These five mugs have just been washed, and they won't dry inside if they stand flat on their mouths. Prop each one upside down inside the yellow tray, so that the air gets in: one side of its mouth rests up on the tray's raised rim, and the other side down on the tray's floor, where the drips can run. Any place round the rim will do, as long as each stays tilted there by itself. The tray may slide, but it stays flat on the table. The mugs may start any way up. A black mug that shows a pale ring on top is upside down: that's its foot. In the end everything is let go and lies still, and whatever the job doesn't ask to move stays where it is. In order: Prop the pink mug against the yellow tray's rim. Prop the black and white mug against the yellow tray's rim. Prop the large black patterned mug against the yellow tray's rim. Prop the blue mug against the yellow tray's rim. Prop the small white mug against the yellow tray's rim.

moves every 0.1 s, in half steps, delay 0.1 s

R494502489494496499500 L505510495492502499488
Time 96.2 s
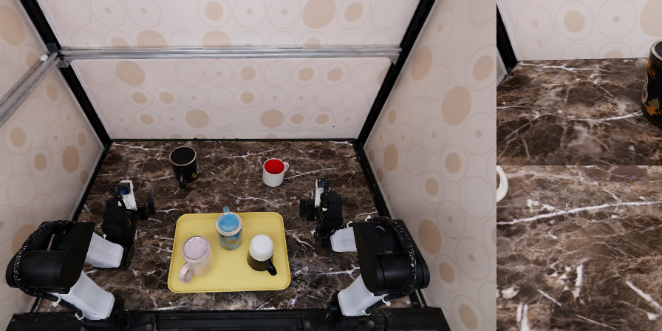C551 R566706384505549587600491499094 L409692378486517598599509513094

R488506479488492500500 L510520488487506496488
R473488450478480500500 L525530464472514489482
R460468428471470501500 L537532444460520483488
R447432413473462501500 L547520429457526482483
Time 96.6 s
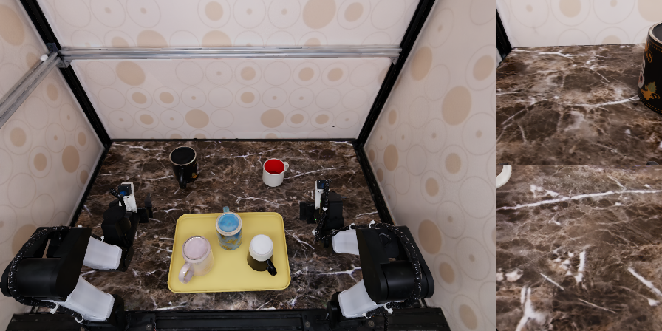C551 R565705380503555584600491503094 L410694375489524596599508510074

R438418407473458503500 L551522424455526482488
R430404406475454504500 L555530412448528482482
R431398402477452504500 L555528408444528482488
R431396398477452502500 L558516403444528484494
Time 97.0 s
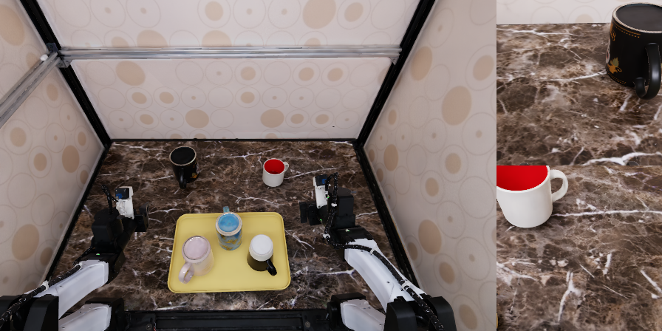C551 R557686369487557581597493521094 L416691365502538592600500498051

R431394398477452502500 L563506400444530486500
R435396401479454502500 L564510384439528491500
R439400401481456503500 L562514371434528494500
R441398400481458503500 L560510359433524502500
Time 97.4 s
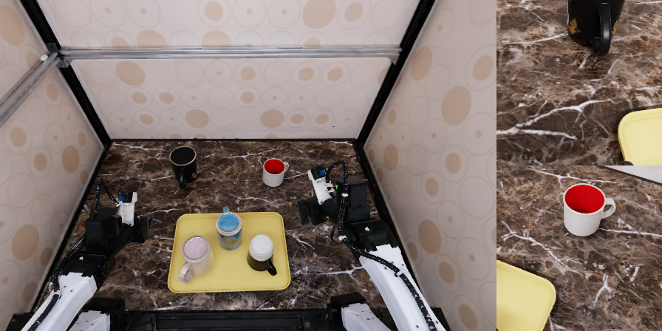C551 R548664358469559575591495542094 L425688353517556581599493485048

R439392399481456503500 L553504353433518510500
R441386402483458503500 L552500359442514518500
R444388404485458503500 L540496373453506524500
R452410420486464501500 L535502384462502528500
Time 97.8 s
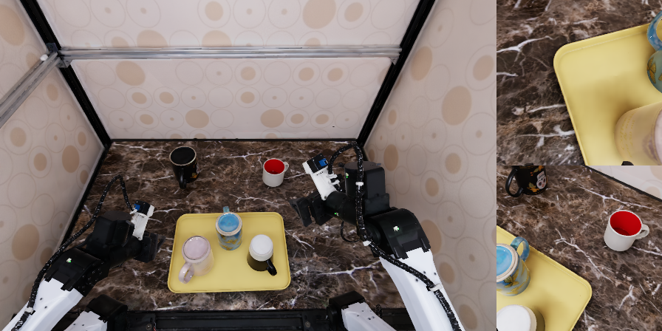C551 R539642345453559566580497560094 L440684333529575560594489468048

R460422432488470500500 L535502397470498529500
R471444450492478501500 L530504414481500527500
R478458465495484503500 L527502430487498524500
R488480479497490504500 L515500454495498517500
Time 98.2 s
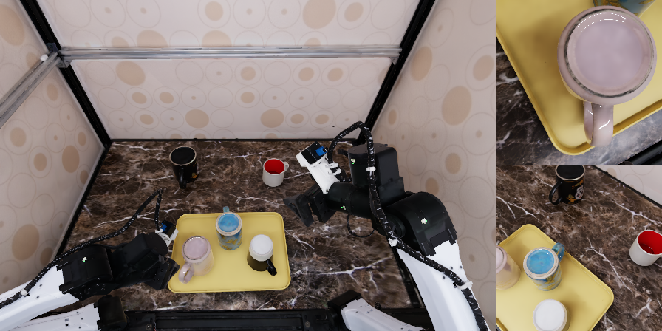C551 R532627337444559558571498570094 L452685315527587542589494455048

R488486486499492504500 L510494469499500514500
R490490490500494502500 L500490488502500509500
R492488490502494502500 L494488499505500507500
R493488493 L489486504505498505500
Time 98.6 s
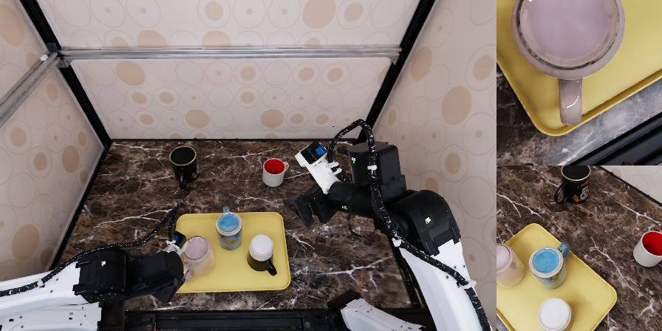C551 R532626336443559556569499572094 L457687309523590537588498452048

R495490493 L489488504505498505500
R495490493 L489488504505498505500
R495490493 L489490506505498505500
R495490493 L487488506505498505500
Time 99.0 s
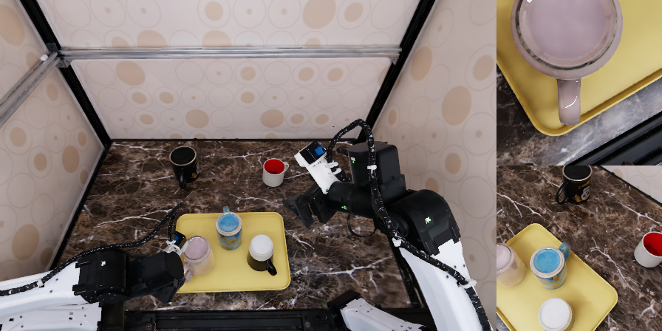C551 R531626336442559556569499572094 L457687309523590538588498452048

R497492495 L489490504503498505500
R497496495 L491494502
L494500501
hold
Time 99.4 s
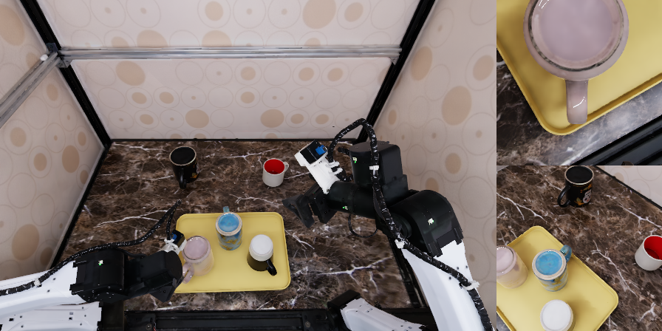C551 R531625335441558556568498573094 L455685310521589539588500453048

hold
hold
hold
L512518500489506502500
L522534500479510504500
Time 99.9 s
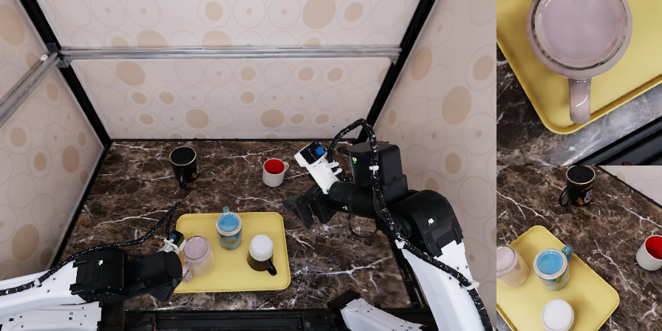C551 R531625335441558556568499573094 L455685310521590539588500453048

L530562514473506505500
L538584527471502505500
L534592527480502500500
L530586524489504496500
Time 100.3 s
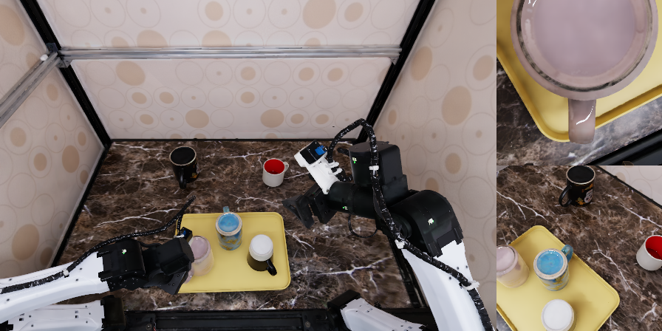C551 R531625335441558556568499573094 L457694314513595530590502455048

L522566512496506491500
L513554508495504493500
L506536501494504497500
L501526496494502499500
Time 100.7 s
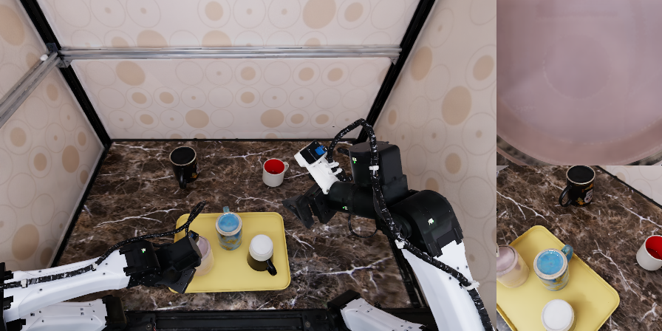C551 R531625335441558556568499573094 L458705317511596527590502455048

L501516494494502499500
L499514492494502499500
L498514491494502499500
L498514491494502499500
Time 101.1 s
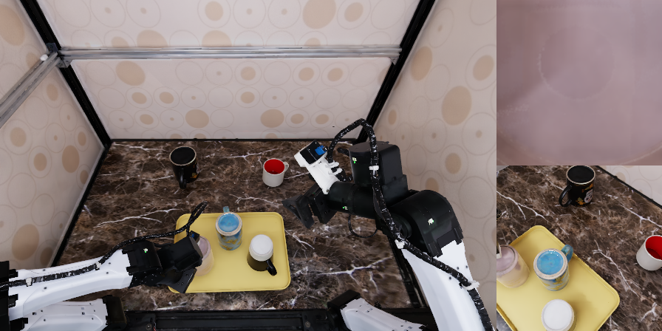C551 R531625335441558556568499573094 L458706317511596527589502455048

L498514491494502499500
L498514491494502499500
L499510494
L501506496
hold
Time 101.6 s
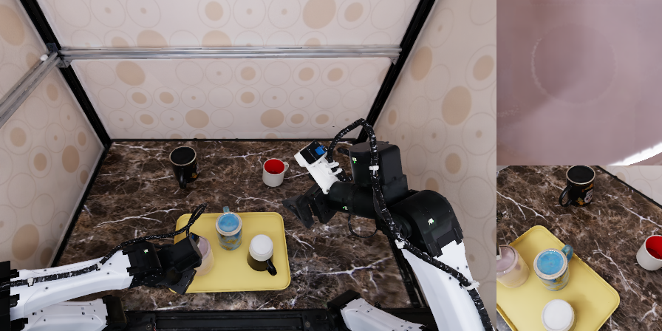C551 R531625335441558556568499573094 L458707316512596525589501455048

hold
hold
hold
hold
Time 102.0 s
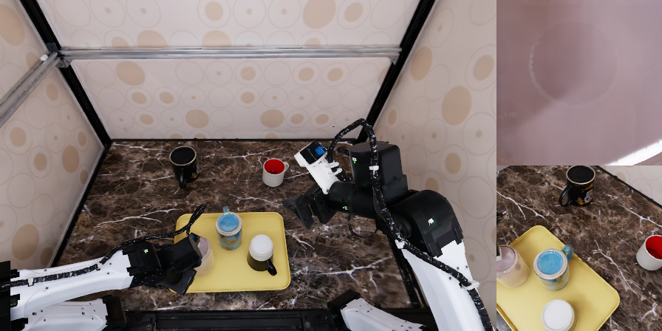C551 R531625335441558556568499573094 L458707316512596524589500454048

L498500500500500500460
L498500500500500500460
L500500500500500500471
L500500500500500500483
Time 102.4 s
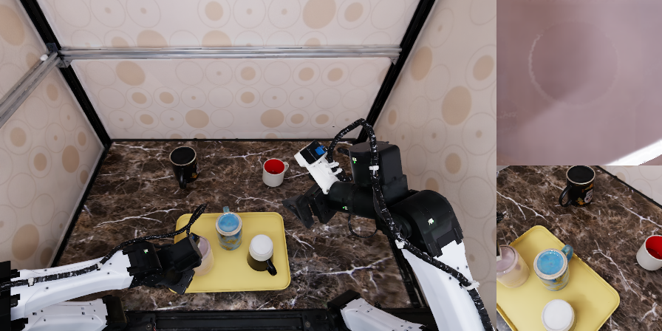C551 R531625335441558556568499573094 L458707316512596524589500454018

L500500500500500500483
L500500500500500500483
R502508502494504501500 L496494499500500502490
R502516502487510502500 L492490497499500504490
R496548501469524502500 L472464489496506513490
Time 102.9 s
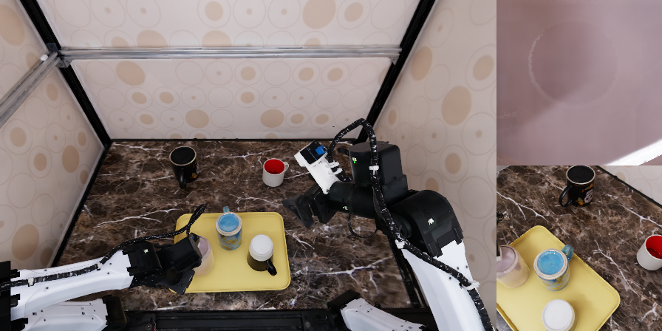C551 R531625335441558556569500573094 L458707316512596524589500454018

R492580501451536503500 L453438481494514523490
R487612502438546497500 L416414470491534537490
R489632504433552490500 L396398469490550541490
R485636503438556485500 L408402481496548532490
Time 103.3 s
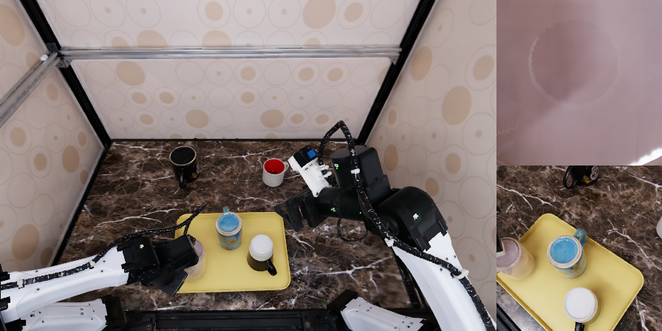C551 R527634334445568548576516563094 L450701312501598517584508447018

R487636502442558481500 L423414490500542524490
R487634502451562477500 L459448503506526511490
R489628502460562474500 L489472516512510500490
R487632502469564470500 L505482519513504496490
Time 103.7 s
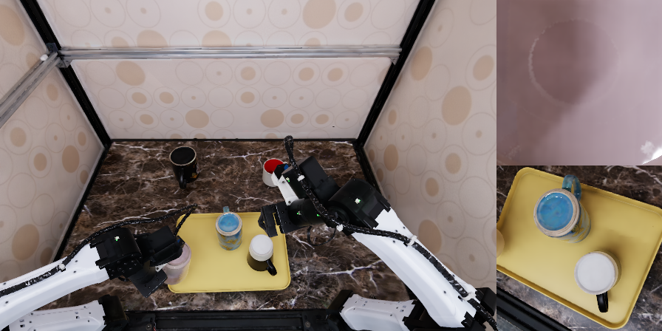C551 R521655332462586534589524539094 L441692309494599513572513432018

R485634505476564467500 L506484521513500496490
R485626505486556465500 L507484520513498496490
R487616504494548466500 L507484520513498496490
R500586502499532471500 L507484520513498496490
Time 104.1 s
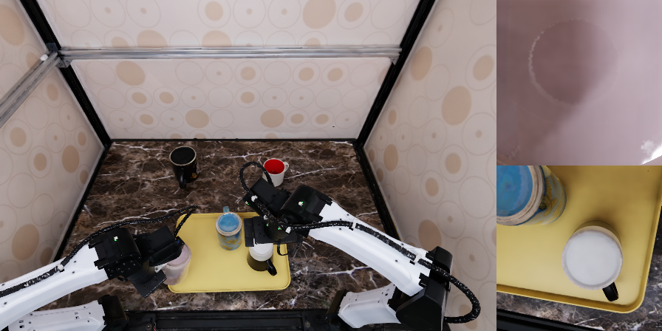C551 R515675330484595526598513513094 L440692309494599513571513431018

R508562501500520476500 L507484520513498496490
R518536503503512482500 L507484520513498496490
R522526502503504484500 L507484518511498496490
R526520501503502484500 L507486516509498494490
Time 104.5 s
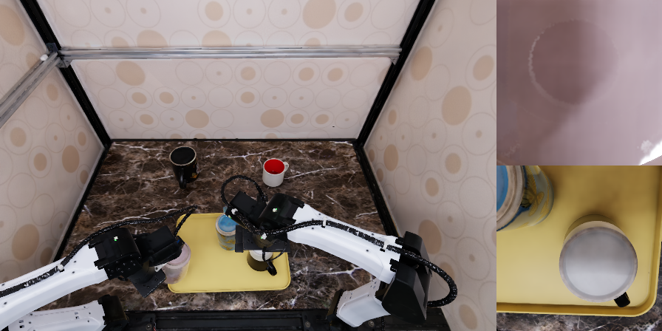C551 R512683330492597525600507504094 L440692310493599515571515432018

R526518501501502484500 L508486512507498493490
R526518501501502484500 L506490509505500495490
R526518501501502484500 L505494505
R526518501501500484500
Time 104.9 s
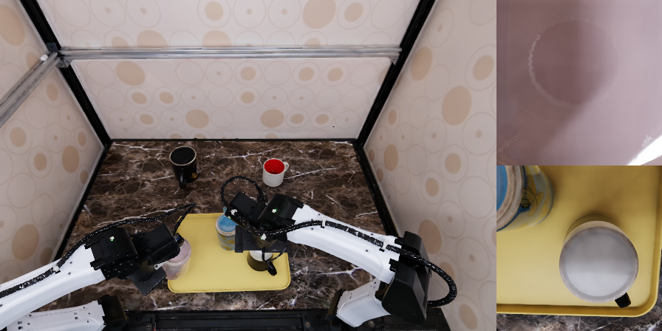C551 R512683330493596525600507504094 L441690312496598519572516432018

R524516500501500486500
R521512498500500488500
R514506499501500492500
R508502499
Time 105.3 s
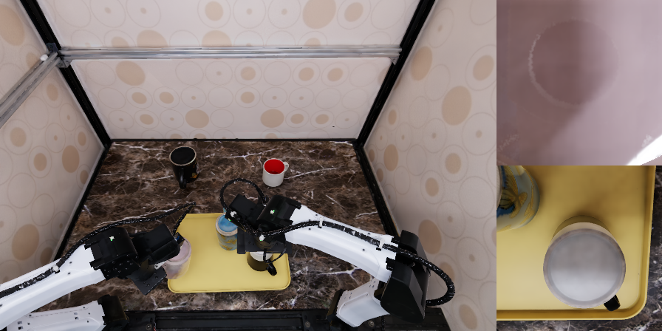C551 R515685330498597526600501503094 L441690312496598519572516433018

hold
hold
hold
hold
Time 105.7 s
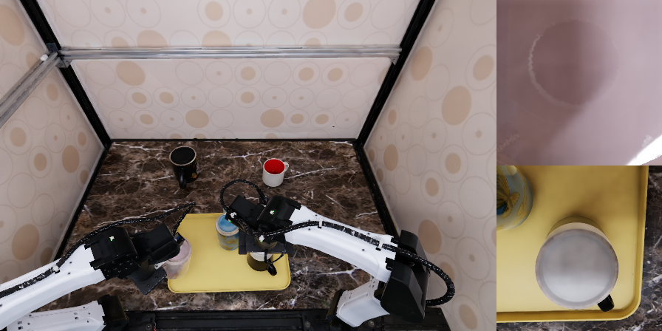C551 R516685330500596526600500503094 L441690312496598519572516433018

L507516505503500496490
L514530511505500493490
L511554508503500494490
L500574500
L493566495497500504490
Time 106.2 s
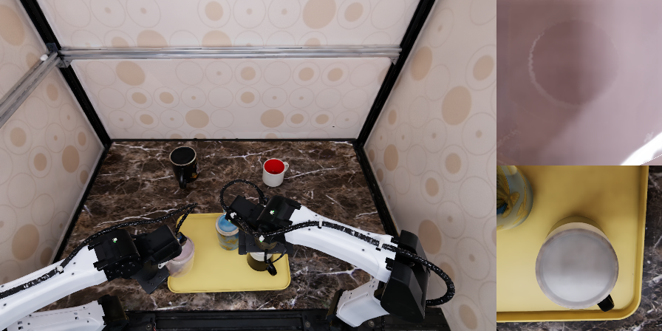C551 R516685330500596526600500503094 L443694313498598521573515433018

L493550493
L495528495498500502490
L493522493
L492518490
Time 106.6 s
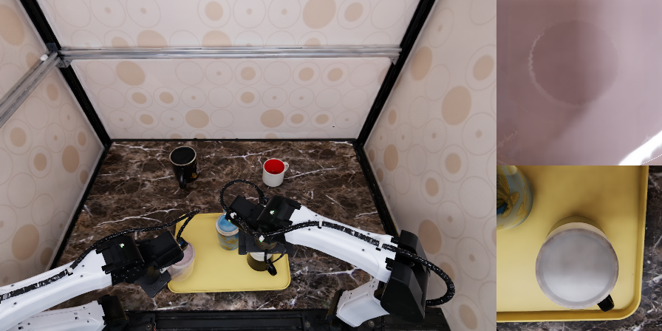C551 R516685330500596526600500503094 L442700313498598520573515433018

L490518490
L490518490497500506490
L490518490497502506490
L490518490497500506490
L489514492
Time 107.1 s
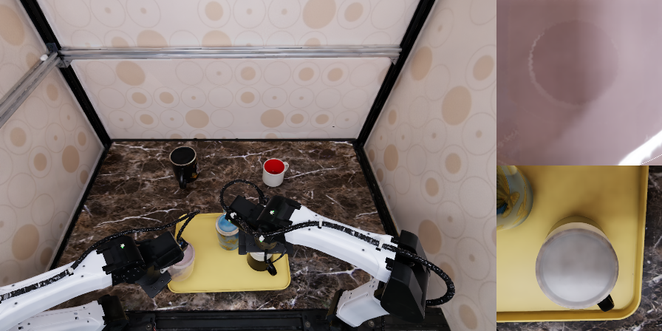C551 R516685330500596526600500503094 L442701313497598520573516433018

L495506495
L498502498
hold
hold
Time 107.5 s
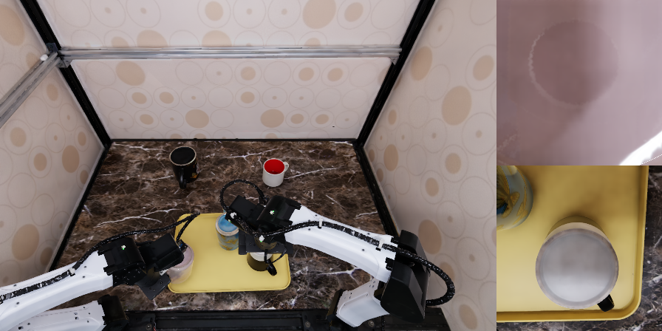C551 R516685330500596526600500503094 L441702312496598519573516433018

hold
hold
L498500500500502500531
L498500500500502500531
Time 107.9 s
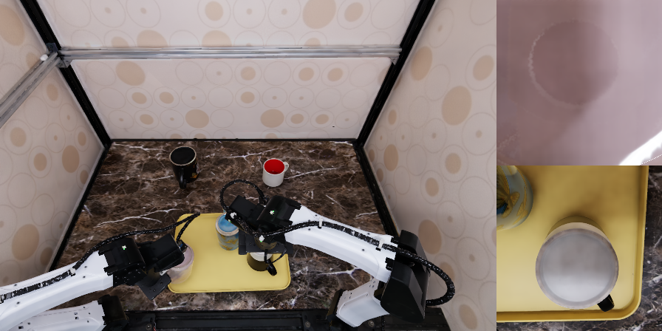C551 R516685330500596526600500503094 L441702312496598519573516433020

L496500497498502500524
L493502493
L494504491493502503500
L494504491493502503500
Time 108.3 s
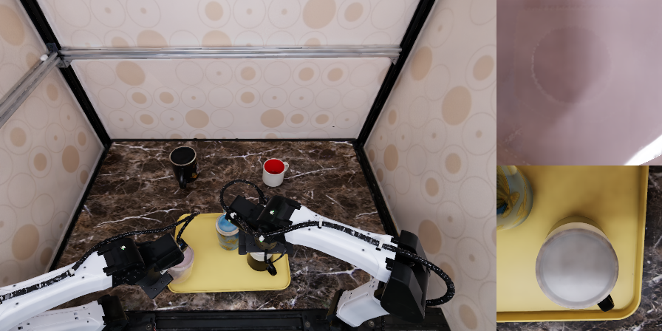C551 R516685330500596526600500503094 L442702313497598521573517434048

L494504491493502503500
L496504491494500501500
L498502491
L499502494
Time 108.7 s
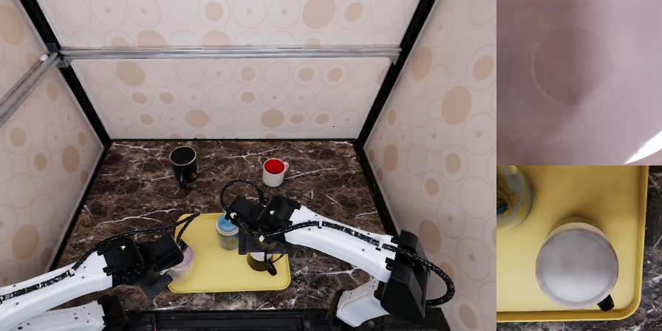C551 R516685330500596526600500503094 L441702312496598520572516433048

L499502496
hold
hold
hold
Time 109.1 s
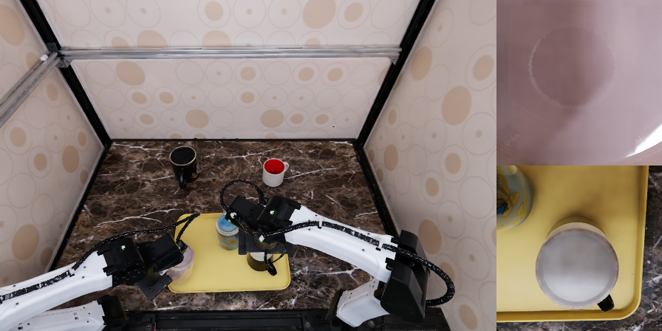C551 R516685330500596526600500503094 L441702312496598519572515433048

L495494495499500504500
L490488488497500506500
R490514508501496504500 L484454479494498509500
R483530517502494509500 L481420472494496509500
R485556524501494508500 L496388489502498502500
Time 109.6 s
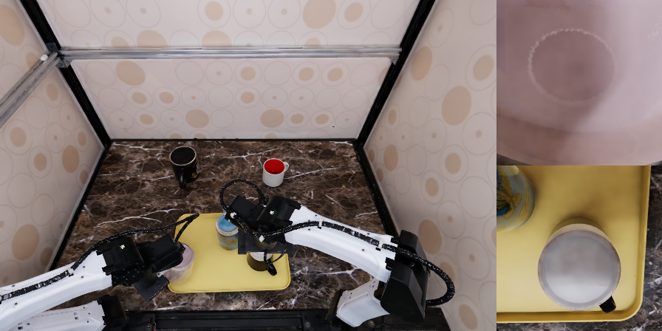C551 R515686330498596527600501504094 L439700310493598516572516432048

R491574527501496506500 L502380500505498497500
R493580529 L517390560520494481500
R488580530 L532404614532490467500
R486576530 L531434664546478460500
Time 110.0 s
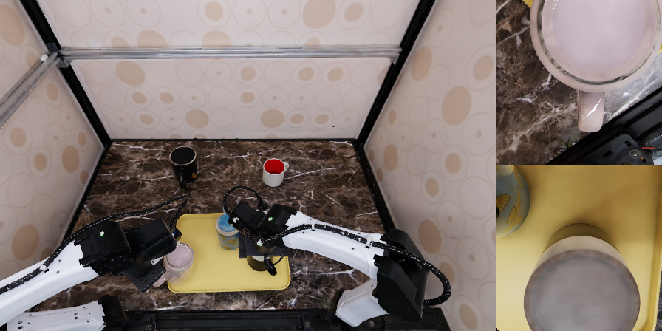C551 R515697332497596526600501506094 L441682314499598521576514436048

R488574532 L538452690557474454500
R493564525502500502500 L536472702564470453500
R499554518500500500500 L534486705567468453500
R502534511498502500500 L518516656548472470500
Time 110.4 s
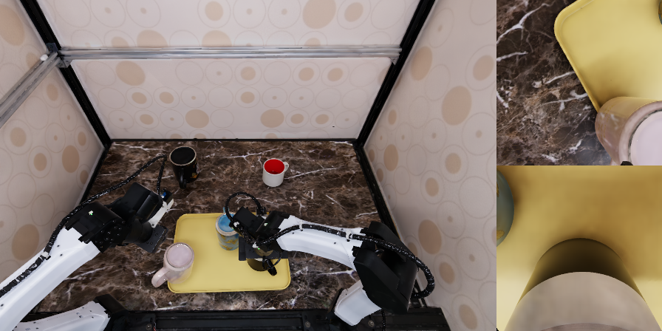C551 R515708335497596526600501506094 L441678338509590542590511457048

R509524506496502497500 L508532611532478481500
R509514504 L509512571523488488500
R508512501 L511492549520494489500
R508512501 L516476537520496491500
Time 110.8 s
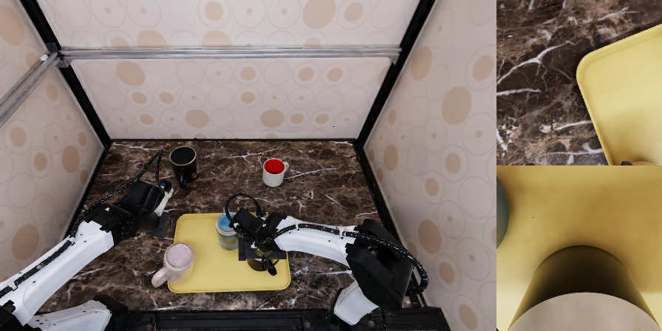C551 R515710336497596526600501506094 L440687351509586551594509468048

R508512501 L513476529518498491500
R508512501 L510480524514498492500
R508510501 L508482522513498494500
R506510501 L507484518511498496500
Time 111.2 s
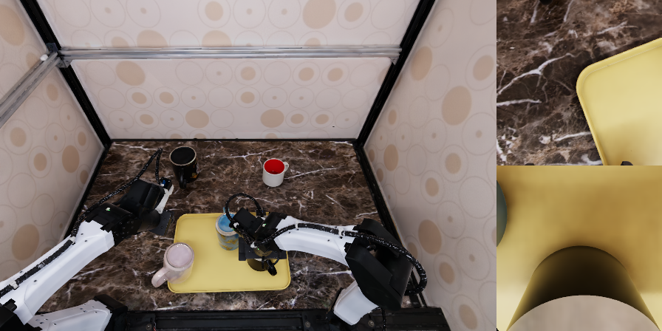C551 R515711336498597526600501506094 L441685353510584554594509468048

R504506499 L506488513509498498500
R502504498 L503492507
L499494504
L498498500
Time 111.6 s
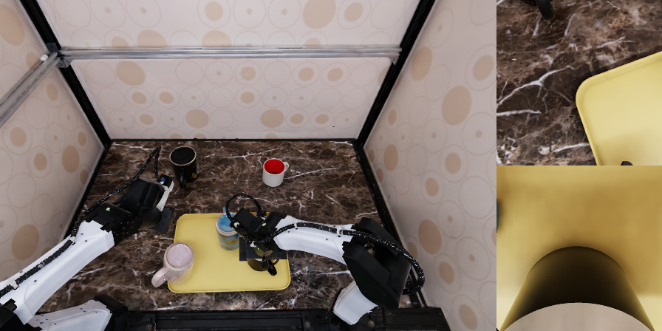C551 R516712336498597525600500506094 L442684355511581557595508470048

hold
hold
hold
hold
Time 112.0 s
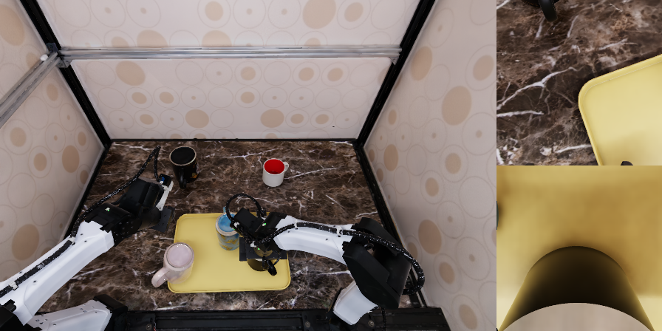C551 R516712336498597525600500506094 L441684355511581558595509470048

hold
hold
R500500500500500500460
R500500500500500500460
R502500500500500500460
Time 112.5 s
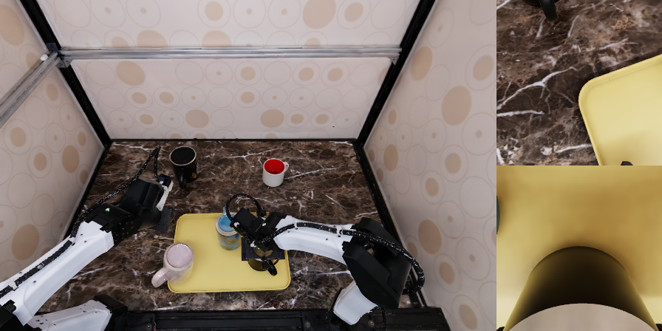C551 R515712336498597525600500506081 L441684355511581558595509471048

R502500500500500500460
R502500500500500500460
R505494497 L503496519507498495500
R509490496499500496490 L505494538516494493500
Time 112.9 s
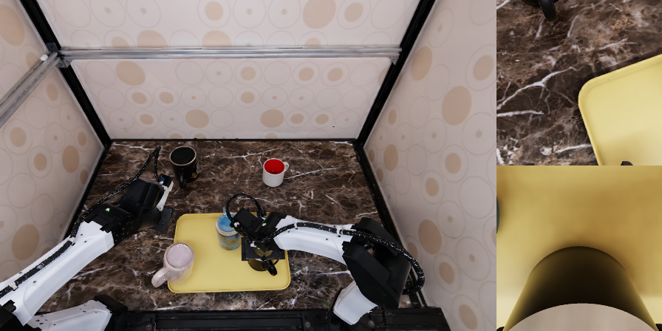C551 R515712336498597525600500506081 L441684355511581558595509470048

R525458484496496489490 L507496595537480484500
R539428475491492480490 L510498644555468478500
R566392463494474468490 L502514665560462474500
R578366461499458461490 L496514666560460472500
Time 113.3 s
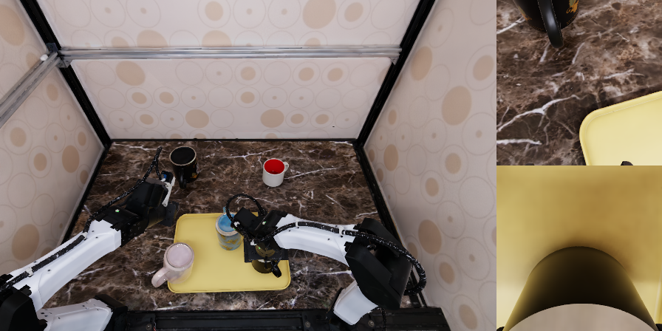C551 R519709333504598520599494508081 L443688365509573568597507479048

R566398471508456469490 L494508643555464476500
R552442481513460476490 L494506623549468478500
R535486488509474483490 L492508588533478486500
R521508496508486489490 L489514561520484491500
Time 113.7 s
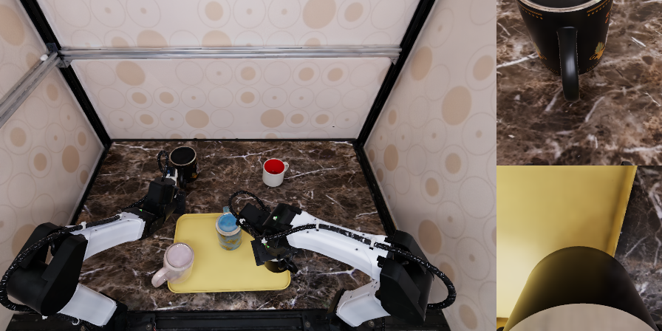C551 R526697329510597522595484525081 L443698382503560580600503495048

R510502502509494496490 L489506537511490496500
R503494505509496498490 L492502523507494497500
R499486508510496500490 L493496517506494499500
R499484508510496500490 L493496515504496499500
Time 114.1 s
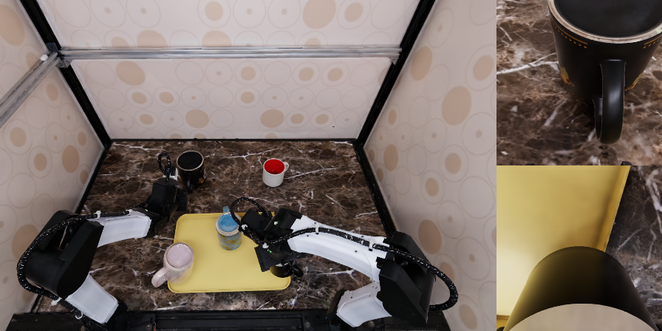C551 R529700328514597521594481529081 L442701386501557582600501499048

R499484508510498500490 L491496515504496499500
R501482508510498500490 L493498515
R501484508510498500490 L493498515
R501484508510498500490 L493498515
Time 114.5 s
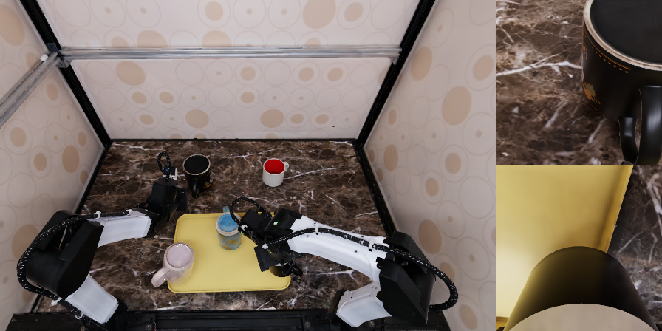C551 R528700328513597522594481529081 L442700386500557582600501499048

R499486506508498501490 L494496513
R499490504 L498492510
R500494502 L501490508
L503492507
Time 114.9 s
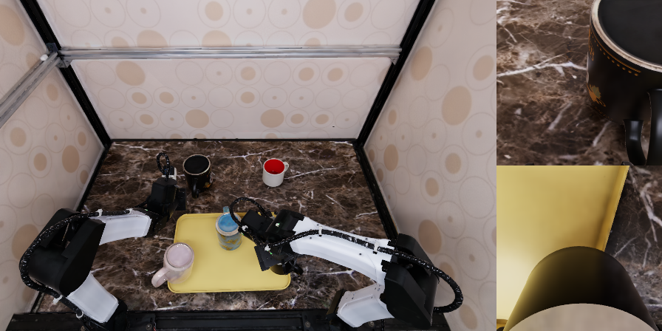C551 R529698329513596526593480529081 L441701387499556583600501500048

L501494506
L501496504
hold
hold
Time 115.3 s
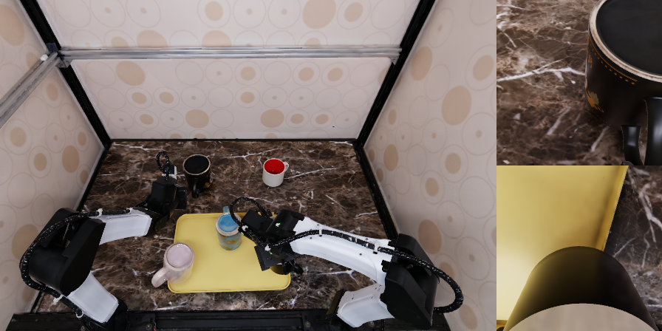C551 R529698329513596526593480529081 L441700388500555583600500500048

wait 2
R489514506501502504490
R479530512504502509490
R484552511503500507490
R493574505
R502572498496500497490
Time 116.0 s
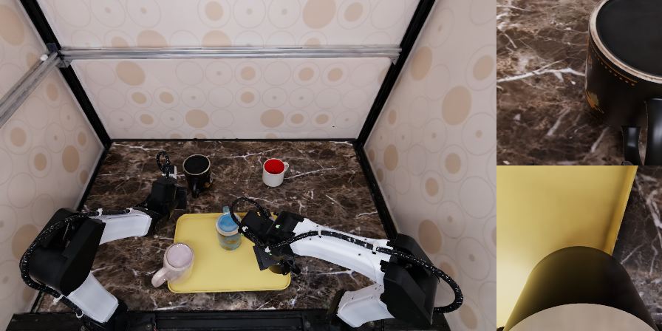C551 R527701329510596527594482529081 L441700388499555583600500500048

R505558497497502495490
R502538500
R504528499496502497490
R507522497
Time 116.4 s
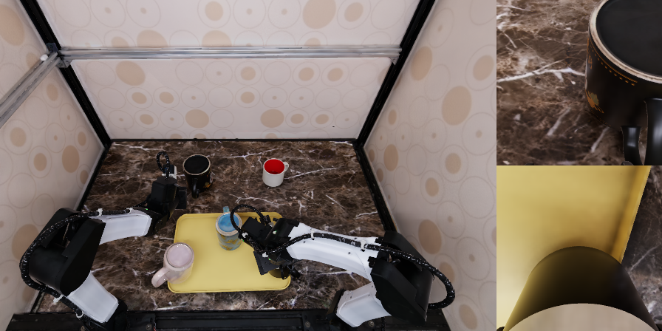C551 R528707329512596527594481529081 L441700388499555583600500500048

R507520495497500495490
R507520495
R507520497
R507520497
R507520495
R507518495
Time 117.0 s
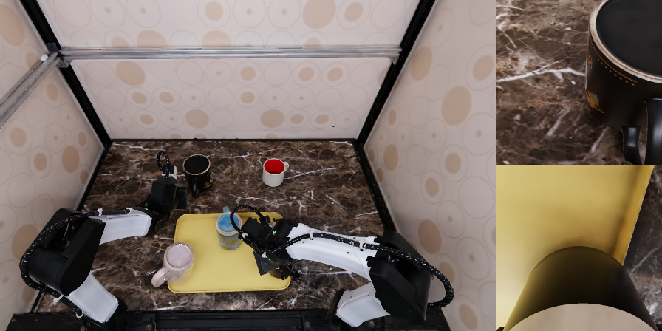C551 R528708329512596526594480529081 L441700388499555583600500500048

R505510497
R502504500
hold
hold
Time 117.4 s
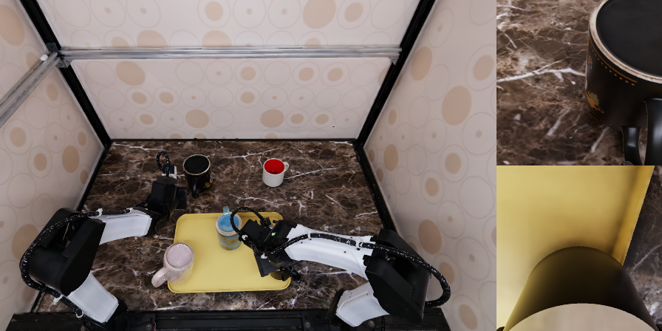C551 R529710328513596525593479529081 L441700388499555583600500500048

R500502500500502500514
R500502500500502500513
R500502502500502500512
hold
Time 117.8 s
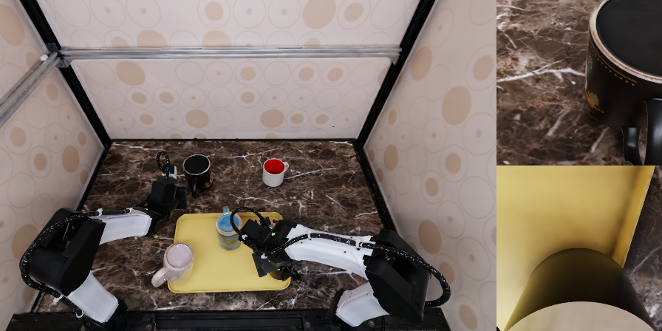C551 R529710329513596526593479529092 L441700388499555583600500500048

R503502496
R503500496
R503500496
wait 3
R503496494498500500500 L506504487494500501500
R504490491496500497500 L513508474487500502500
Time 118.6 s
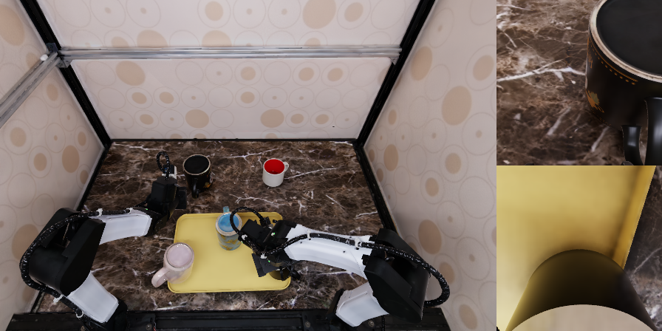C551 R528710329513596526593479529092 L441700388499556583600500501048

R508472481495502495500 L535500441477502502500
R509452475493502493500 L554486414469504502500
R501432474 L565460424482508499500
R497420473 L556448447492506497500
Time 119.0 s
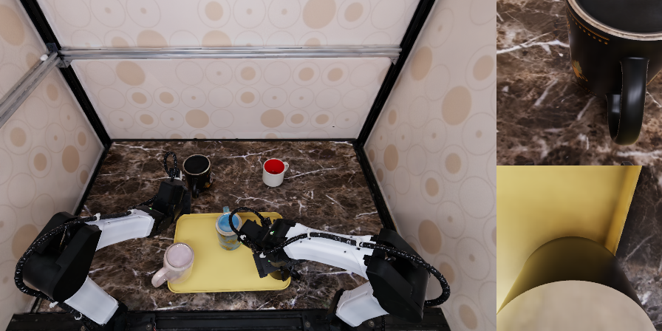C551 R529707327517596524593477528092 L447700381501564577600502498048

R499416471 L530466471498504498500
R499416469 L517480485500502498500
R490424478500498502500 L506486491
R478428486501496506500 L505484495
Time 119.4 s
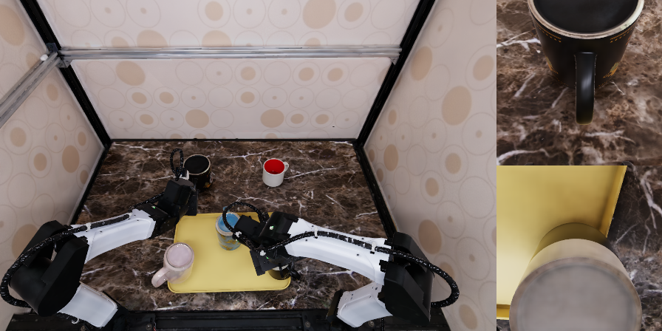C551 R527695325516596525593477529092 L453696377503565576600500495048

R428440525512486525500 L505484495
R381448560521476542500 L505484495
R353458583530470548500 L505484495
R340462597533466551500 L505484495
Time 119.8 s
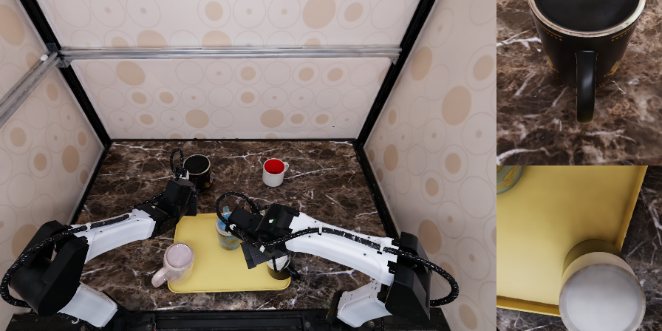C551 R517686328504595531593485533092 L453696377503565576600500496048

R360466588531472544500 L505486497
R378464579530476538500 L503492496
R411470555521482528500
R436474537514488521500
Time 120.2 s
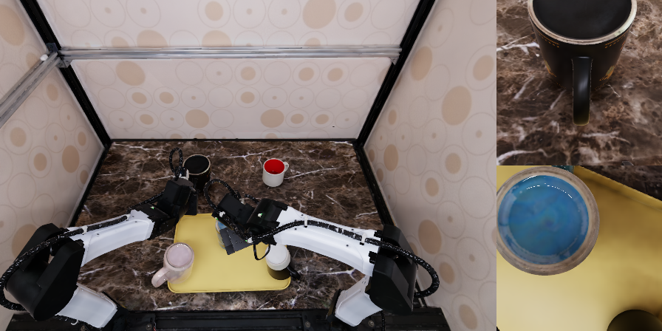C551 R500685339486590541591495542092 L454694377504564577600499495048

R461476523509492516500
R473478515506494511500
R475478512504496511500
R478478510504496511500
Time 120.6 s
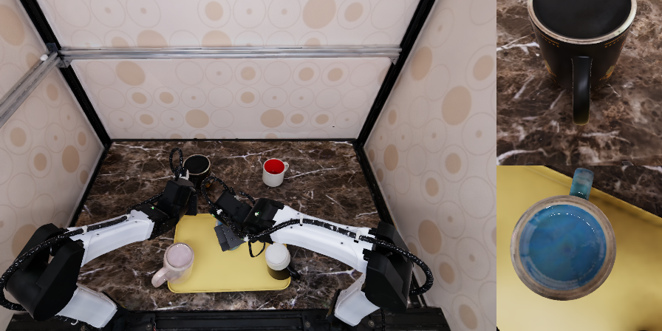C551 R497685342482588543590497544092 L454694377504564577600499495048

R478478510504496511500
R478480510504496511500
R478480510504496511500
R480482509502496509500
R485486505503496507500
R492494501
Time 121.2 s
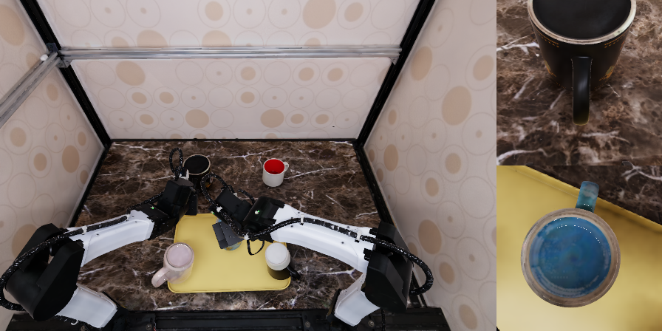C551 R495683343479587544589499545092 L454694377504564577600499495048

R496500499
hold
hold
hold
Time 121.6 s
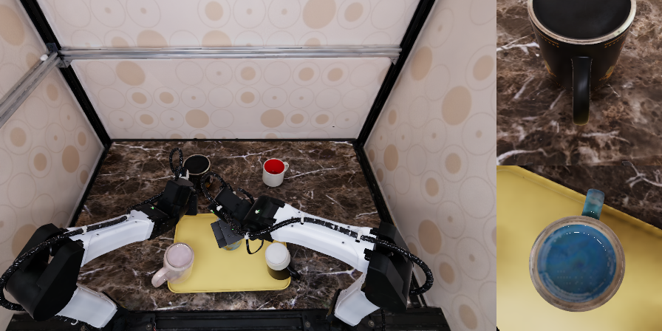C551 R494682343477587545589500546092 L454694377504564577600499495048

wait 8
L499516506492502501500
L500532510483502503500
L501560527467502504500
L506580544455502504500
L508574567467500500500
L511564573484500497500
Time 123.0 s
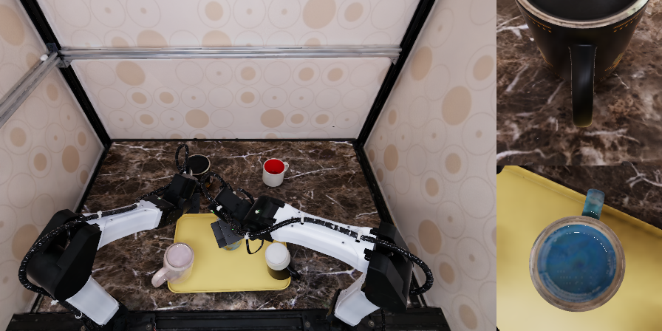C551 R494682343477587545589500546092 L454702381502574567600502496048

L508550554492502497500
L506536546
L504516533501502496500
L505506527
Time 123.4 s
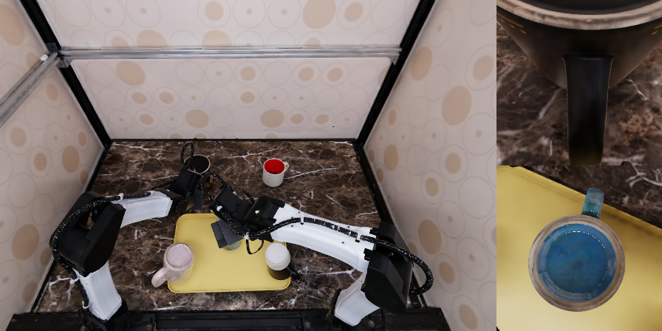C551 R494683343477587545589500546092 L454711387500579562600502497048

L506502523
L506502521
L505502519
L505504519
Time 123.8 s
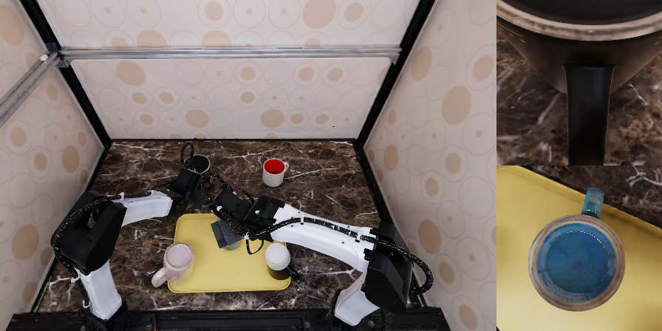C551 R494683343477587545589500546092 L454711388500578562600502497048

L505504519
L503502517
L502500509
L503498505
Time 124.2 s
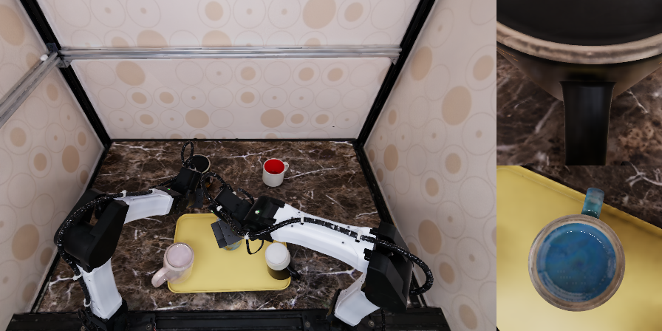C551 R494683343477587545589500546092 L454711390502578563600501496048

hold
hold
hold
hold
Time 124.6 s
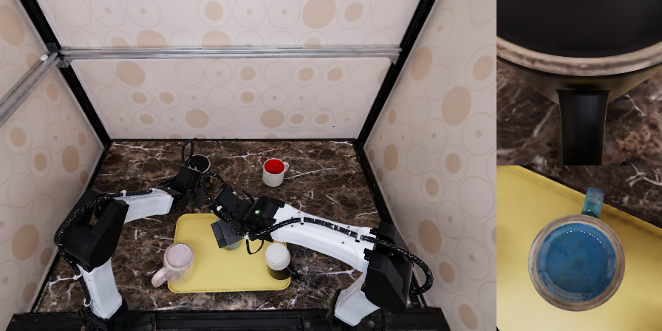C551 R494683343477587545589500546092 L454711390502578563600500496048

hold
L500502500498500502460
L500500500498500502460
L498500498498500502472
L499502496498500500485
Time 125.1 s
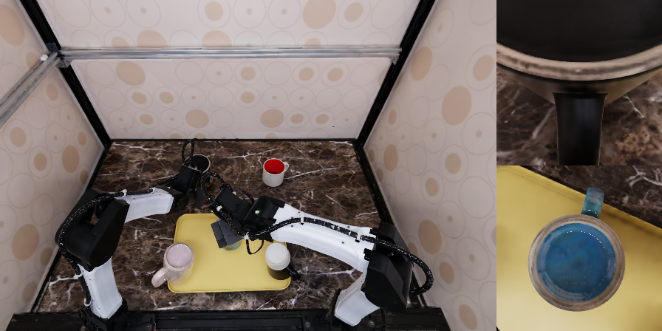C551 R494683343477587545589500546092 L455711391502578563600501495015

L499502496498500500485
L499502496498500500485
L497496495
L495490493498500502490
L491470480491504506490
L487450469486508510490
L479430439479528516490
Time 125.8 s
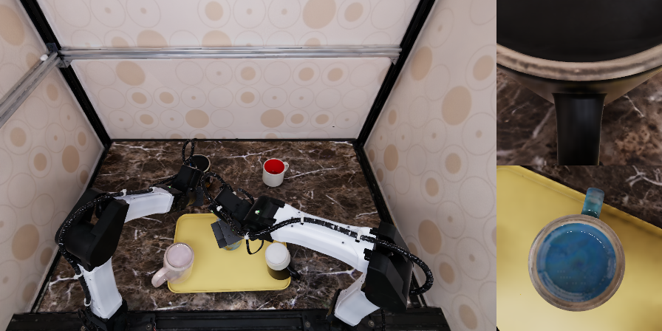C551 R494683343477587545589500546092 L454710390502579561600502495015

L472414418478548520490
L465408404482564519490
L467406404489574514490
L466416406497578506490
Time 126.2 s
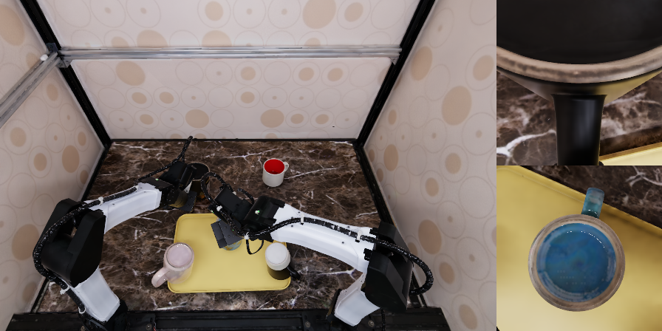C551 R494683343477587545589500546092 L449703377505589545596508473015

L468426407504582501490
L471440405509584496490
L475448402512588492490
L482454401517588487490
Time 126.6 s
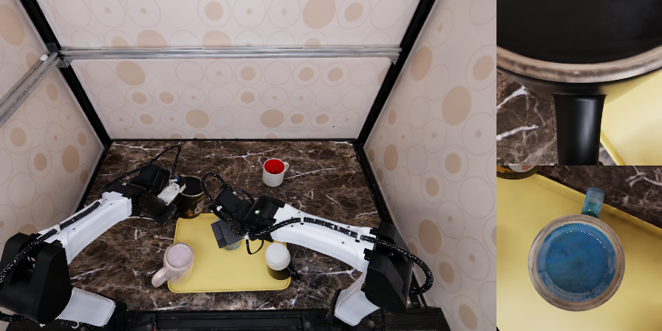C551 R494683343477587545589500546092 L440696360516593534581508441015

L485458402520588481490
L491464427524568480490
L496470453526552480490
L509482485524530482490
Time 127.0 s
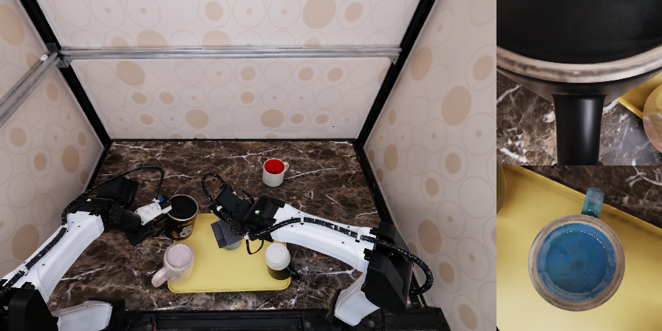C551 R494683343477587545589500546092 L432693345527592528559507419015

L517488507521514484490
L524488515517508483490
L527482519518506481490
L526474523518506481490
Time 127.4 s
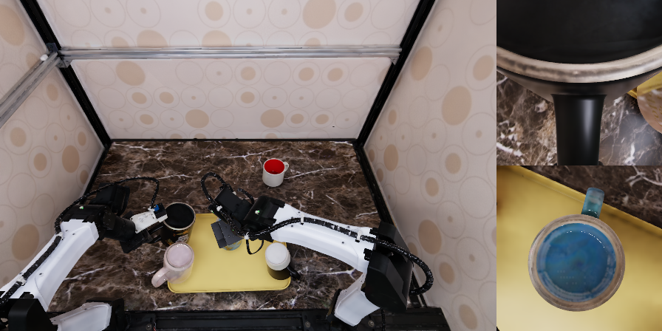C551 R494683343477587545589500546092 L430696341529592526554507416015

L528472523520506481490
L529472522518506481490
L529472522518506481490
L529472522518506481490
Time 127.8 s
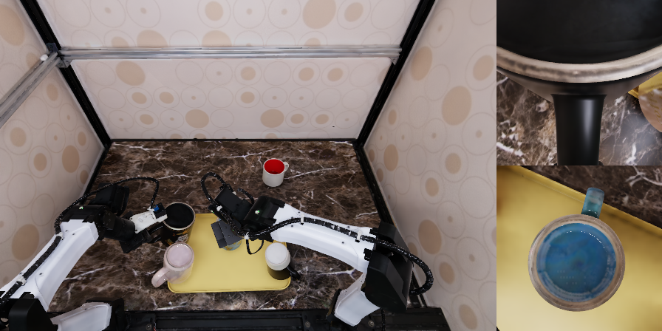C551 R494683343477587545589500546092 L429696342529592527554507416015

L527474519517506483490
L524478515513504484490
L519486510508504489490
L514494503503502492490
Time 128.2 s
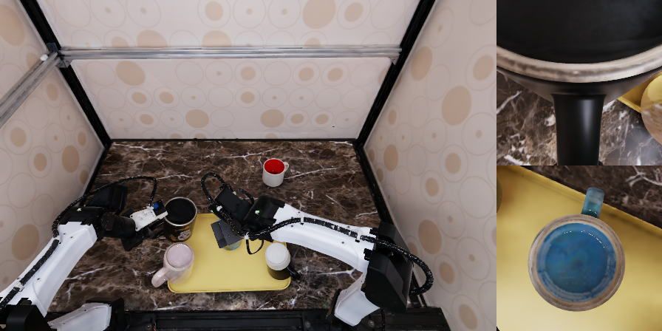C551 R494683343477587545589500546092 L432693344534588533553511416015

L506500501
hold
hold
hold
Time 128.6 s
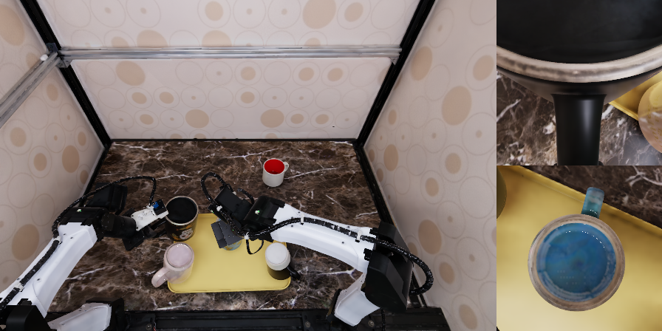C551 R494683343477587544589500546092 L433692344536587533553510416015

hold
L501510508504500501490
L501520516508500499490
L499542514506500499490
L500556510
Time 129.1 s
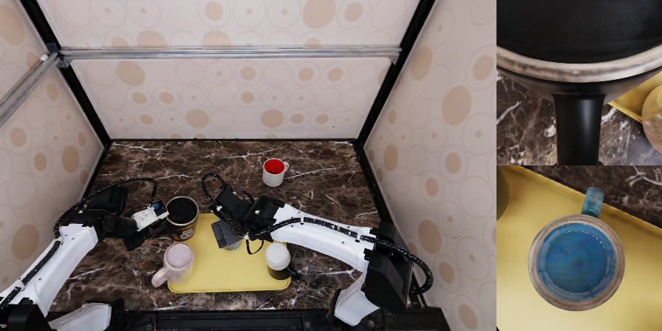C551 R494683343477587544589500546092 L433695345537586534553511416015

L499552506500500500490
L500542502498500502490
L499524504
L497514504500500502490
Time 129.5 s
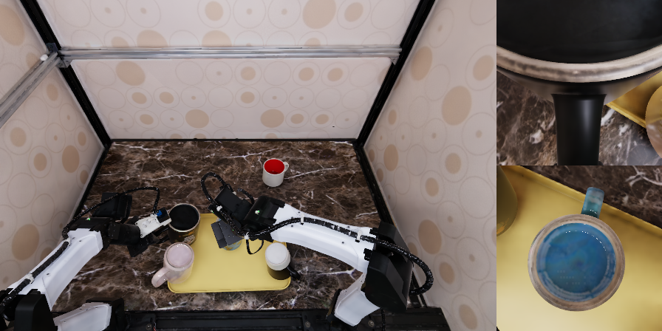C551 R494683343477587544589500546092 L433702344537587533553510416015

L497508504
L498508502
L498508500
L498508500
L498508500
L498508500
L498506500
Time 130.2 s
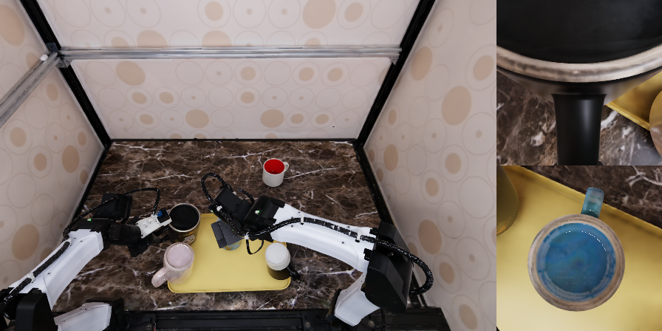C551 R494683343477587545589500546092 L433703344537587534553511416015

L498504500
hold
hold
L498502502500498502533
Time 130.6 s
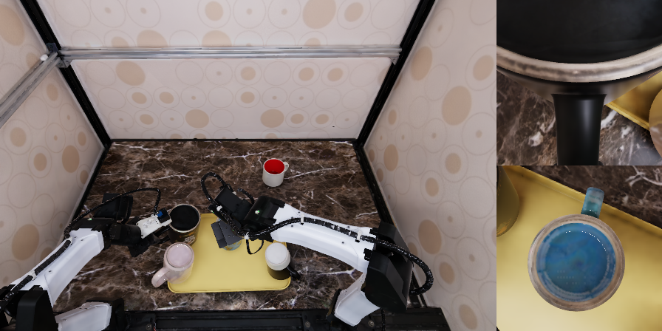C551 R494683343477587545589500546092 L433704344537587533553510415015

L498502502500498502533
L494504497498498502526
L490510486491496504500
L489512482489496506500
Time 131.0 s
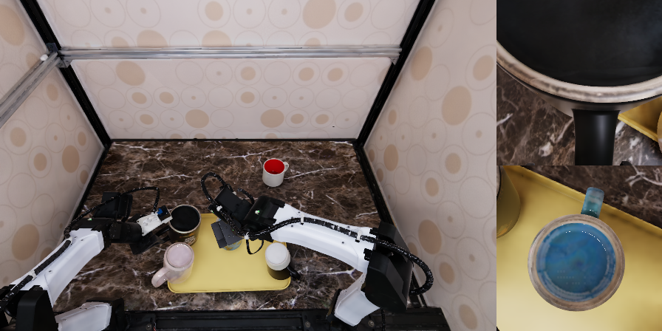C551 R494683343477587545589500546092 L434702346539584537552513416047

L491512480489498506500
L491512484491498506500
L492508488493498505500
L493506495495498503500
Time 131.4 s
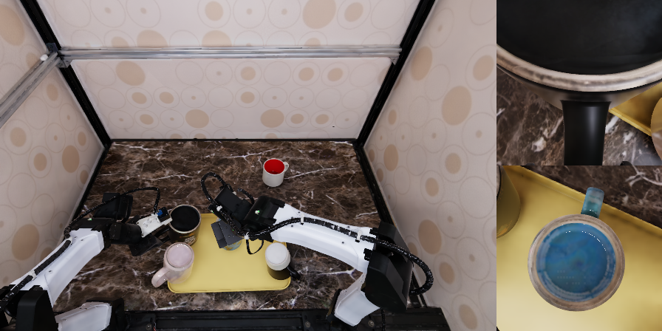C551 R494683343478587545589500546092 L434703345538586534553510416047

L494504497
hold
hold
hold
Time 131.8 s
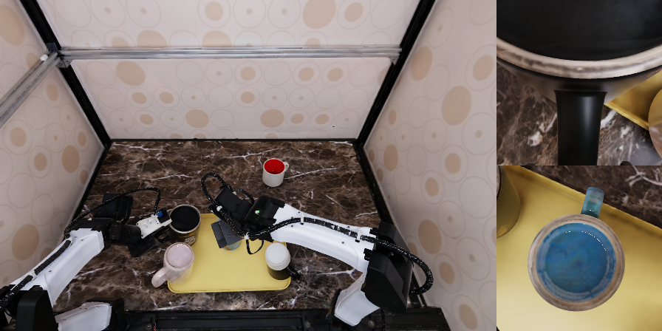C551 R494683343478587545589500546092 L433704344537587533553509416047

hold
R490508508501500504500 L496494489496502501500
R480516519503500507500 L492490476491504502500
R472540531505500507500 L484460456488504500500
R466560543503500507500 L478436441486506499500
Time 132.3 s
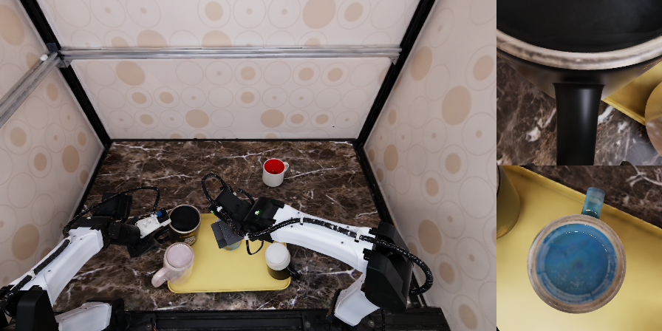C551 R494684344477586545589500545092 L432703343536588531553507415047

R465572545 L480406454492504499500
R466568543503498507500 L492394466496504497500
R465558538502496509500 L502416480499504496540
R465552536502496509500 L506440487499504496540
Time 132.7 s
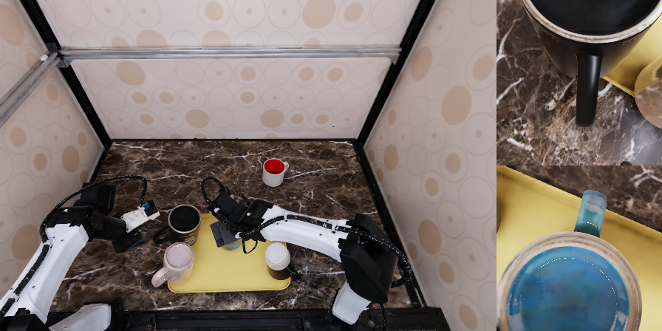C551 R492695349479586546590499544092 L427687341534588532554510416056

R474550530499496504500 L508472489499504496527
R482546521 L509486494501504496507
R488532512498498502500 L509494496501504496500
R493520505 L509496496501504496500
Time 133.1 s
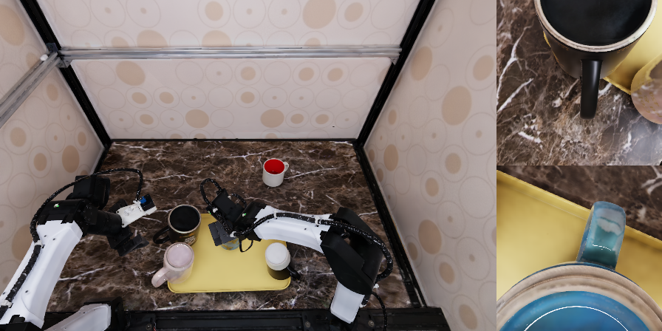C551 R490702353479586546590499544093 L427682340534588533554510416093

R493514503 L509496498501504494500
R493510503 L509496498501504494500
R493510503 L509496498501504496500
R493510503 L509496498
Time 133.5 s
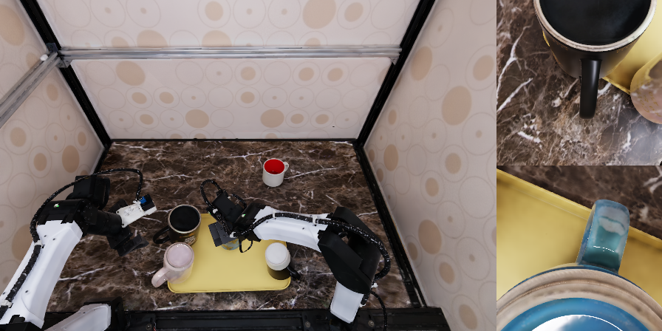C551 R490703353479586546590499544093 L427682340534588533554510416093

R493510503 L507496497
R494508501 L506496499
R496506499 L504496499
R496504497
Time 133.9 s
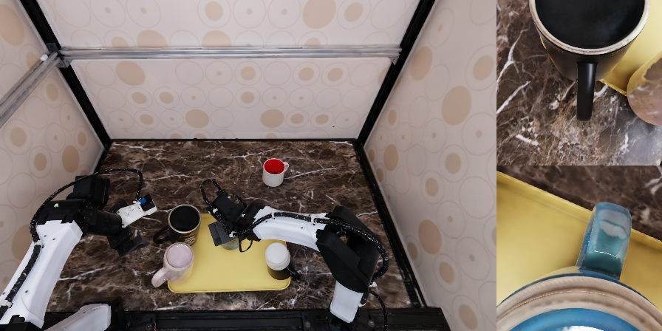C551 R490704354478586546590499544093 L428681340536588532553509416093

hold
hold
hold
hold
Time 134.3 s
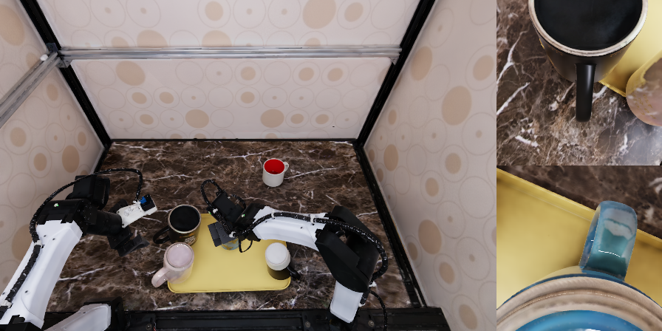C551 R489705354477586545589500545093 L428681340536588532553509416093

hold
R500500500498500500460
R500500500498500500460
R500500500500500498460
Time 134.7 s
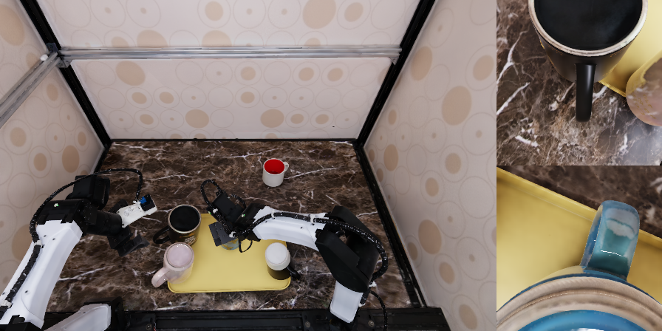C551 R489705354477586545589500545087 L428681340536588532553509416093

R500500500500500500460
R500500500500500500460
R504494499498500498490
R507490497
R511468486493496493490
R517444475490492490490
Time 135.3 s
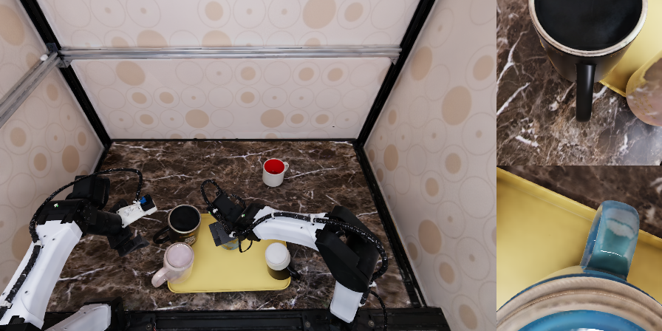C551 R489704353478587544589500545087 L428681340536588532553509416093

R511418441483472493490
R497394416479452502490
R484386399481438515490
R471386391485430526490
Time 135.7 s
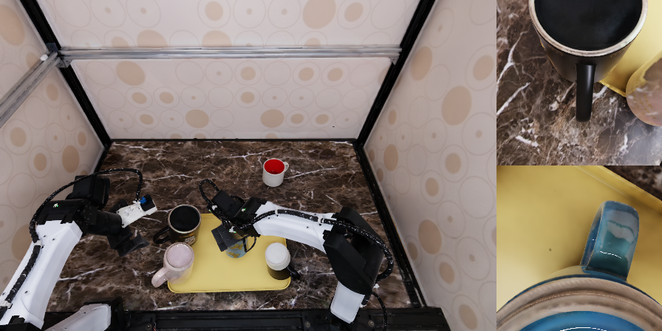C551 R493701345480593530583500556087 L428681340536588532553509416093

R467410380486426532490
R470436375484424532490
R479462390487436526490
R484474410490448523490
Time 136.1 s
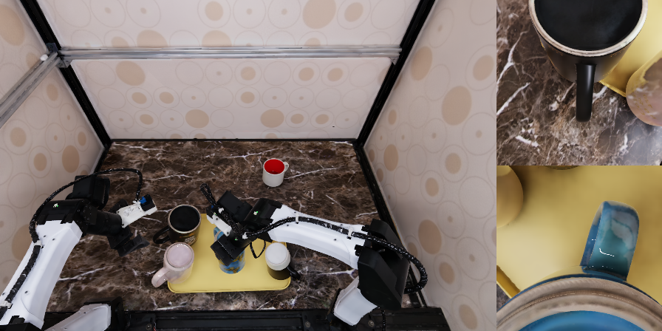C551 R490692329465593511560513579087 L428681340536588532553509416093

R485480446496468520490
R485478473503484519490
R482472489505492519490
R479464492507494520490
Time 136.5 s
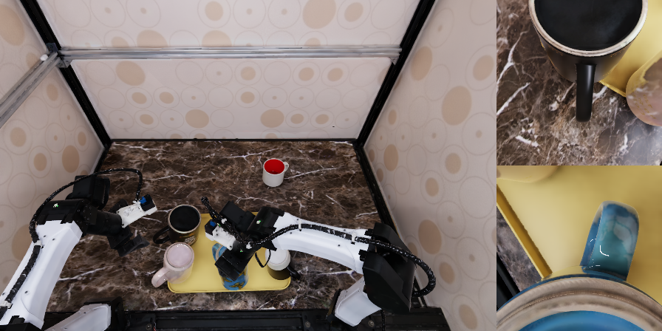C551 R492696321464593500549518585087 L428681340536588532553509416093

R476458496507494520490
R474458495507494520490
R477458494507494520490
R476458496507494520490
R476458496507494520490
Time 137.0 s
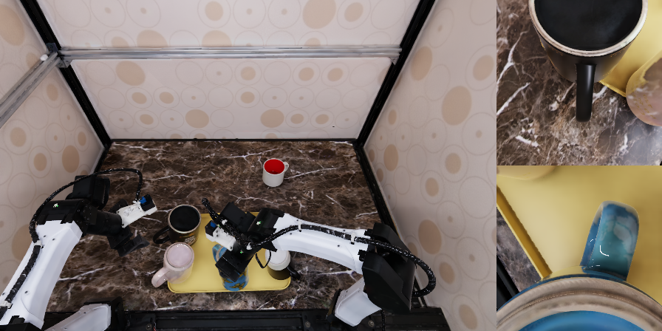C551 R492696321464593501549518585087 L428681340536588532553509416093

R478462496505496517490
R482474497504496513490
R488486498501498508490
R492494501
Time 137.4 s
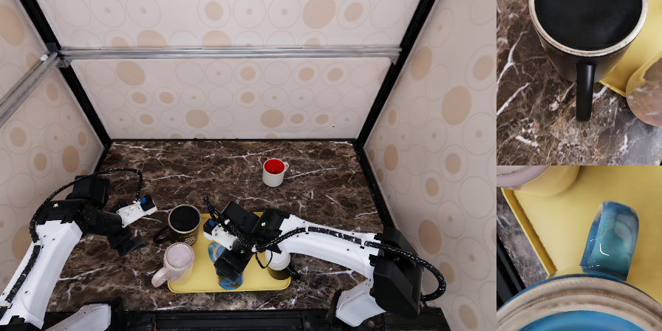C551 R490692320458591502546519587087 L428681340536588532553509416093

R496496501
R498498502
hold
hold
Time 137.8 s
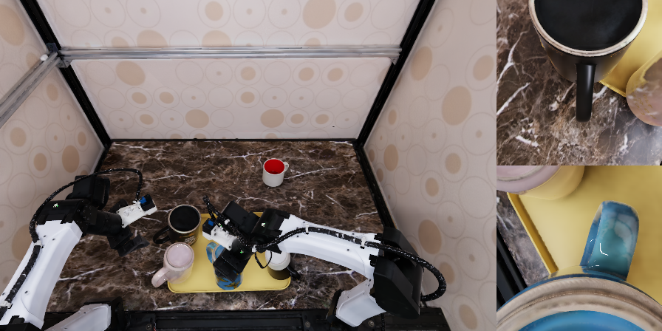C551 R489691320456590502545520587087 L428681340536588532553509416093

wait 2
R493510507502502502490
R484522511505502507490
R488548510503502505490
R497570506
R504568503499502496490
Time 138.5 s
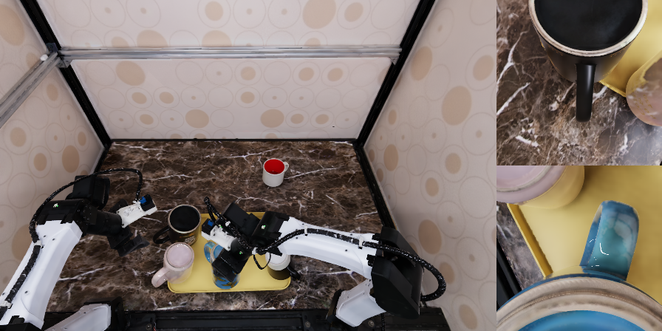C551 R488694320453588503544520587087 L428681340536588532553509416093

R504558503497502495490
R502540502497502495490
R504530503
R506526501497500493490
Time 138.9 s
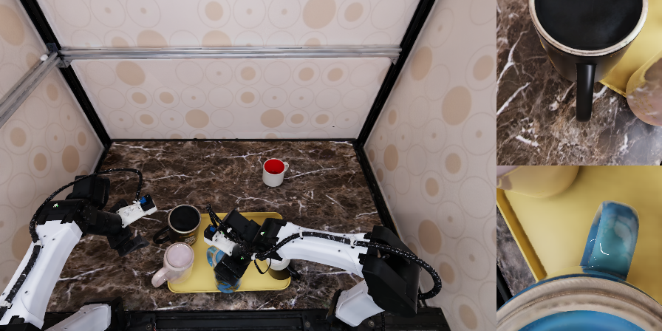C551 R488700320454589503544520587087 L428681340536588532553509416093

R506526501497502493490
R506524499497500493490
R506524499497502493490
R508526501497502493490
R508526501497502493490
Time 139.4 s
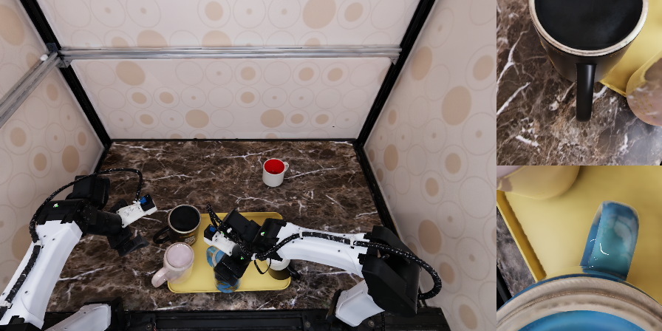C551 R488700320453588503544520587087 L428681340536588532553509416093

R508522499497502493490
R504514499
R502504500
hold
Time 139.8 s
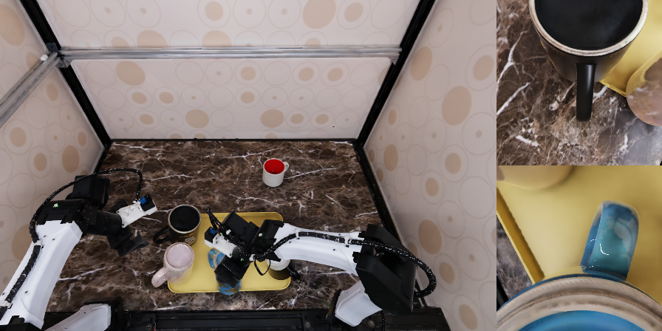C551 R489703320456590502545520587087 L428681340536588532553509416093

hold
R502500502500500498514
R502500502500500498507
R502500502500500498507
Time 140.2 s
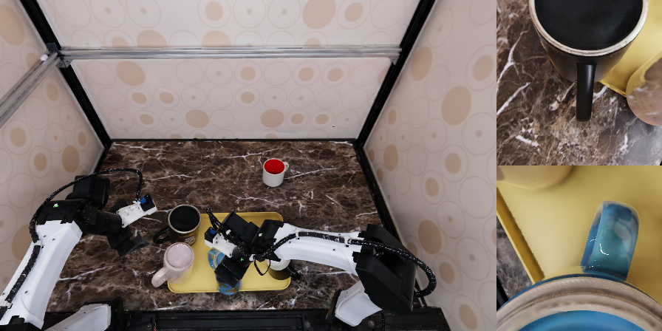C551 R489703320455589502545520587089 L428681340536588532553509416093

R504502499
R507504497
R507504497
R509506498
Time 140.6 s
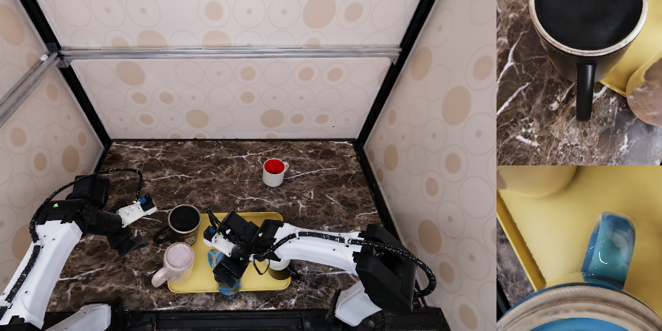C551 R488702320454589503544520587092 L428681340536588532553509416093

R511508496
R509508498
R507506497
R504504499
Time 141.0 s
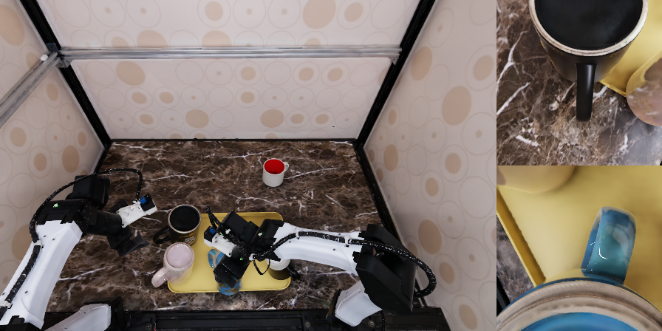C551 R489702320455590502545520587092 L428681340536588532553509416093

hold
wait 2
R506498501
R512496500498500498500
R527476495497500493500
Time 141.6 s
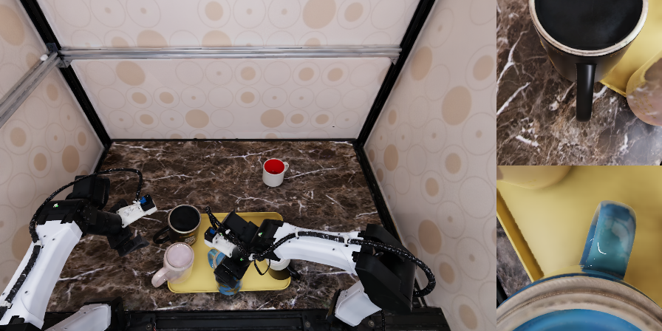C551 R489703320457590502545520587092 L428681340536588532553509416093

R543456489495498493500
R547434490
R547422490
R542422491
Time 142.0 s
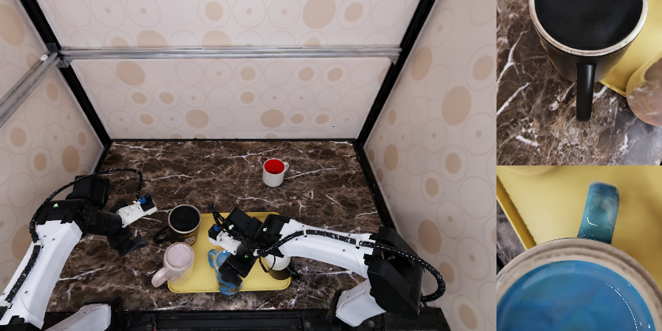C551 R494697319459591501546520586092 L428681340536588532553509416093

R541426489498498502500
R514422515492508521500
R487416538489518541500
R470416566486528556492
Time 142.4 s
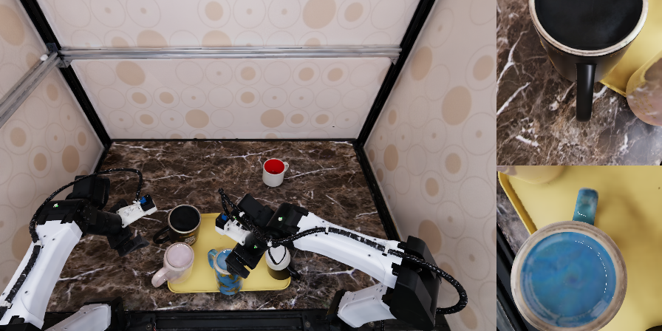C551 R498685322455589503549522584092 L428681340536588532553509416093

R457416578486532567492
R457410588487532573483 L506496509502494500500
R459406592488532575488 L511492518502490500500
R469406594490528577482 L549478564513478498500
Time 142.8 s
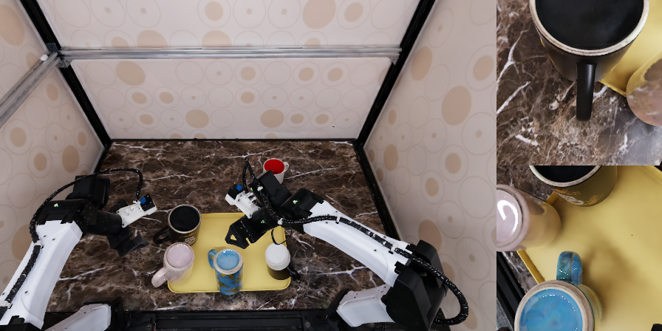C551 R496676337435575509558541571077 L429681340536588532553509416093

R473410593490524579488 L582466607523468496500
R484408601491520582480 L617472629528470491500
R490402608494516586486 L623482638531468487500
R502400610501508586491 L626492635532470481500
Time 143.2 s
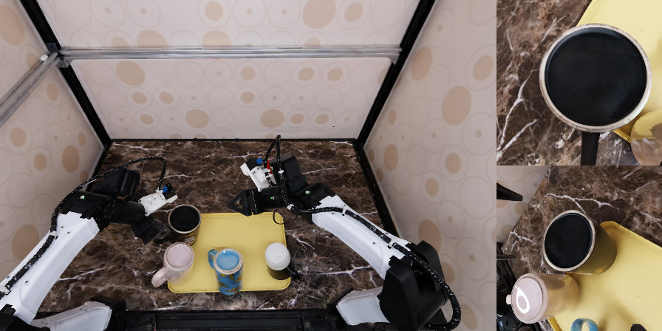C551 R495665355416550521553563557053 L444679350534586539556514419093

R511398606505502582500 L630494634535472478500
R524398600513496576500 L638494633535474474500
R536400594516490570500 L646494635536476468500
R554410591519486560500 L647496633535478464500
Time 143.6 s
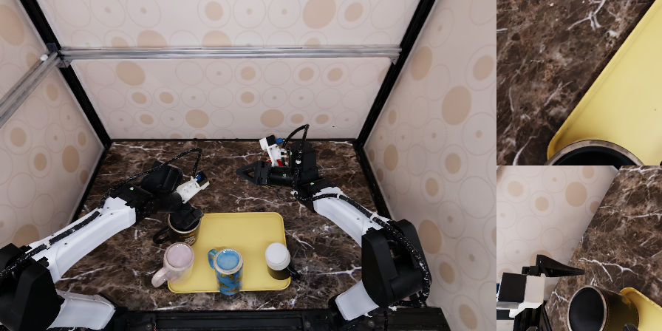C551 R500657376407519530532581549049 L465684365536580548563517424093

R568414594523482553500 L643496628533480461500
R581416592527480540500 L644496626530480457500
R586422585531480530500 L650498625531482453500
R583438568528482515500 L647500618527484450500
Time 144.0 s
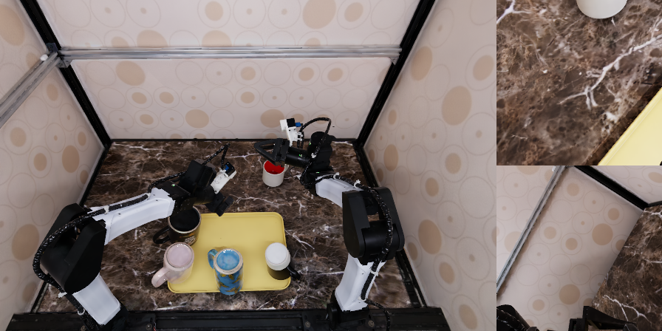C551 R512651398405494530511586550049 L486690381542570557570515430093

R575456556523486506500 L641504609523486449500
R554470536518490501500 L623502596519490453500
R540480526514494499500 L609498583516492458500
R521492510509496498500 L580494561514494468500
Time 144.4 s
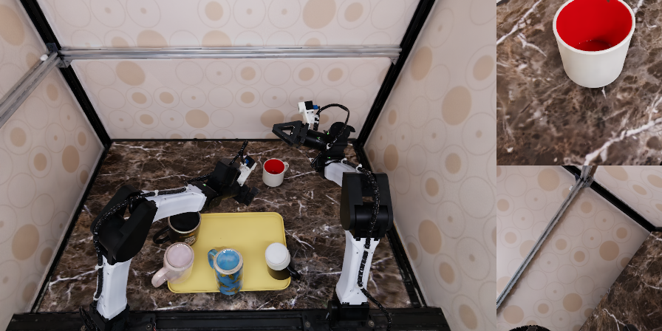C551 R525646410404487526505581558049 L506698396550559563575505434093

R509496504506498499500 L561494542513498476500
L538490523509500485500
L526488515508500489500
L518488511508500491500
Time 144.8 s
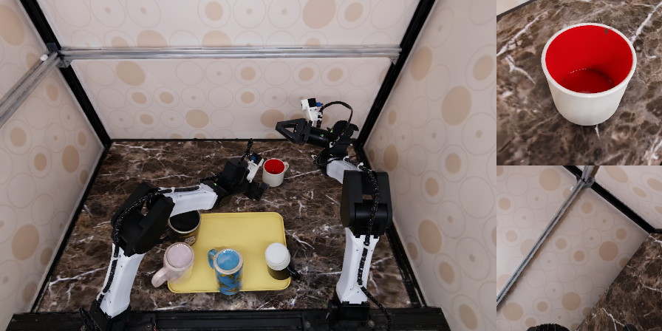C551 R527645411404487525504580559049 L513700401554554565577501436093

L515490509507500493500
L515492507507500493500
L515492507507500493500
L513492506507500493500
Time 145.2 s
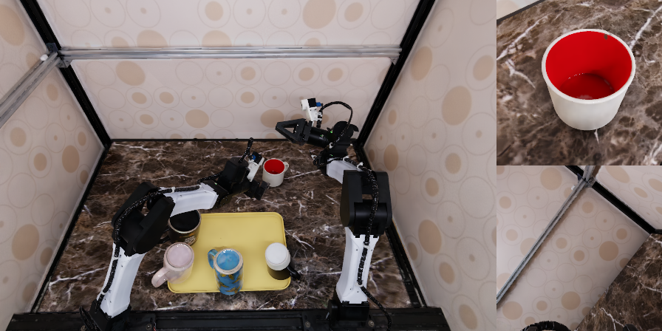C551 R527645411404487524504579561049 L514699402554553566577501436093

L509494506505500495500
L505494505
L502496502
hold
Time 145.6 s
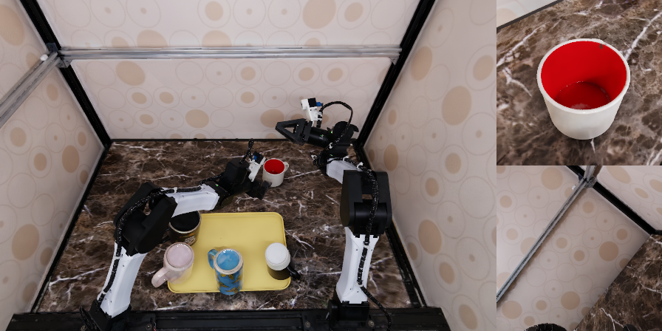C551 R527645411404486524504579561049 L515699402556550567577500436093

hold
hold
hold
L507510507500502502500
L513518517498504502500
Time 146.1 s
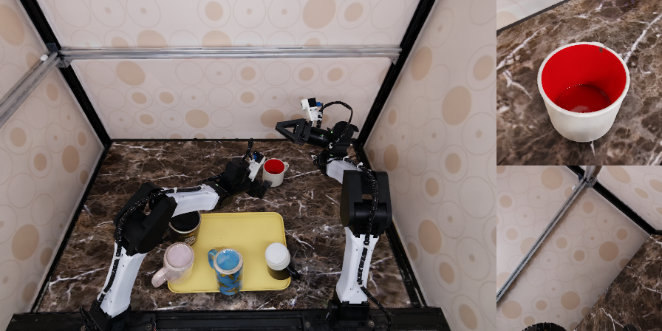C551 R527645411404486524504579561049 L515698403556549567577500436093

L525532531
L529544540495504503500
L529550542495502505500
L527552540495502507500
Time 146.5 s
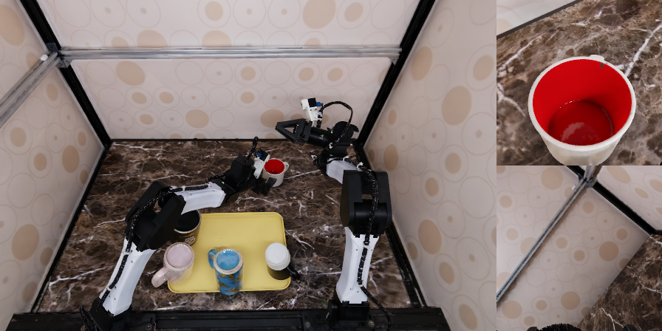C551 R527645411404486524504579561049 L521701409557547567576500435093

L526550535493502507500
L524548535493502507500
L523546533493502507500
L523548529493502507500
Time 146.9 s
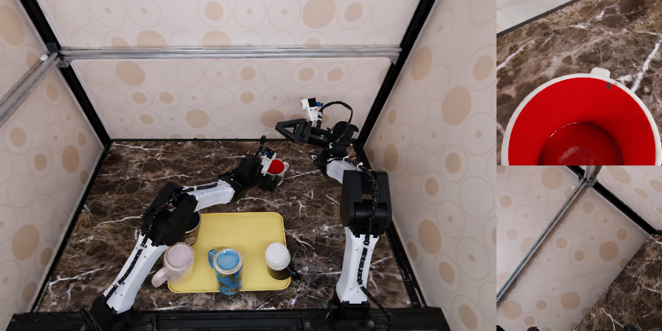C551 R527645411404486524504579561049 L527707416557547567576500435093

L516540521495502507500
L509532516495502507500
L501522506495502505500
L497512504
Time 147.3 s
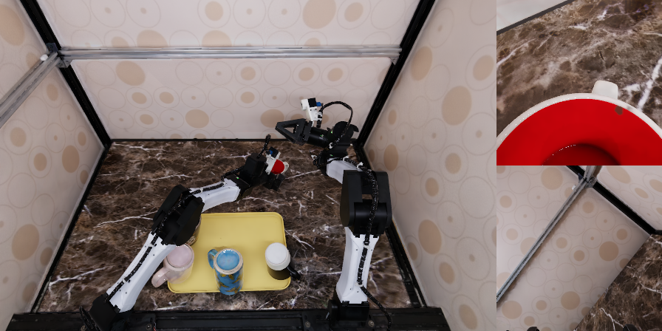C551 R527645411404486524504579561049 L531711420557547567576500435093

L494512499
L494512499497502506500
L494514499497502506500
L494514499497502506500
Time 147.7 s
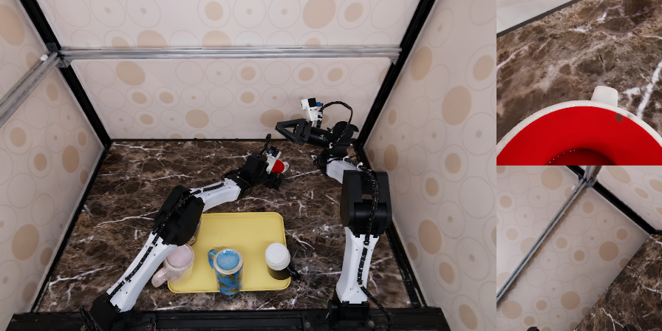C551 R527645411404486524504579561049 L531710421557547567576500435093

L494514499
L494510497
L496506497
hold
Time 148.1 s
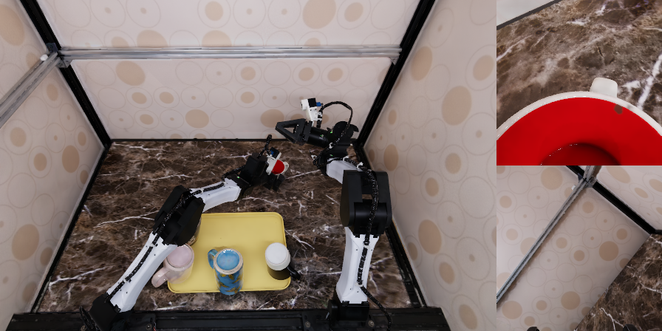C551 R527645411404486524504579561049 L531712420557549566575500434093

hold
hold
L498502500498500500460
L498502500498500500460
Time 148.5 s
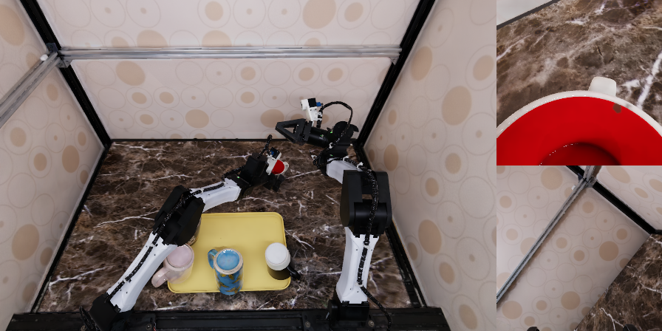C551 R527645411404486524504579561049 L531712420557549566575501434089

L500502500498498500460
L498502500498498500460
L500502500498498500460
L498498500
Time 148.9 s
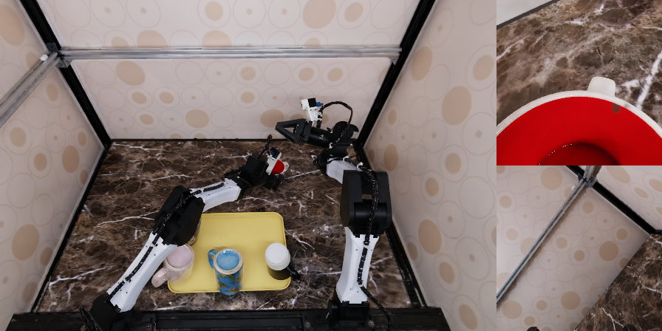C551 R527645411404486524504579561049 L531712420557549566575501434084

L498492498
L496464499497498495490
L492438501496496489490
L484398497493494460490
L475356493490490431490
L463336493489490417490
L460318499493488407490
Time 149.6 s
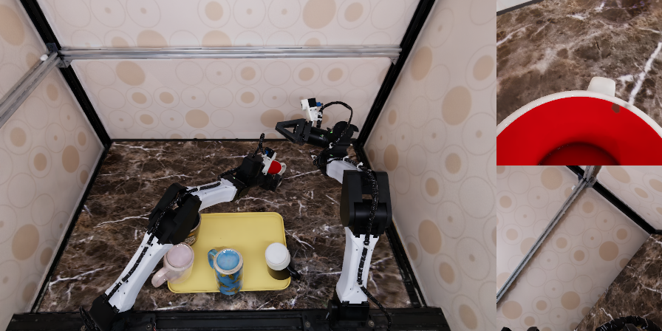C551 R527645411404486524504579561049 L527711417560549563577486438084

L461300501497492404490
L462282499504494401490
L464262497508498400490
L464246495510502398490
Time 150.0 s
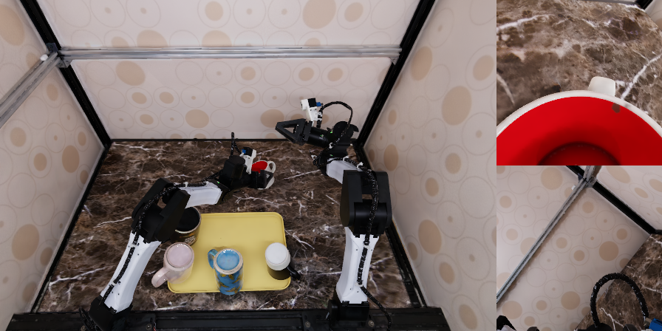C551 R527645411404486524504579561049 L517707414568541561573452452084

L459238490512506399490
L454240485512510399490
L447248478510516402490
L442256471509520406490
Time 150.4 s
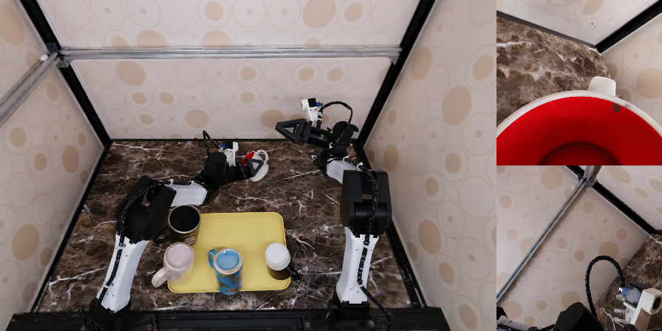C551 R527645411404486524504579561049 L509693413576520561551423462084

L443272469511522419490
L443282467513522427490
L454306471520516445490
L466330473526512458490
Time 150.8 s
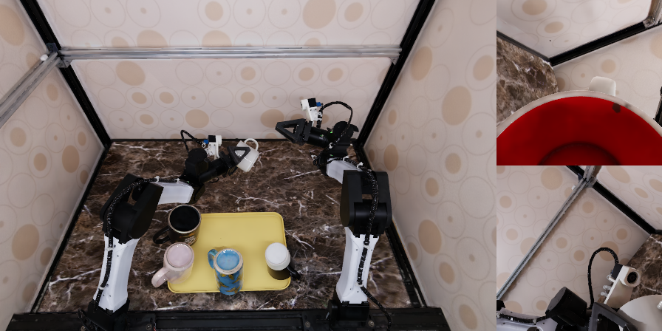C551 R527645411404486524504579561049 L500679412582502557523407471084

L480356478532506471490
L486374479532504479490
L487382481533502484490
L487384483533500486490
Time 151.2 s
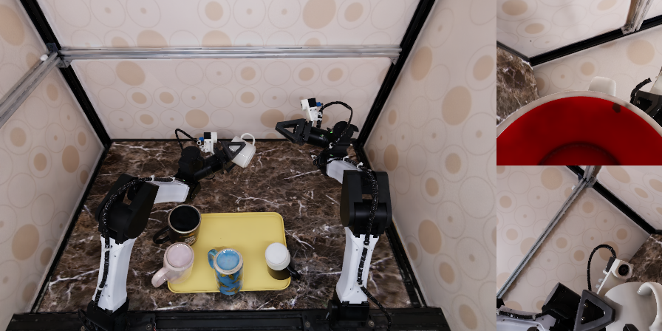C551 R527645411404486524504579561049 L499675412583496555514405472084

L486382485533500484490
L486382485533498484490
L486382485533498484490
L486388487531498485490
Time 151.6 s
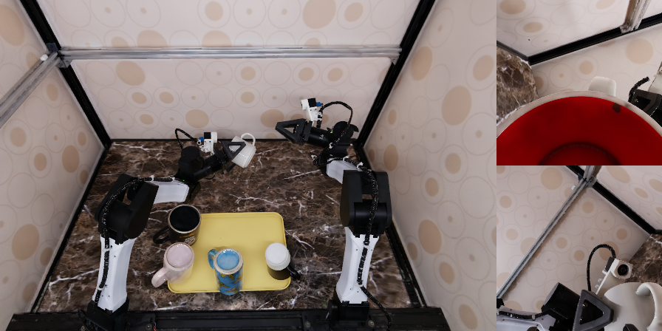C551 R527645411404486524504579561049 L498673411584495555513405471084

L488404490529498487490
L491438492520500491490
L496474497511500494490
hold
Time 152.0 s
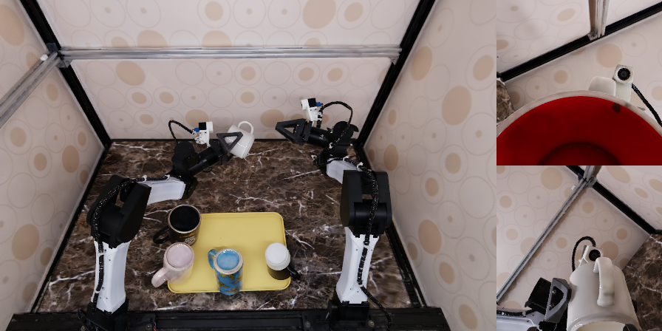C551 R527645411404486524504579561049 L497659410583483553508409459084

L504508503
L503512505
L503514505
L503514505
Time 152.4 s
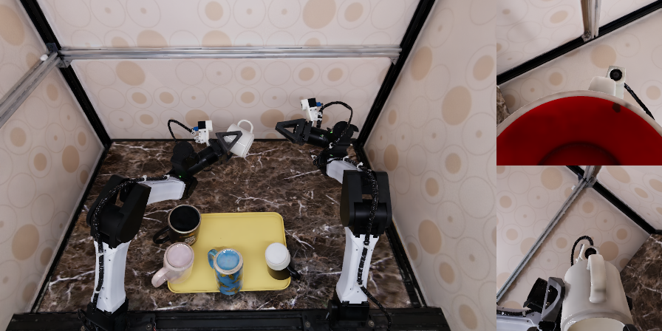C551 R527645411404486524504579561049 L497658409583481553507410457084

L503514505
L503514505
L503514505
L503514505
L503512505
L502506502
hold
L502496500
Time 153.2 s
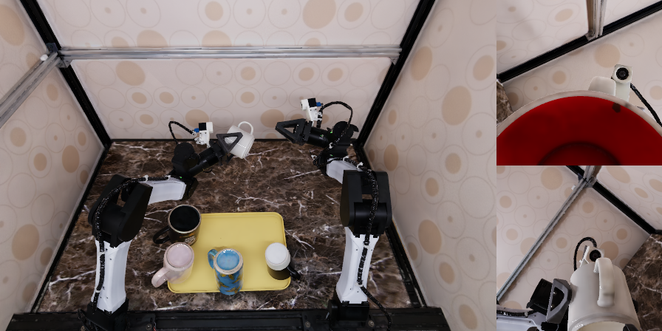C551 R527645411404486524504579561049 L497660410583482553507409458084

L500496500
L500496502
L500496502
hold
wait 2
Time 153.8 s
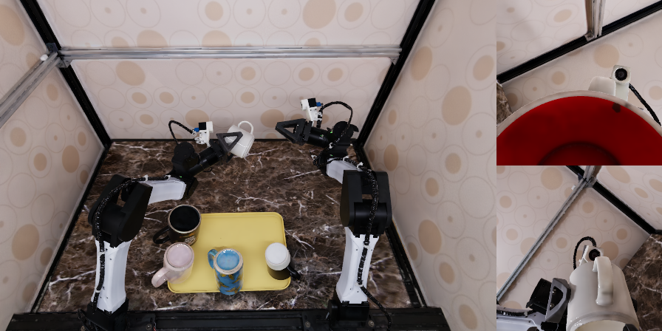C551 R527645411404486524504579561049 L497660410583482553507410458084

hold
R488498508505508507500
R478498518510518514500
R458512531510532522500
R434532539507540530500
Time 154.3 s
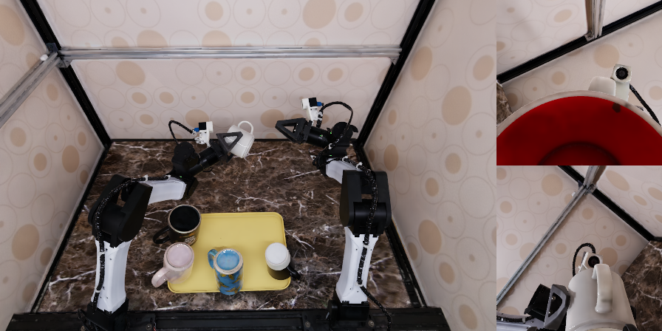C551 R526644413406483528505578563049 L497660410583482553507410458084

R416544539498530522500
R414540539492518513500
R428512536495512505500
R437486535500508502500
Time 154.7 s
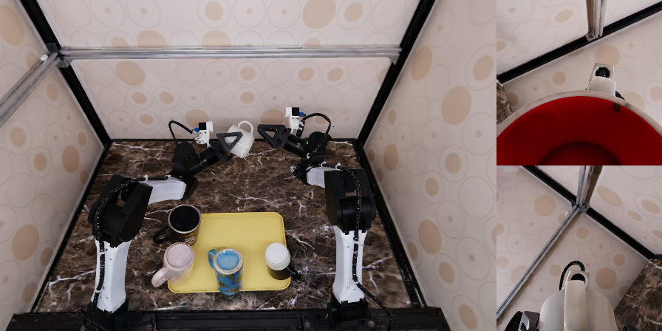C551 R512652417410477537504581559049 L497660410583482553507409458084

R450472527506506501500
R458476519506504501500
R474490509
R485498505502502500500
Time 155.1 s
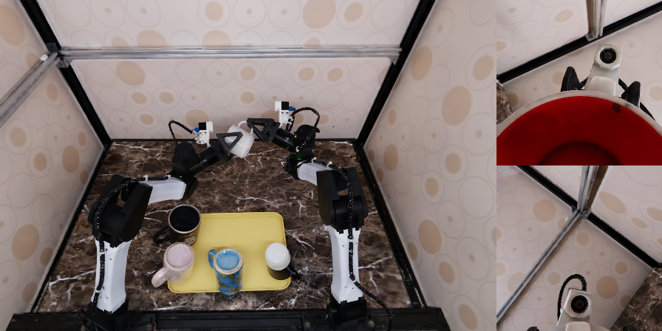C551 R504648420411475538504580560049 L497660410583482553507409458084

R491498502
R494496501
R494494499
R494494499
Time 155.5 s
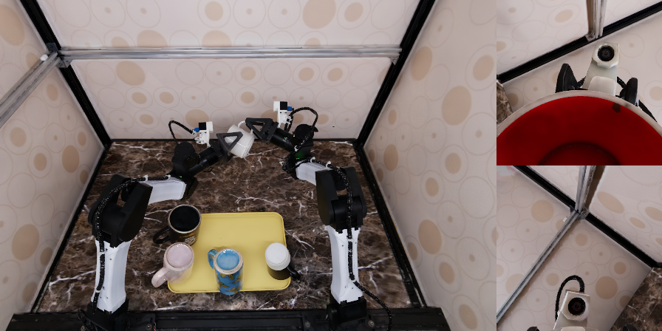C551 R503649421411476539504580560049 L497660410583482553507409458084

R494494499
R494494499
R494494499
R496496499
hold
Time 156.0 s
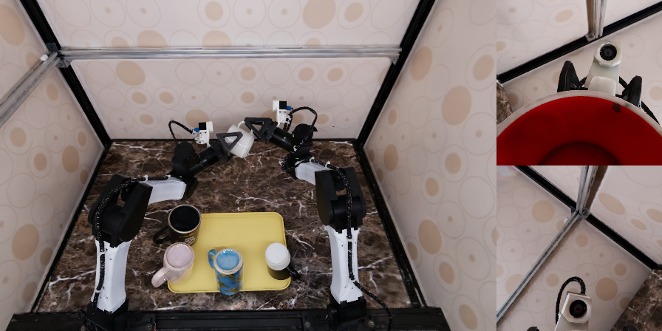C551 R503648421411475539504579561049 L497660410583482553507409458084

hold
hold
R502500498502500500460
R502498498502500500460
R500500498502500500470
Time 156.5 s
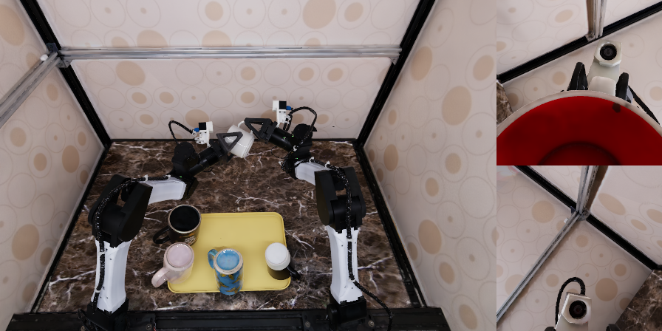C551 R502648421411475539504579561022 L497660410583482553508409459084

R502500500500500500485
R502500500500500500486
R502500500500500500486
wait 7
L500498498502500500514
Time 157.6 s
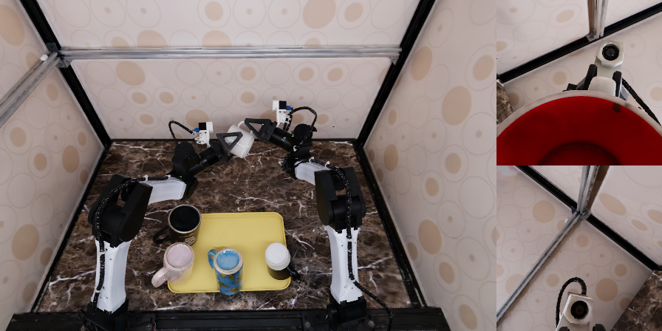C551 R502648421411475539504579561015 L497660410583483554508409459084

L500498498502500500510
L500498498502500500509
hold
hold
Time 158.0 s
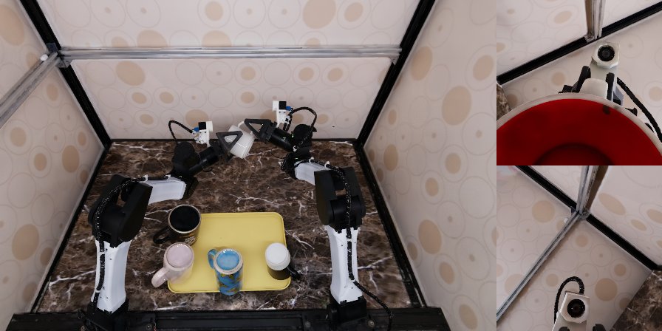C551 R502649421411475539504579561015 L497660410583482553507410458093

hold
L495504495
L490504490
L468506474502502500500
L449508456504504501500
L429512446
L421512443
R504500503494506499490 L421516443500504502500
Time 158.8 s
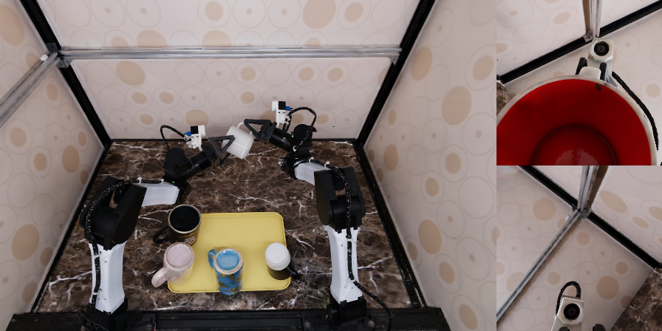C551 R502649421411475537504579561015 L489660405582481554508410456093

R505504505489512496490 L425524444495502505500
R515520497468526484490 L429528454485490518500
R528524483454538475490 L432538463472480529500
R534502457452540465490 L443524467470476533500
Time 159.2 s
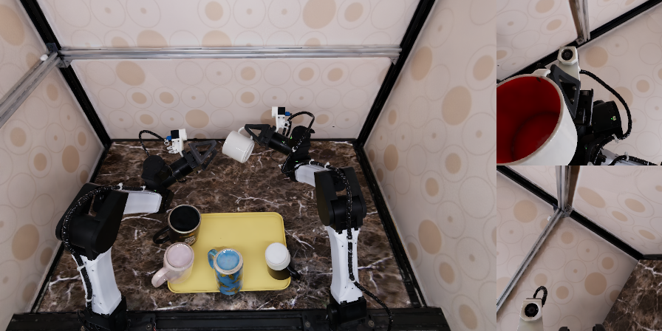C551 R503658422412486546512586549015 L477656397581479555510413451094

R532480439459538458490 L448518472472476533500
R530488426462530450490 L462534483471480527500
R529518418457526443490 L473554493470486521500
R531548420455520437490 L485580505467492514500
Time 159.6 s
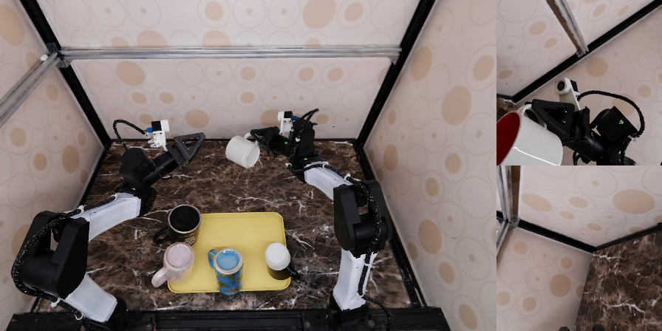C551 R508657415424516562538589524015 L470640390577482562522418448094

R532560423455514435490 L490588510468494510500
R530550426461508436490 L494588511468496508500
R529526428469502437490 L494584511470496509500
R527512432474496440490 L494582509470498507500
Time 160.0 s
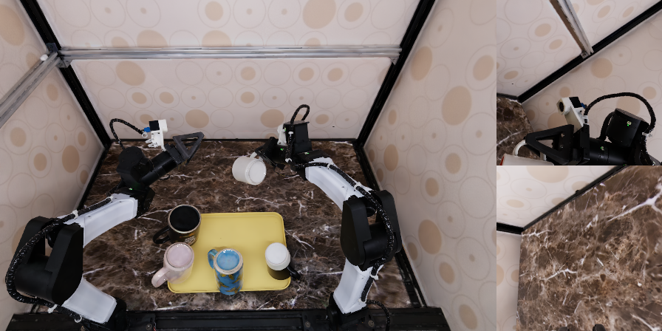C551 R513670405442556559568573498015 L469640390576484563525417449094

R524510433476492441490 L494582509472498507500
R524524437476488441490 L494580509472498507500
R523546439472486440490 L494580509472498507500
R523570443466484439490 L496572509474498507500
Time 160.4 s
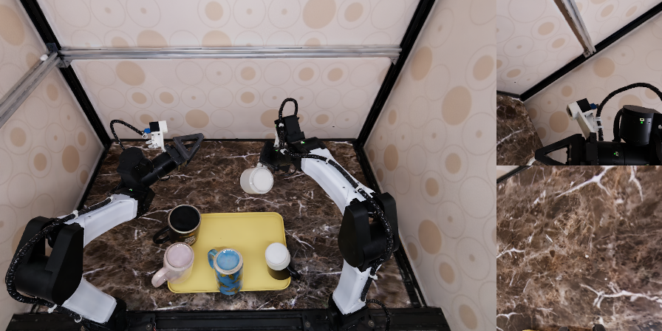C551 R517673398461577551587549493015 L468643390576486564526416451094

R523580443464482439490 L499556508479498506500
R522582445464478439490 L501540506485500503500
R522580445464476439490 L501526506491500502500
R512570455473478450490 L501516504
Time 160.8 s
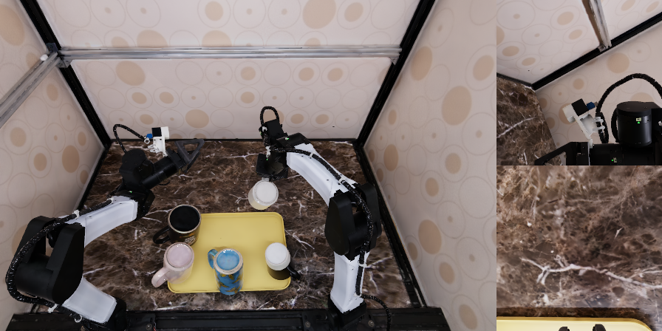C551 R519686392484592535598519496015 L468649390576493565528413459094

R506562465476482463490 L500504502
R501542474484488479490
R497526483489492492490 L500494498
R497510483492496497490 L500494498
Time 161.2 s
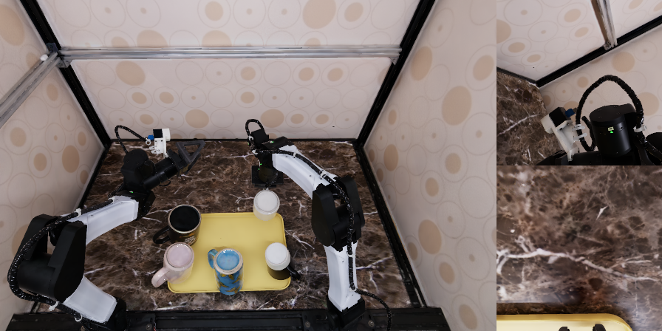C551 R520696389498597525600501503015 L468651391575495565528412461094

R497502481494496499490 L500496498
R498502479492498499490 L500496498
R498504479492498499490 L500496498
R498504477492498499490 L500494498
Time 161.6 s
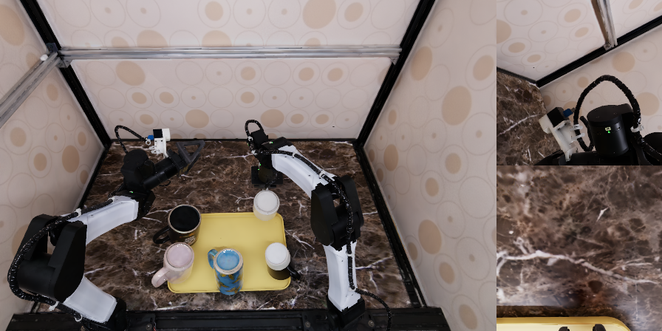C551 R519697390498597525600501503015 L468651391575495565528412461094

R498504477492498499490 L500494498
R498504477492498499490 L502496498
R500504480492498499490 L500496498
R501504482492498499490 L500496498
R503502484494500499490 L500496498
R502502488
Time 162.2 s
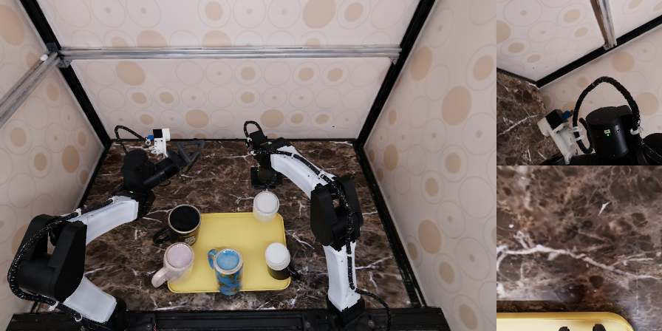C551 R519697388499597524600500504015 L468651391575495565528413461094

R499500492
R499498496
R498496500
R498496500
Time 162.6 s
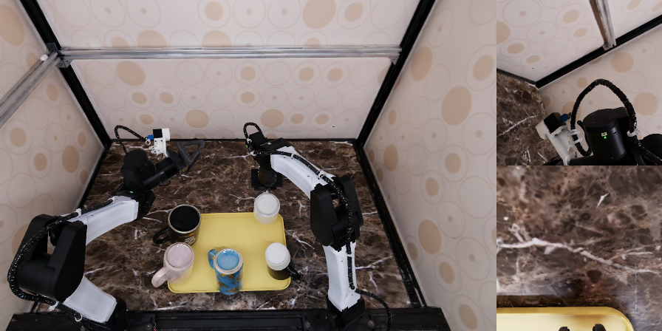C551 R519698387500598522600499504015 L468651391575495565528413460094

R498494502
R498496502
R500494502
R500496502
R500496502
R500496502
R500496502
R494510509506500503490
R490524519509500506490
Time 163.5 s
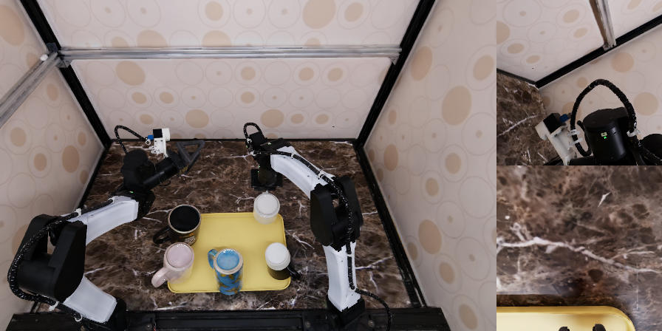C551 R519698387499598522600500504015 L468651391575495565528413460094

R493546517507500505490
R494556513506500503490
R496550509
R499542508502500500490
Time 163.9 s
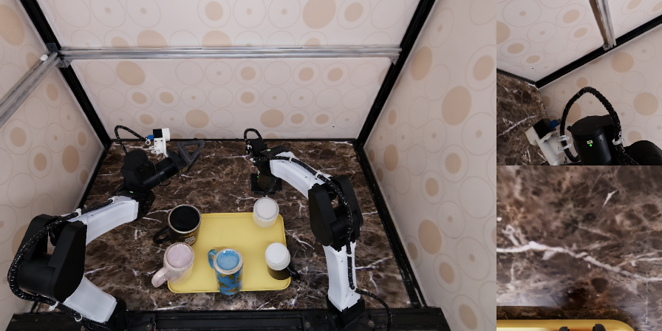C551 R519705387499597522600500504015 L468651391575495565528413460094

R499528506
R499520506500500500490
R501518504
R502516502
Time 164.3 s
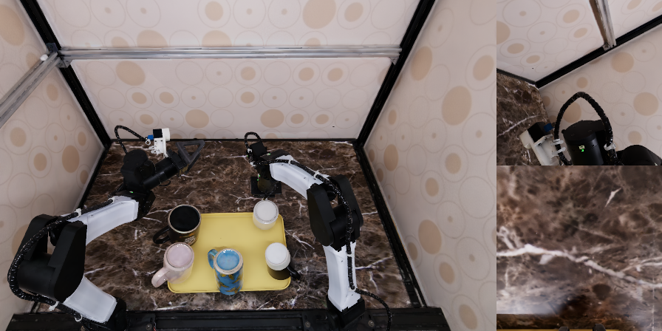C551 R519707387498597523600501504015 L468651391575495565528413460094

R501516504
R502516502
R501516504
R501516504
R502516502
R502516502
R502516500
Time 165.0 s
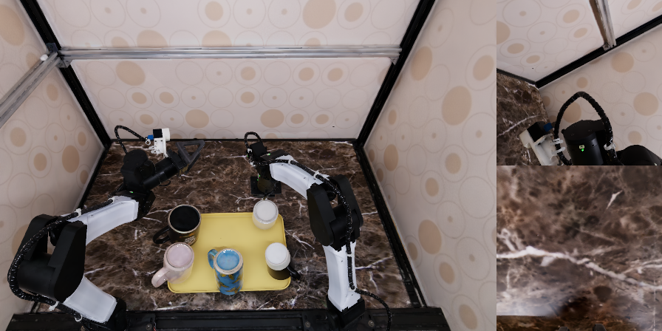C551 R519708387498597524600501504015 L468651391575495565528413460094

R502512500
R502506498
R502506498
R502506498
R502506498
R502506498
R500506498
R500504498
R500504498
R502504498
R500504498
R500502500500500500533
R502500502500500500533
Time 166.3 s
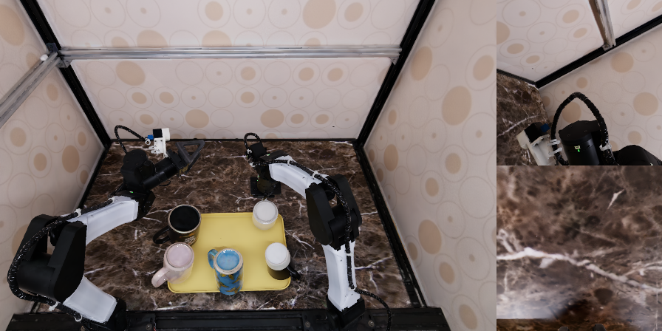C551 R519709387498597523600501504018 L468651390575495565528413460094

R502498502500500500526
R499492504
R499488504
R499488504
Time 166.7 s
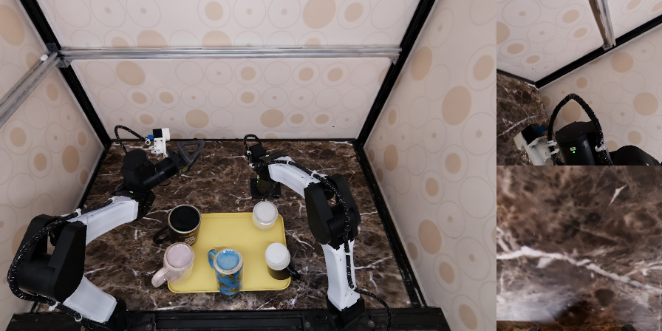C551 R519710387498598522600501505047 L468651390575495565528413460094

R499488504
R499488504
R499488504
R499488504
R499488504
R499488504
R499488504
R499488504
R500490502
R500490502
R500492502
R500492502
R500492500
R500494500
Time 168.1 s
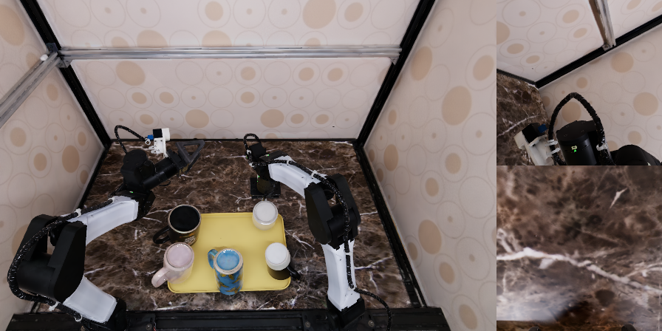C551 R519710387498597522600501505047 L468651390575495565528413460094

R500494500
hold
hold
hold
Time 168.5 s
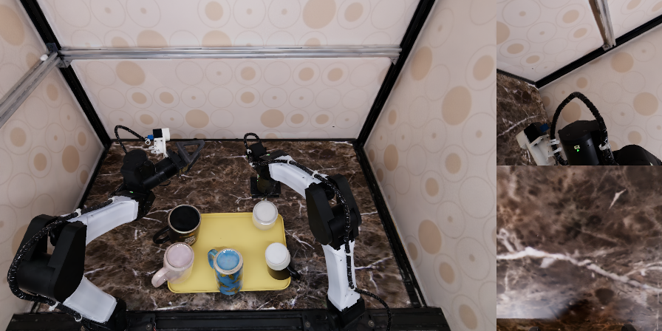C551 R519709387498597523600501505047 L468651390575495565528413460094

hold
R503492492498502498500
R505484485496502497500
R510448469493502495500
R515414460491502494500
R517380454489502494500
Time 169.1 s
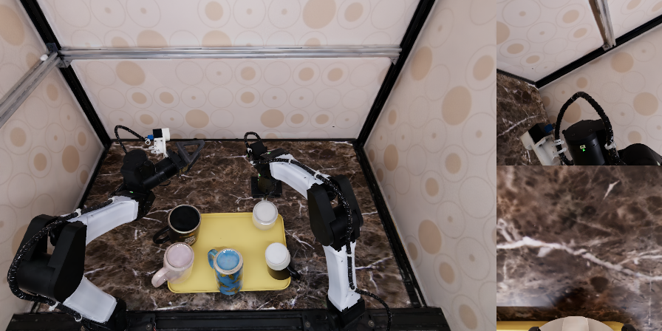C551 R520705385499598521600500505047 L468651390575495565528413460094

R518366446487502492500
R514372448489502492526
R510384445489502494526
R506420456493502495535
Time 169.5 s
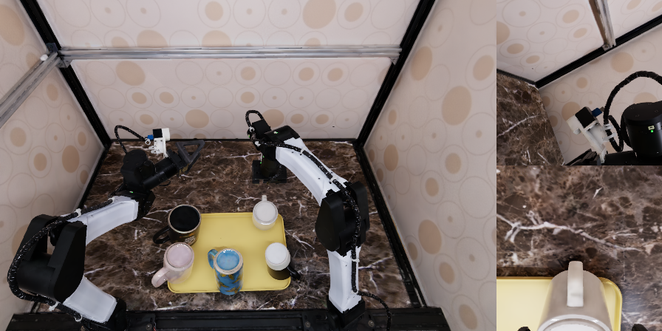C551 R520680383498597523600501505065 L468651390575495565528413460094

R501446470496502497522
R499480482496502497512
R495498493
R494506497
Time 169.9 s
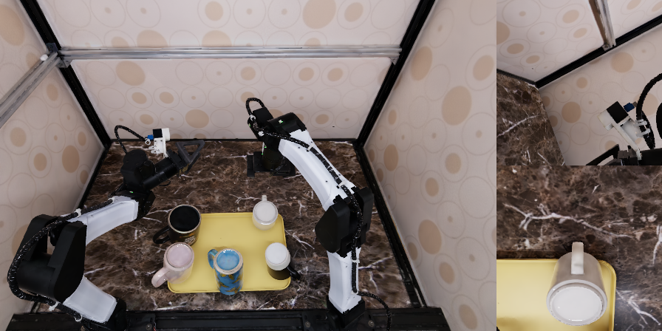C551 R520669380497597524600502505092 L468651390575495565528413460094

R494510499
R494516499
R494518499
R494516501
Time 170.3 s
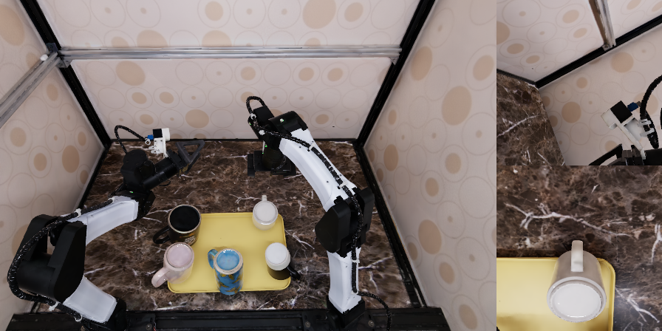C551 R520668379497597524600502505092 L468651390575495565528413460094

R494516501
R494516501
R495516503
R497516504
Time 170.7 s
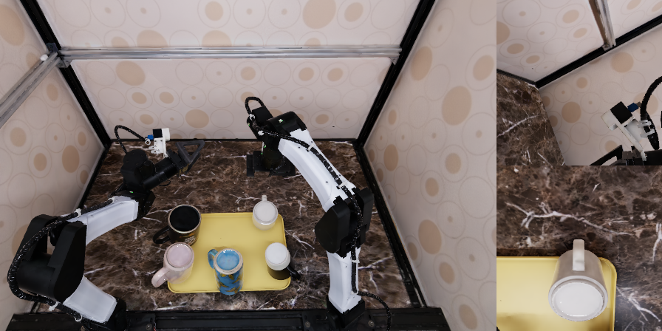C551 R520668379497597524600502504092 L468651390575495565528413460094

R499512504
R500506502
hold
hold
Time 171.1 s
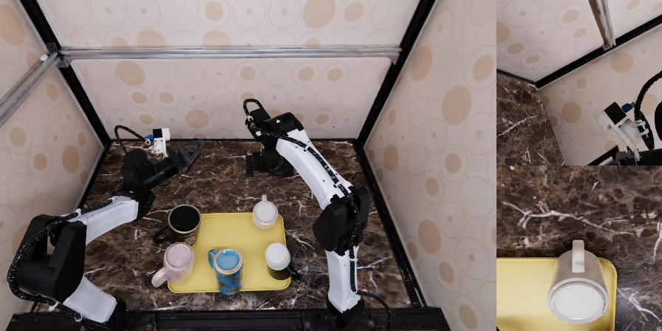C551 R519670380498597522600501504092 L468651390575495565528413460094

hold
hold
hold
hold
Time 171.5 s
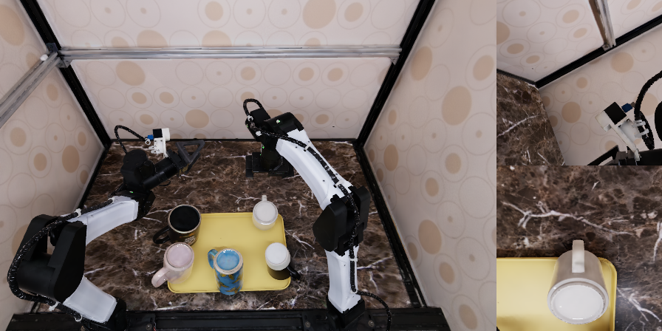C551 R519670380498597522600501504092 L468651390575495565528413460094

hold
hold
hold
hold
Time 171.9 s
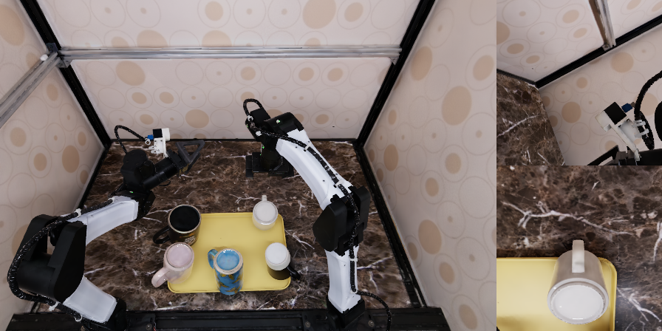C551 R519670380498597522600501504092 L468651390575495565528413460093

hold
hold
hold
hold
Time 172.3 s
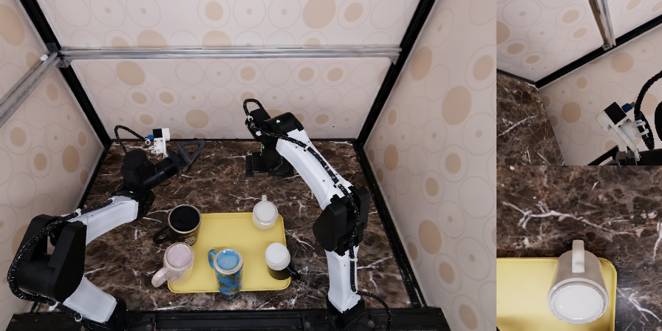C551 R519670380498597522600501504092 L468651390575495565528413460093

done
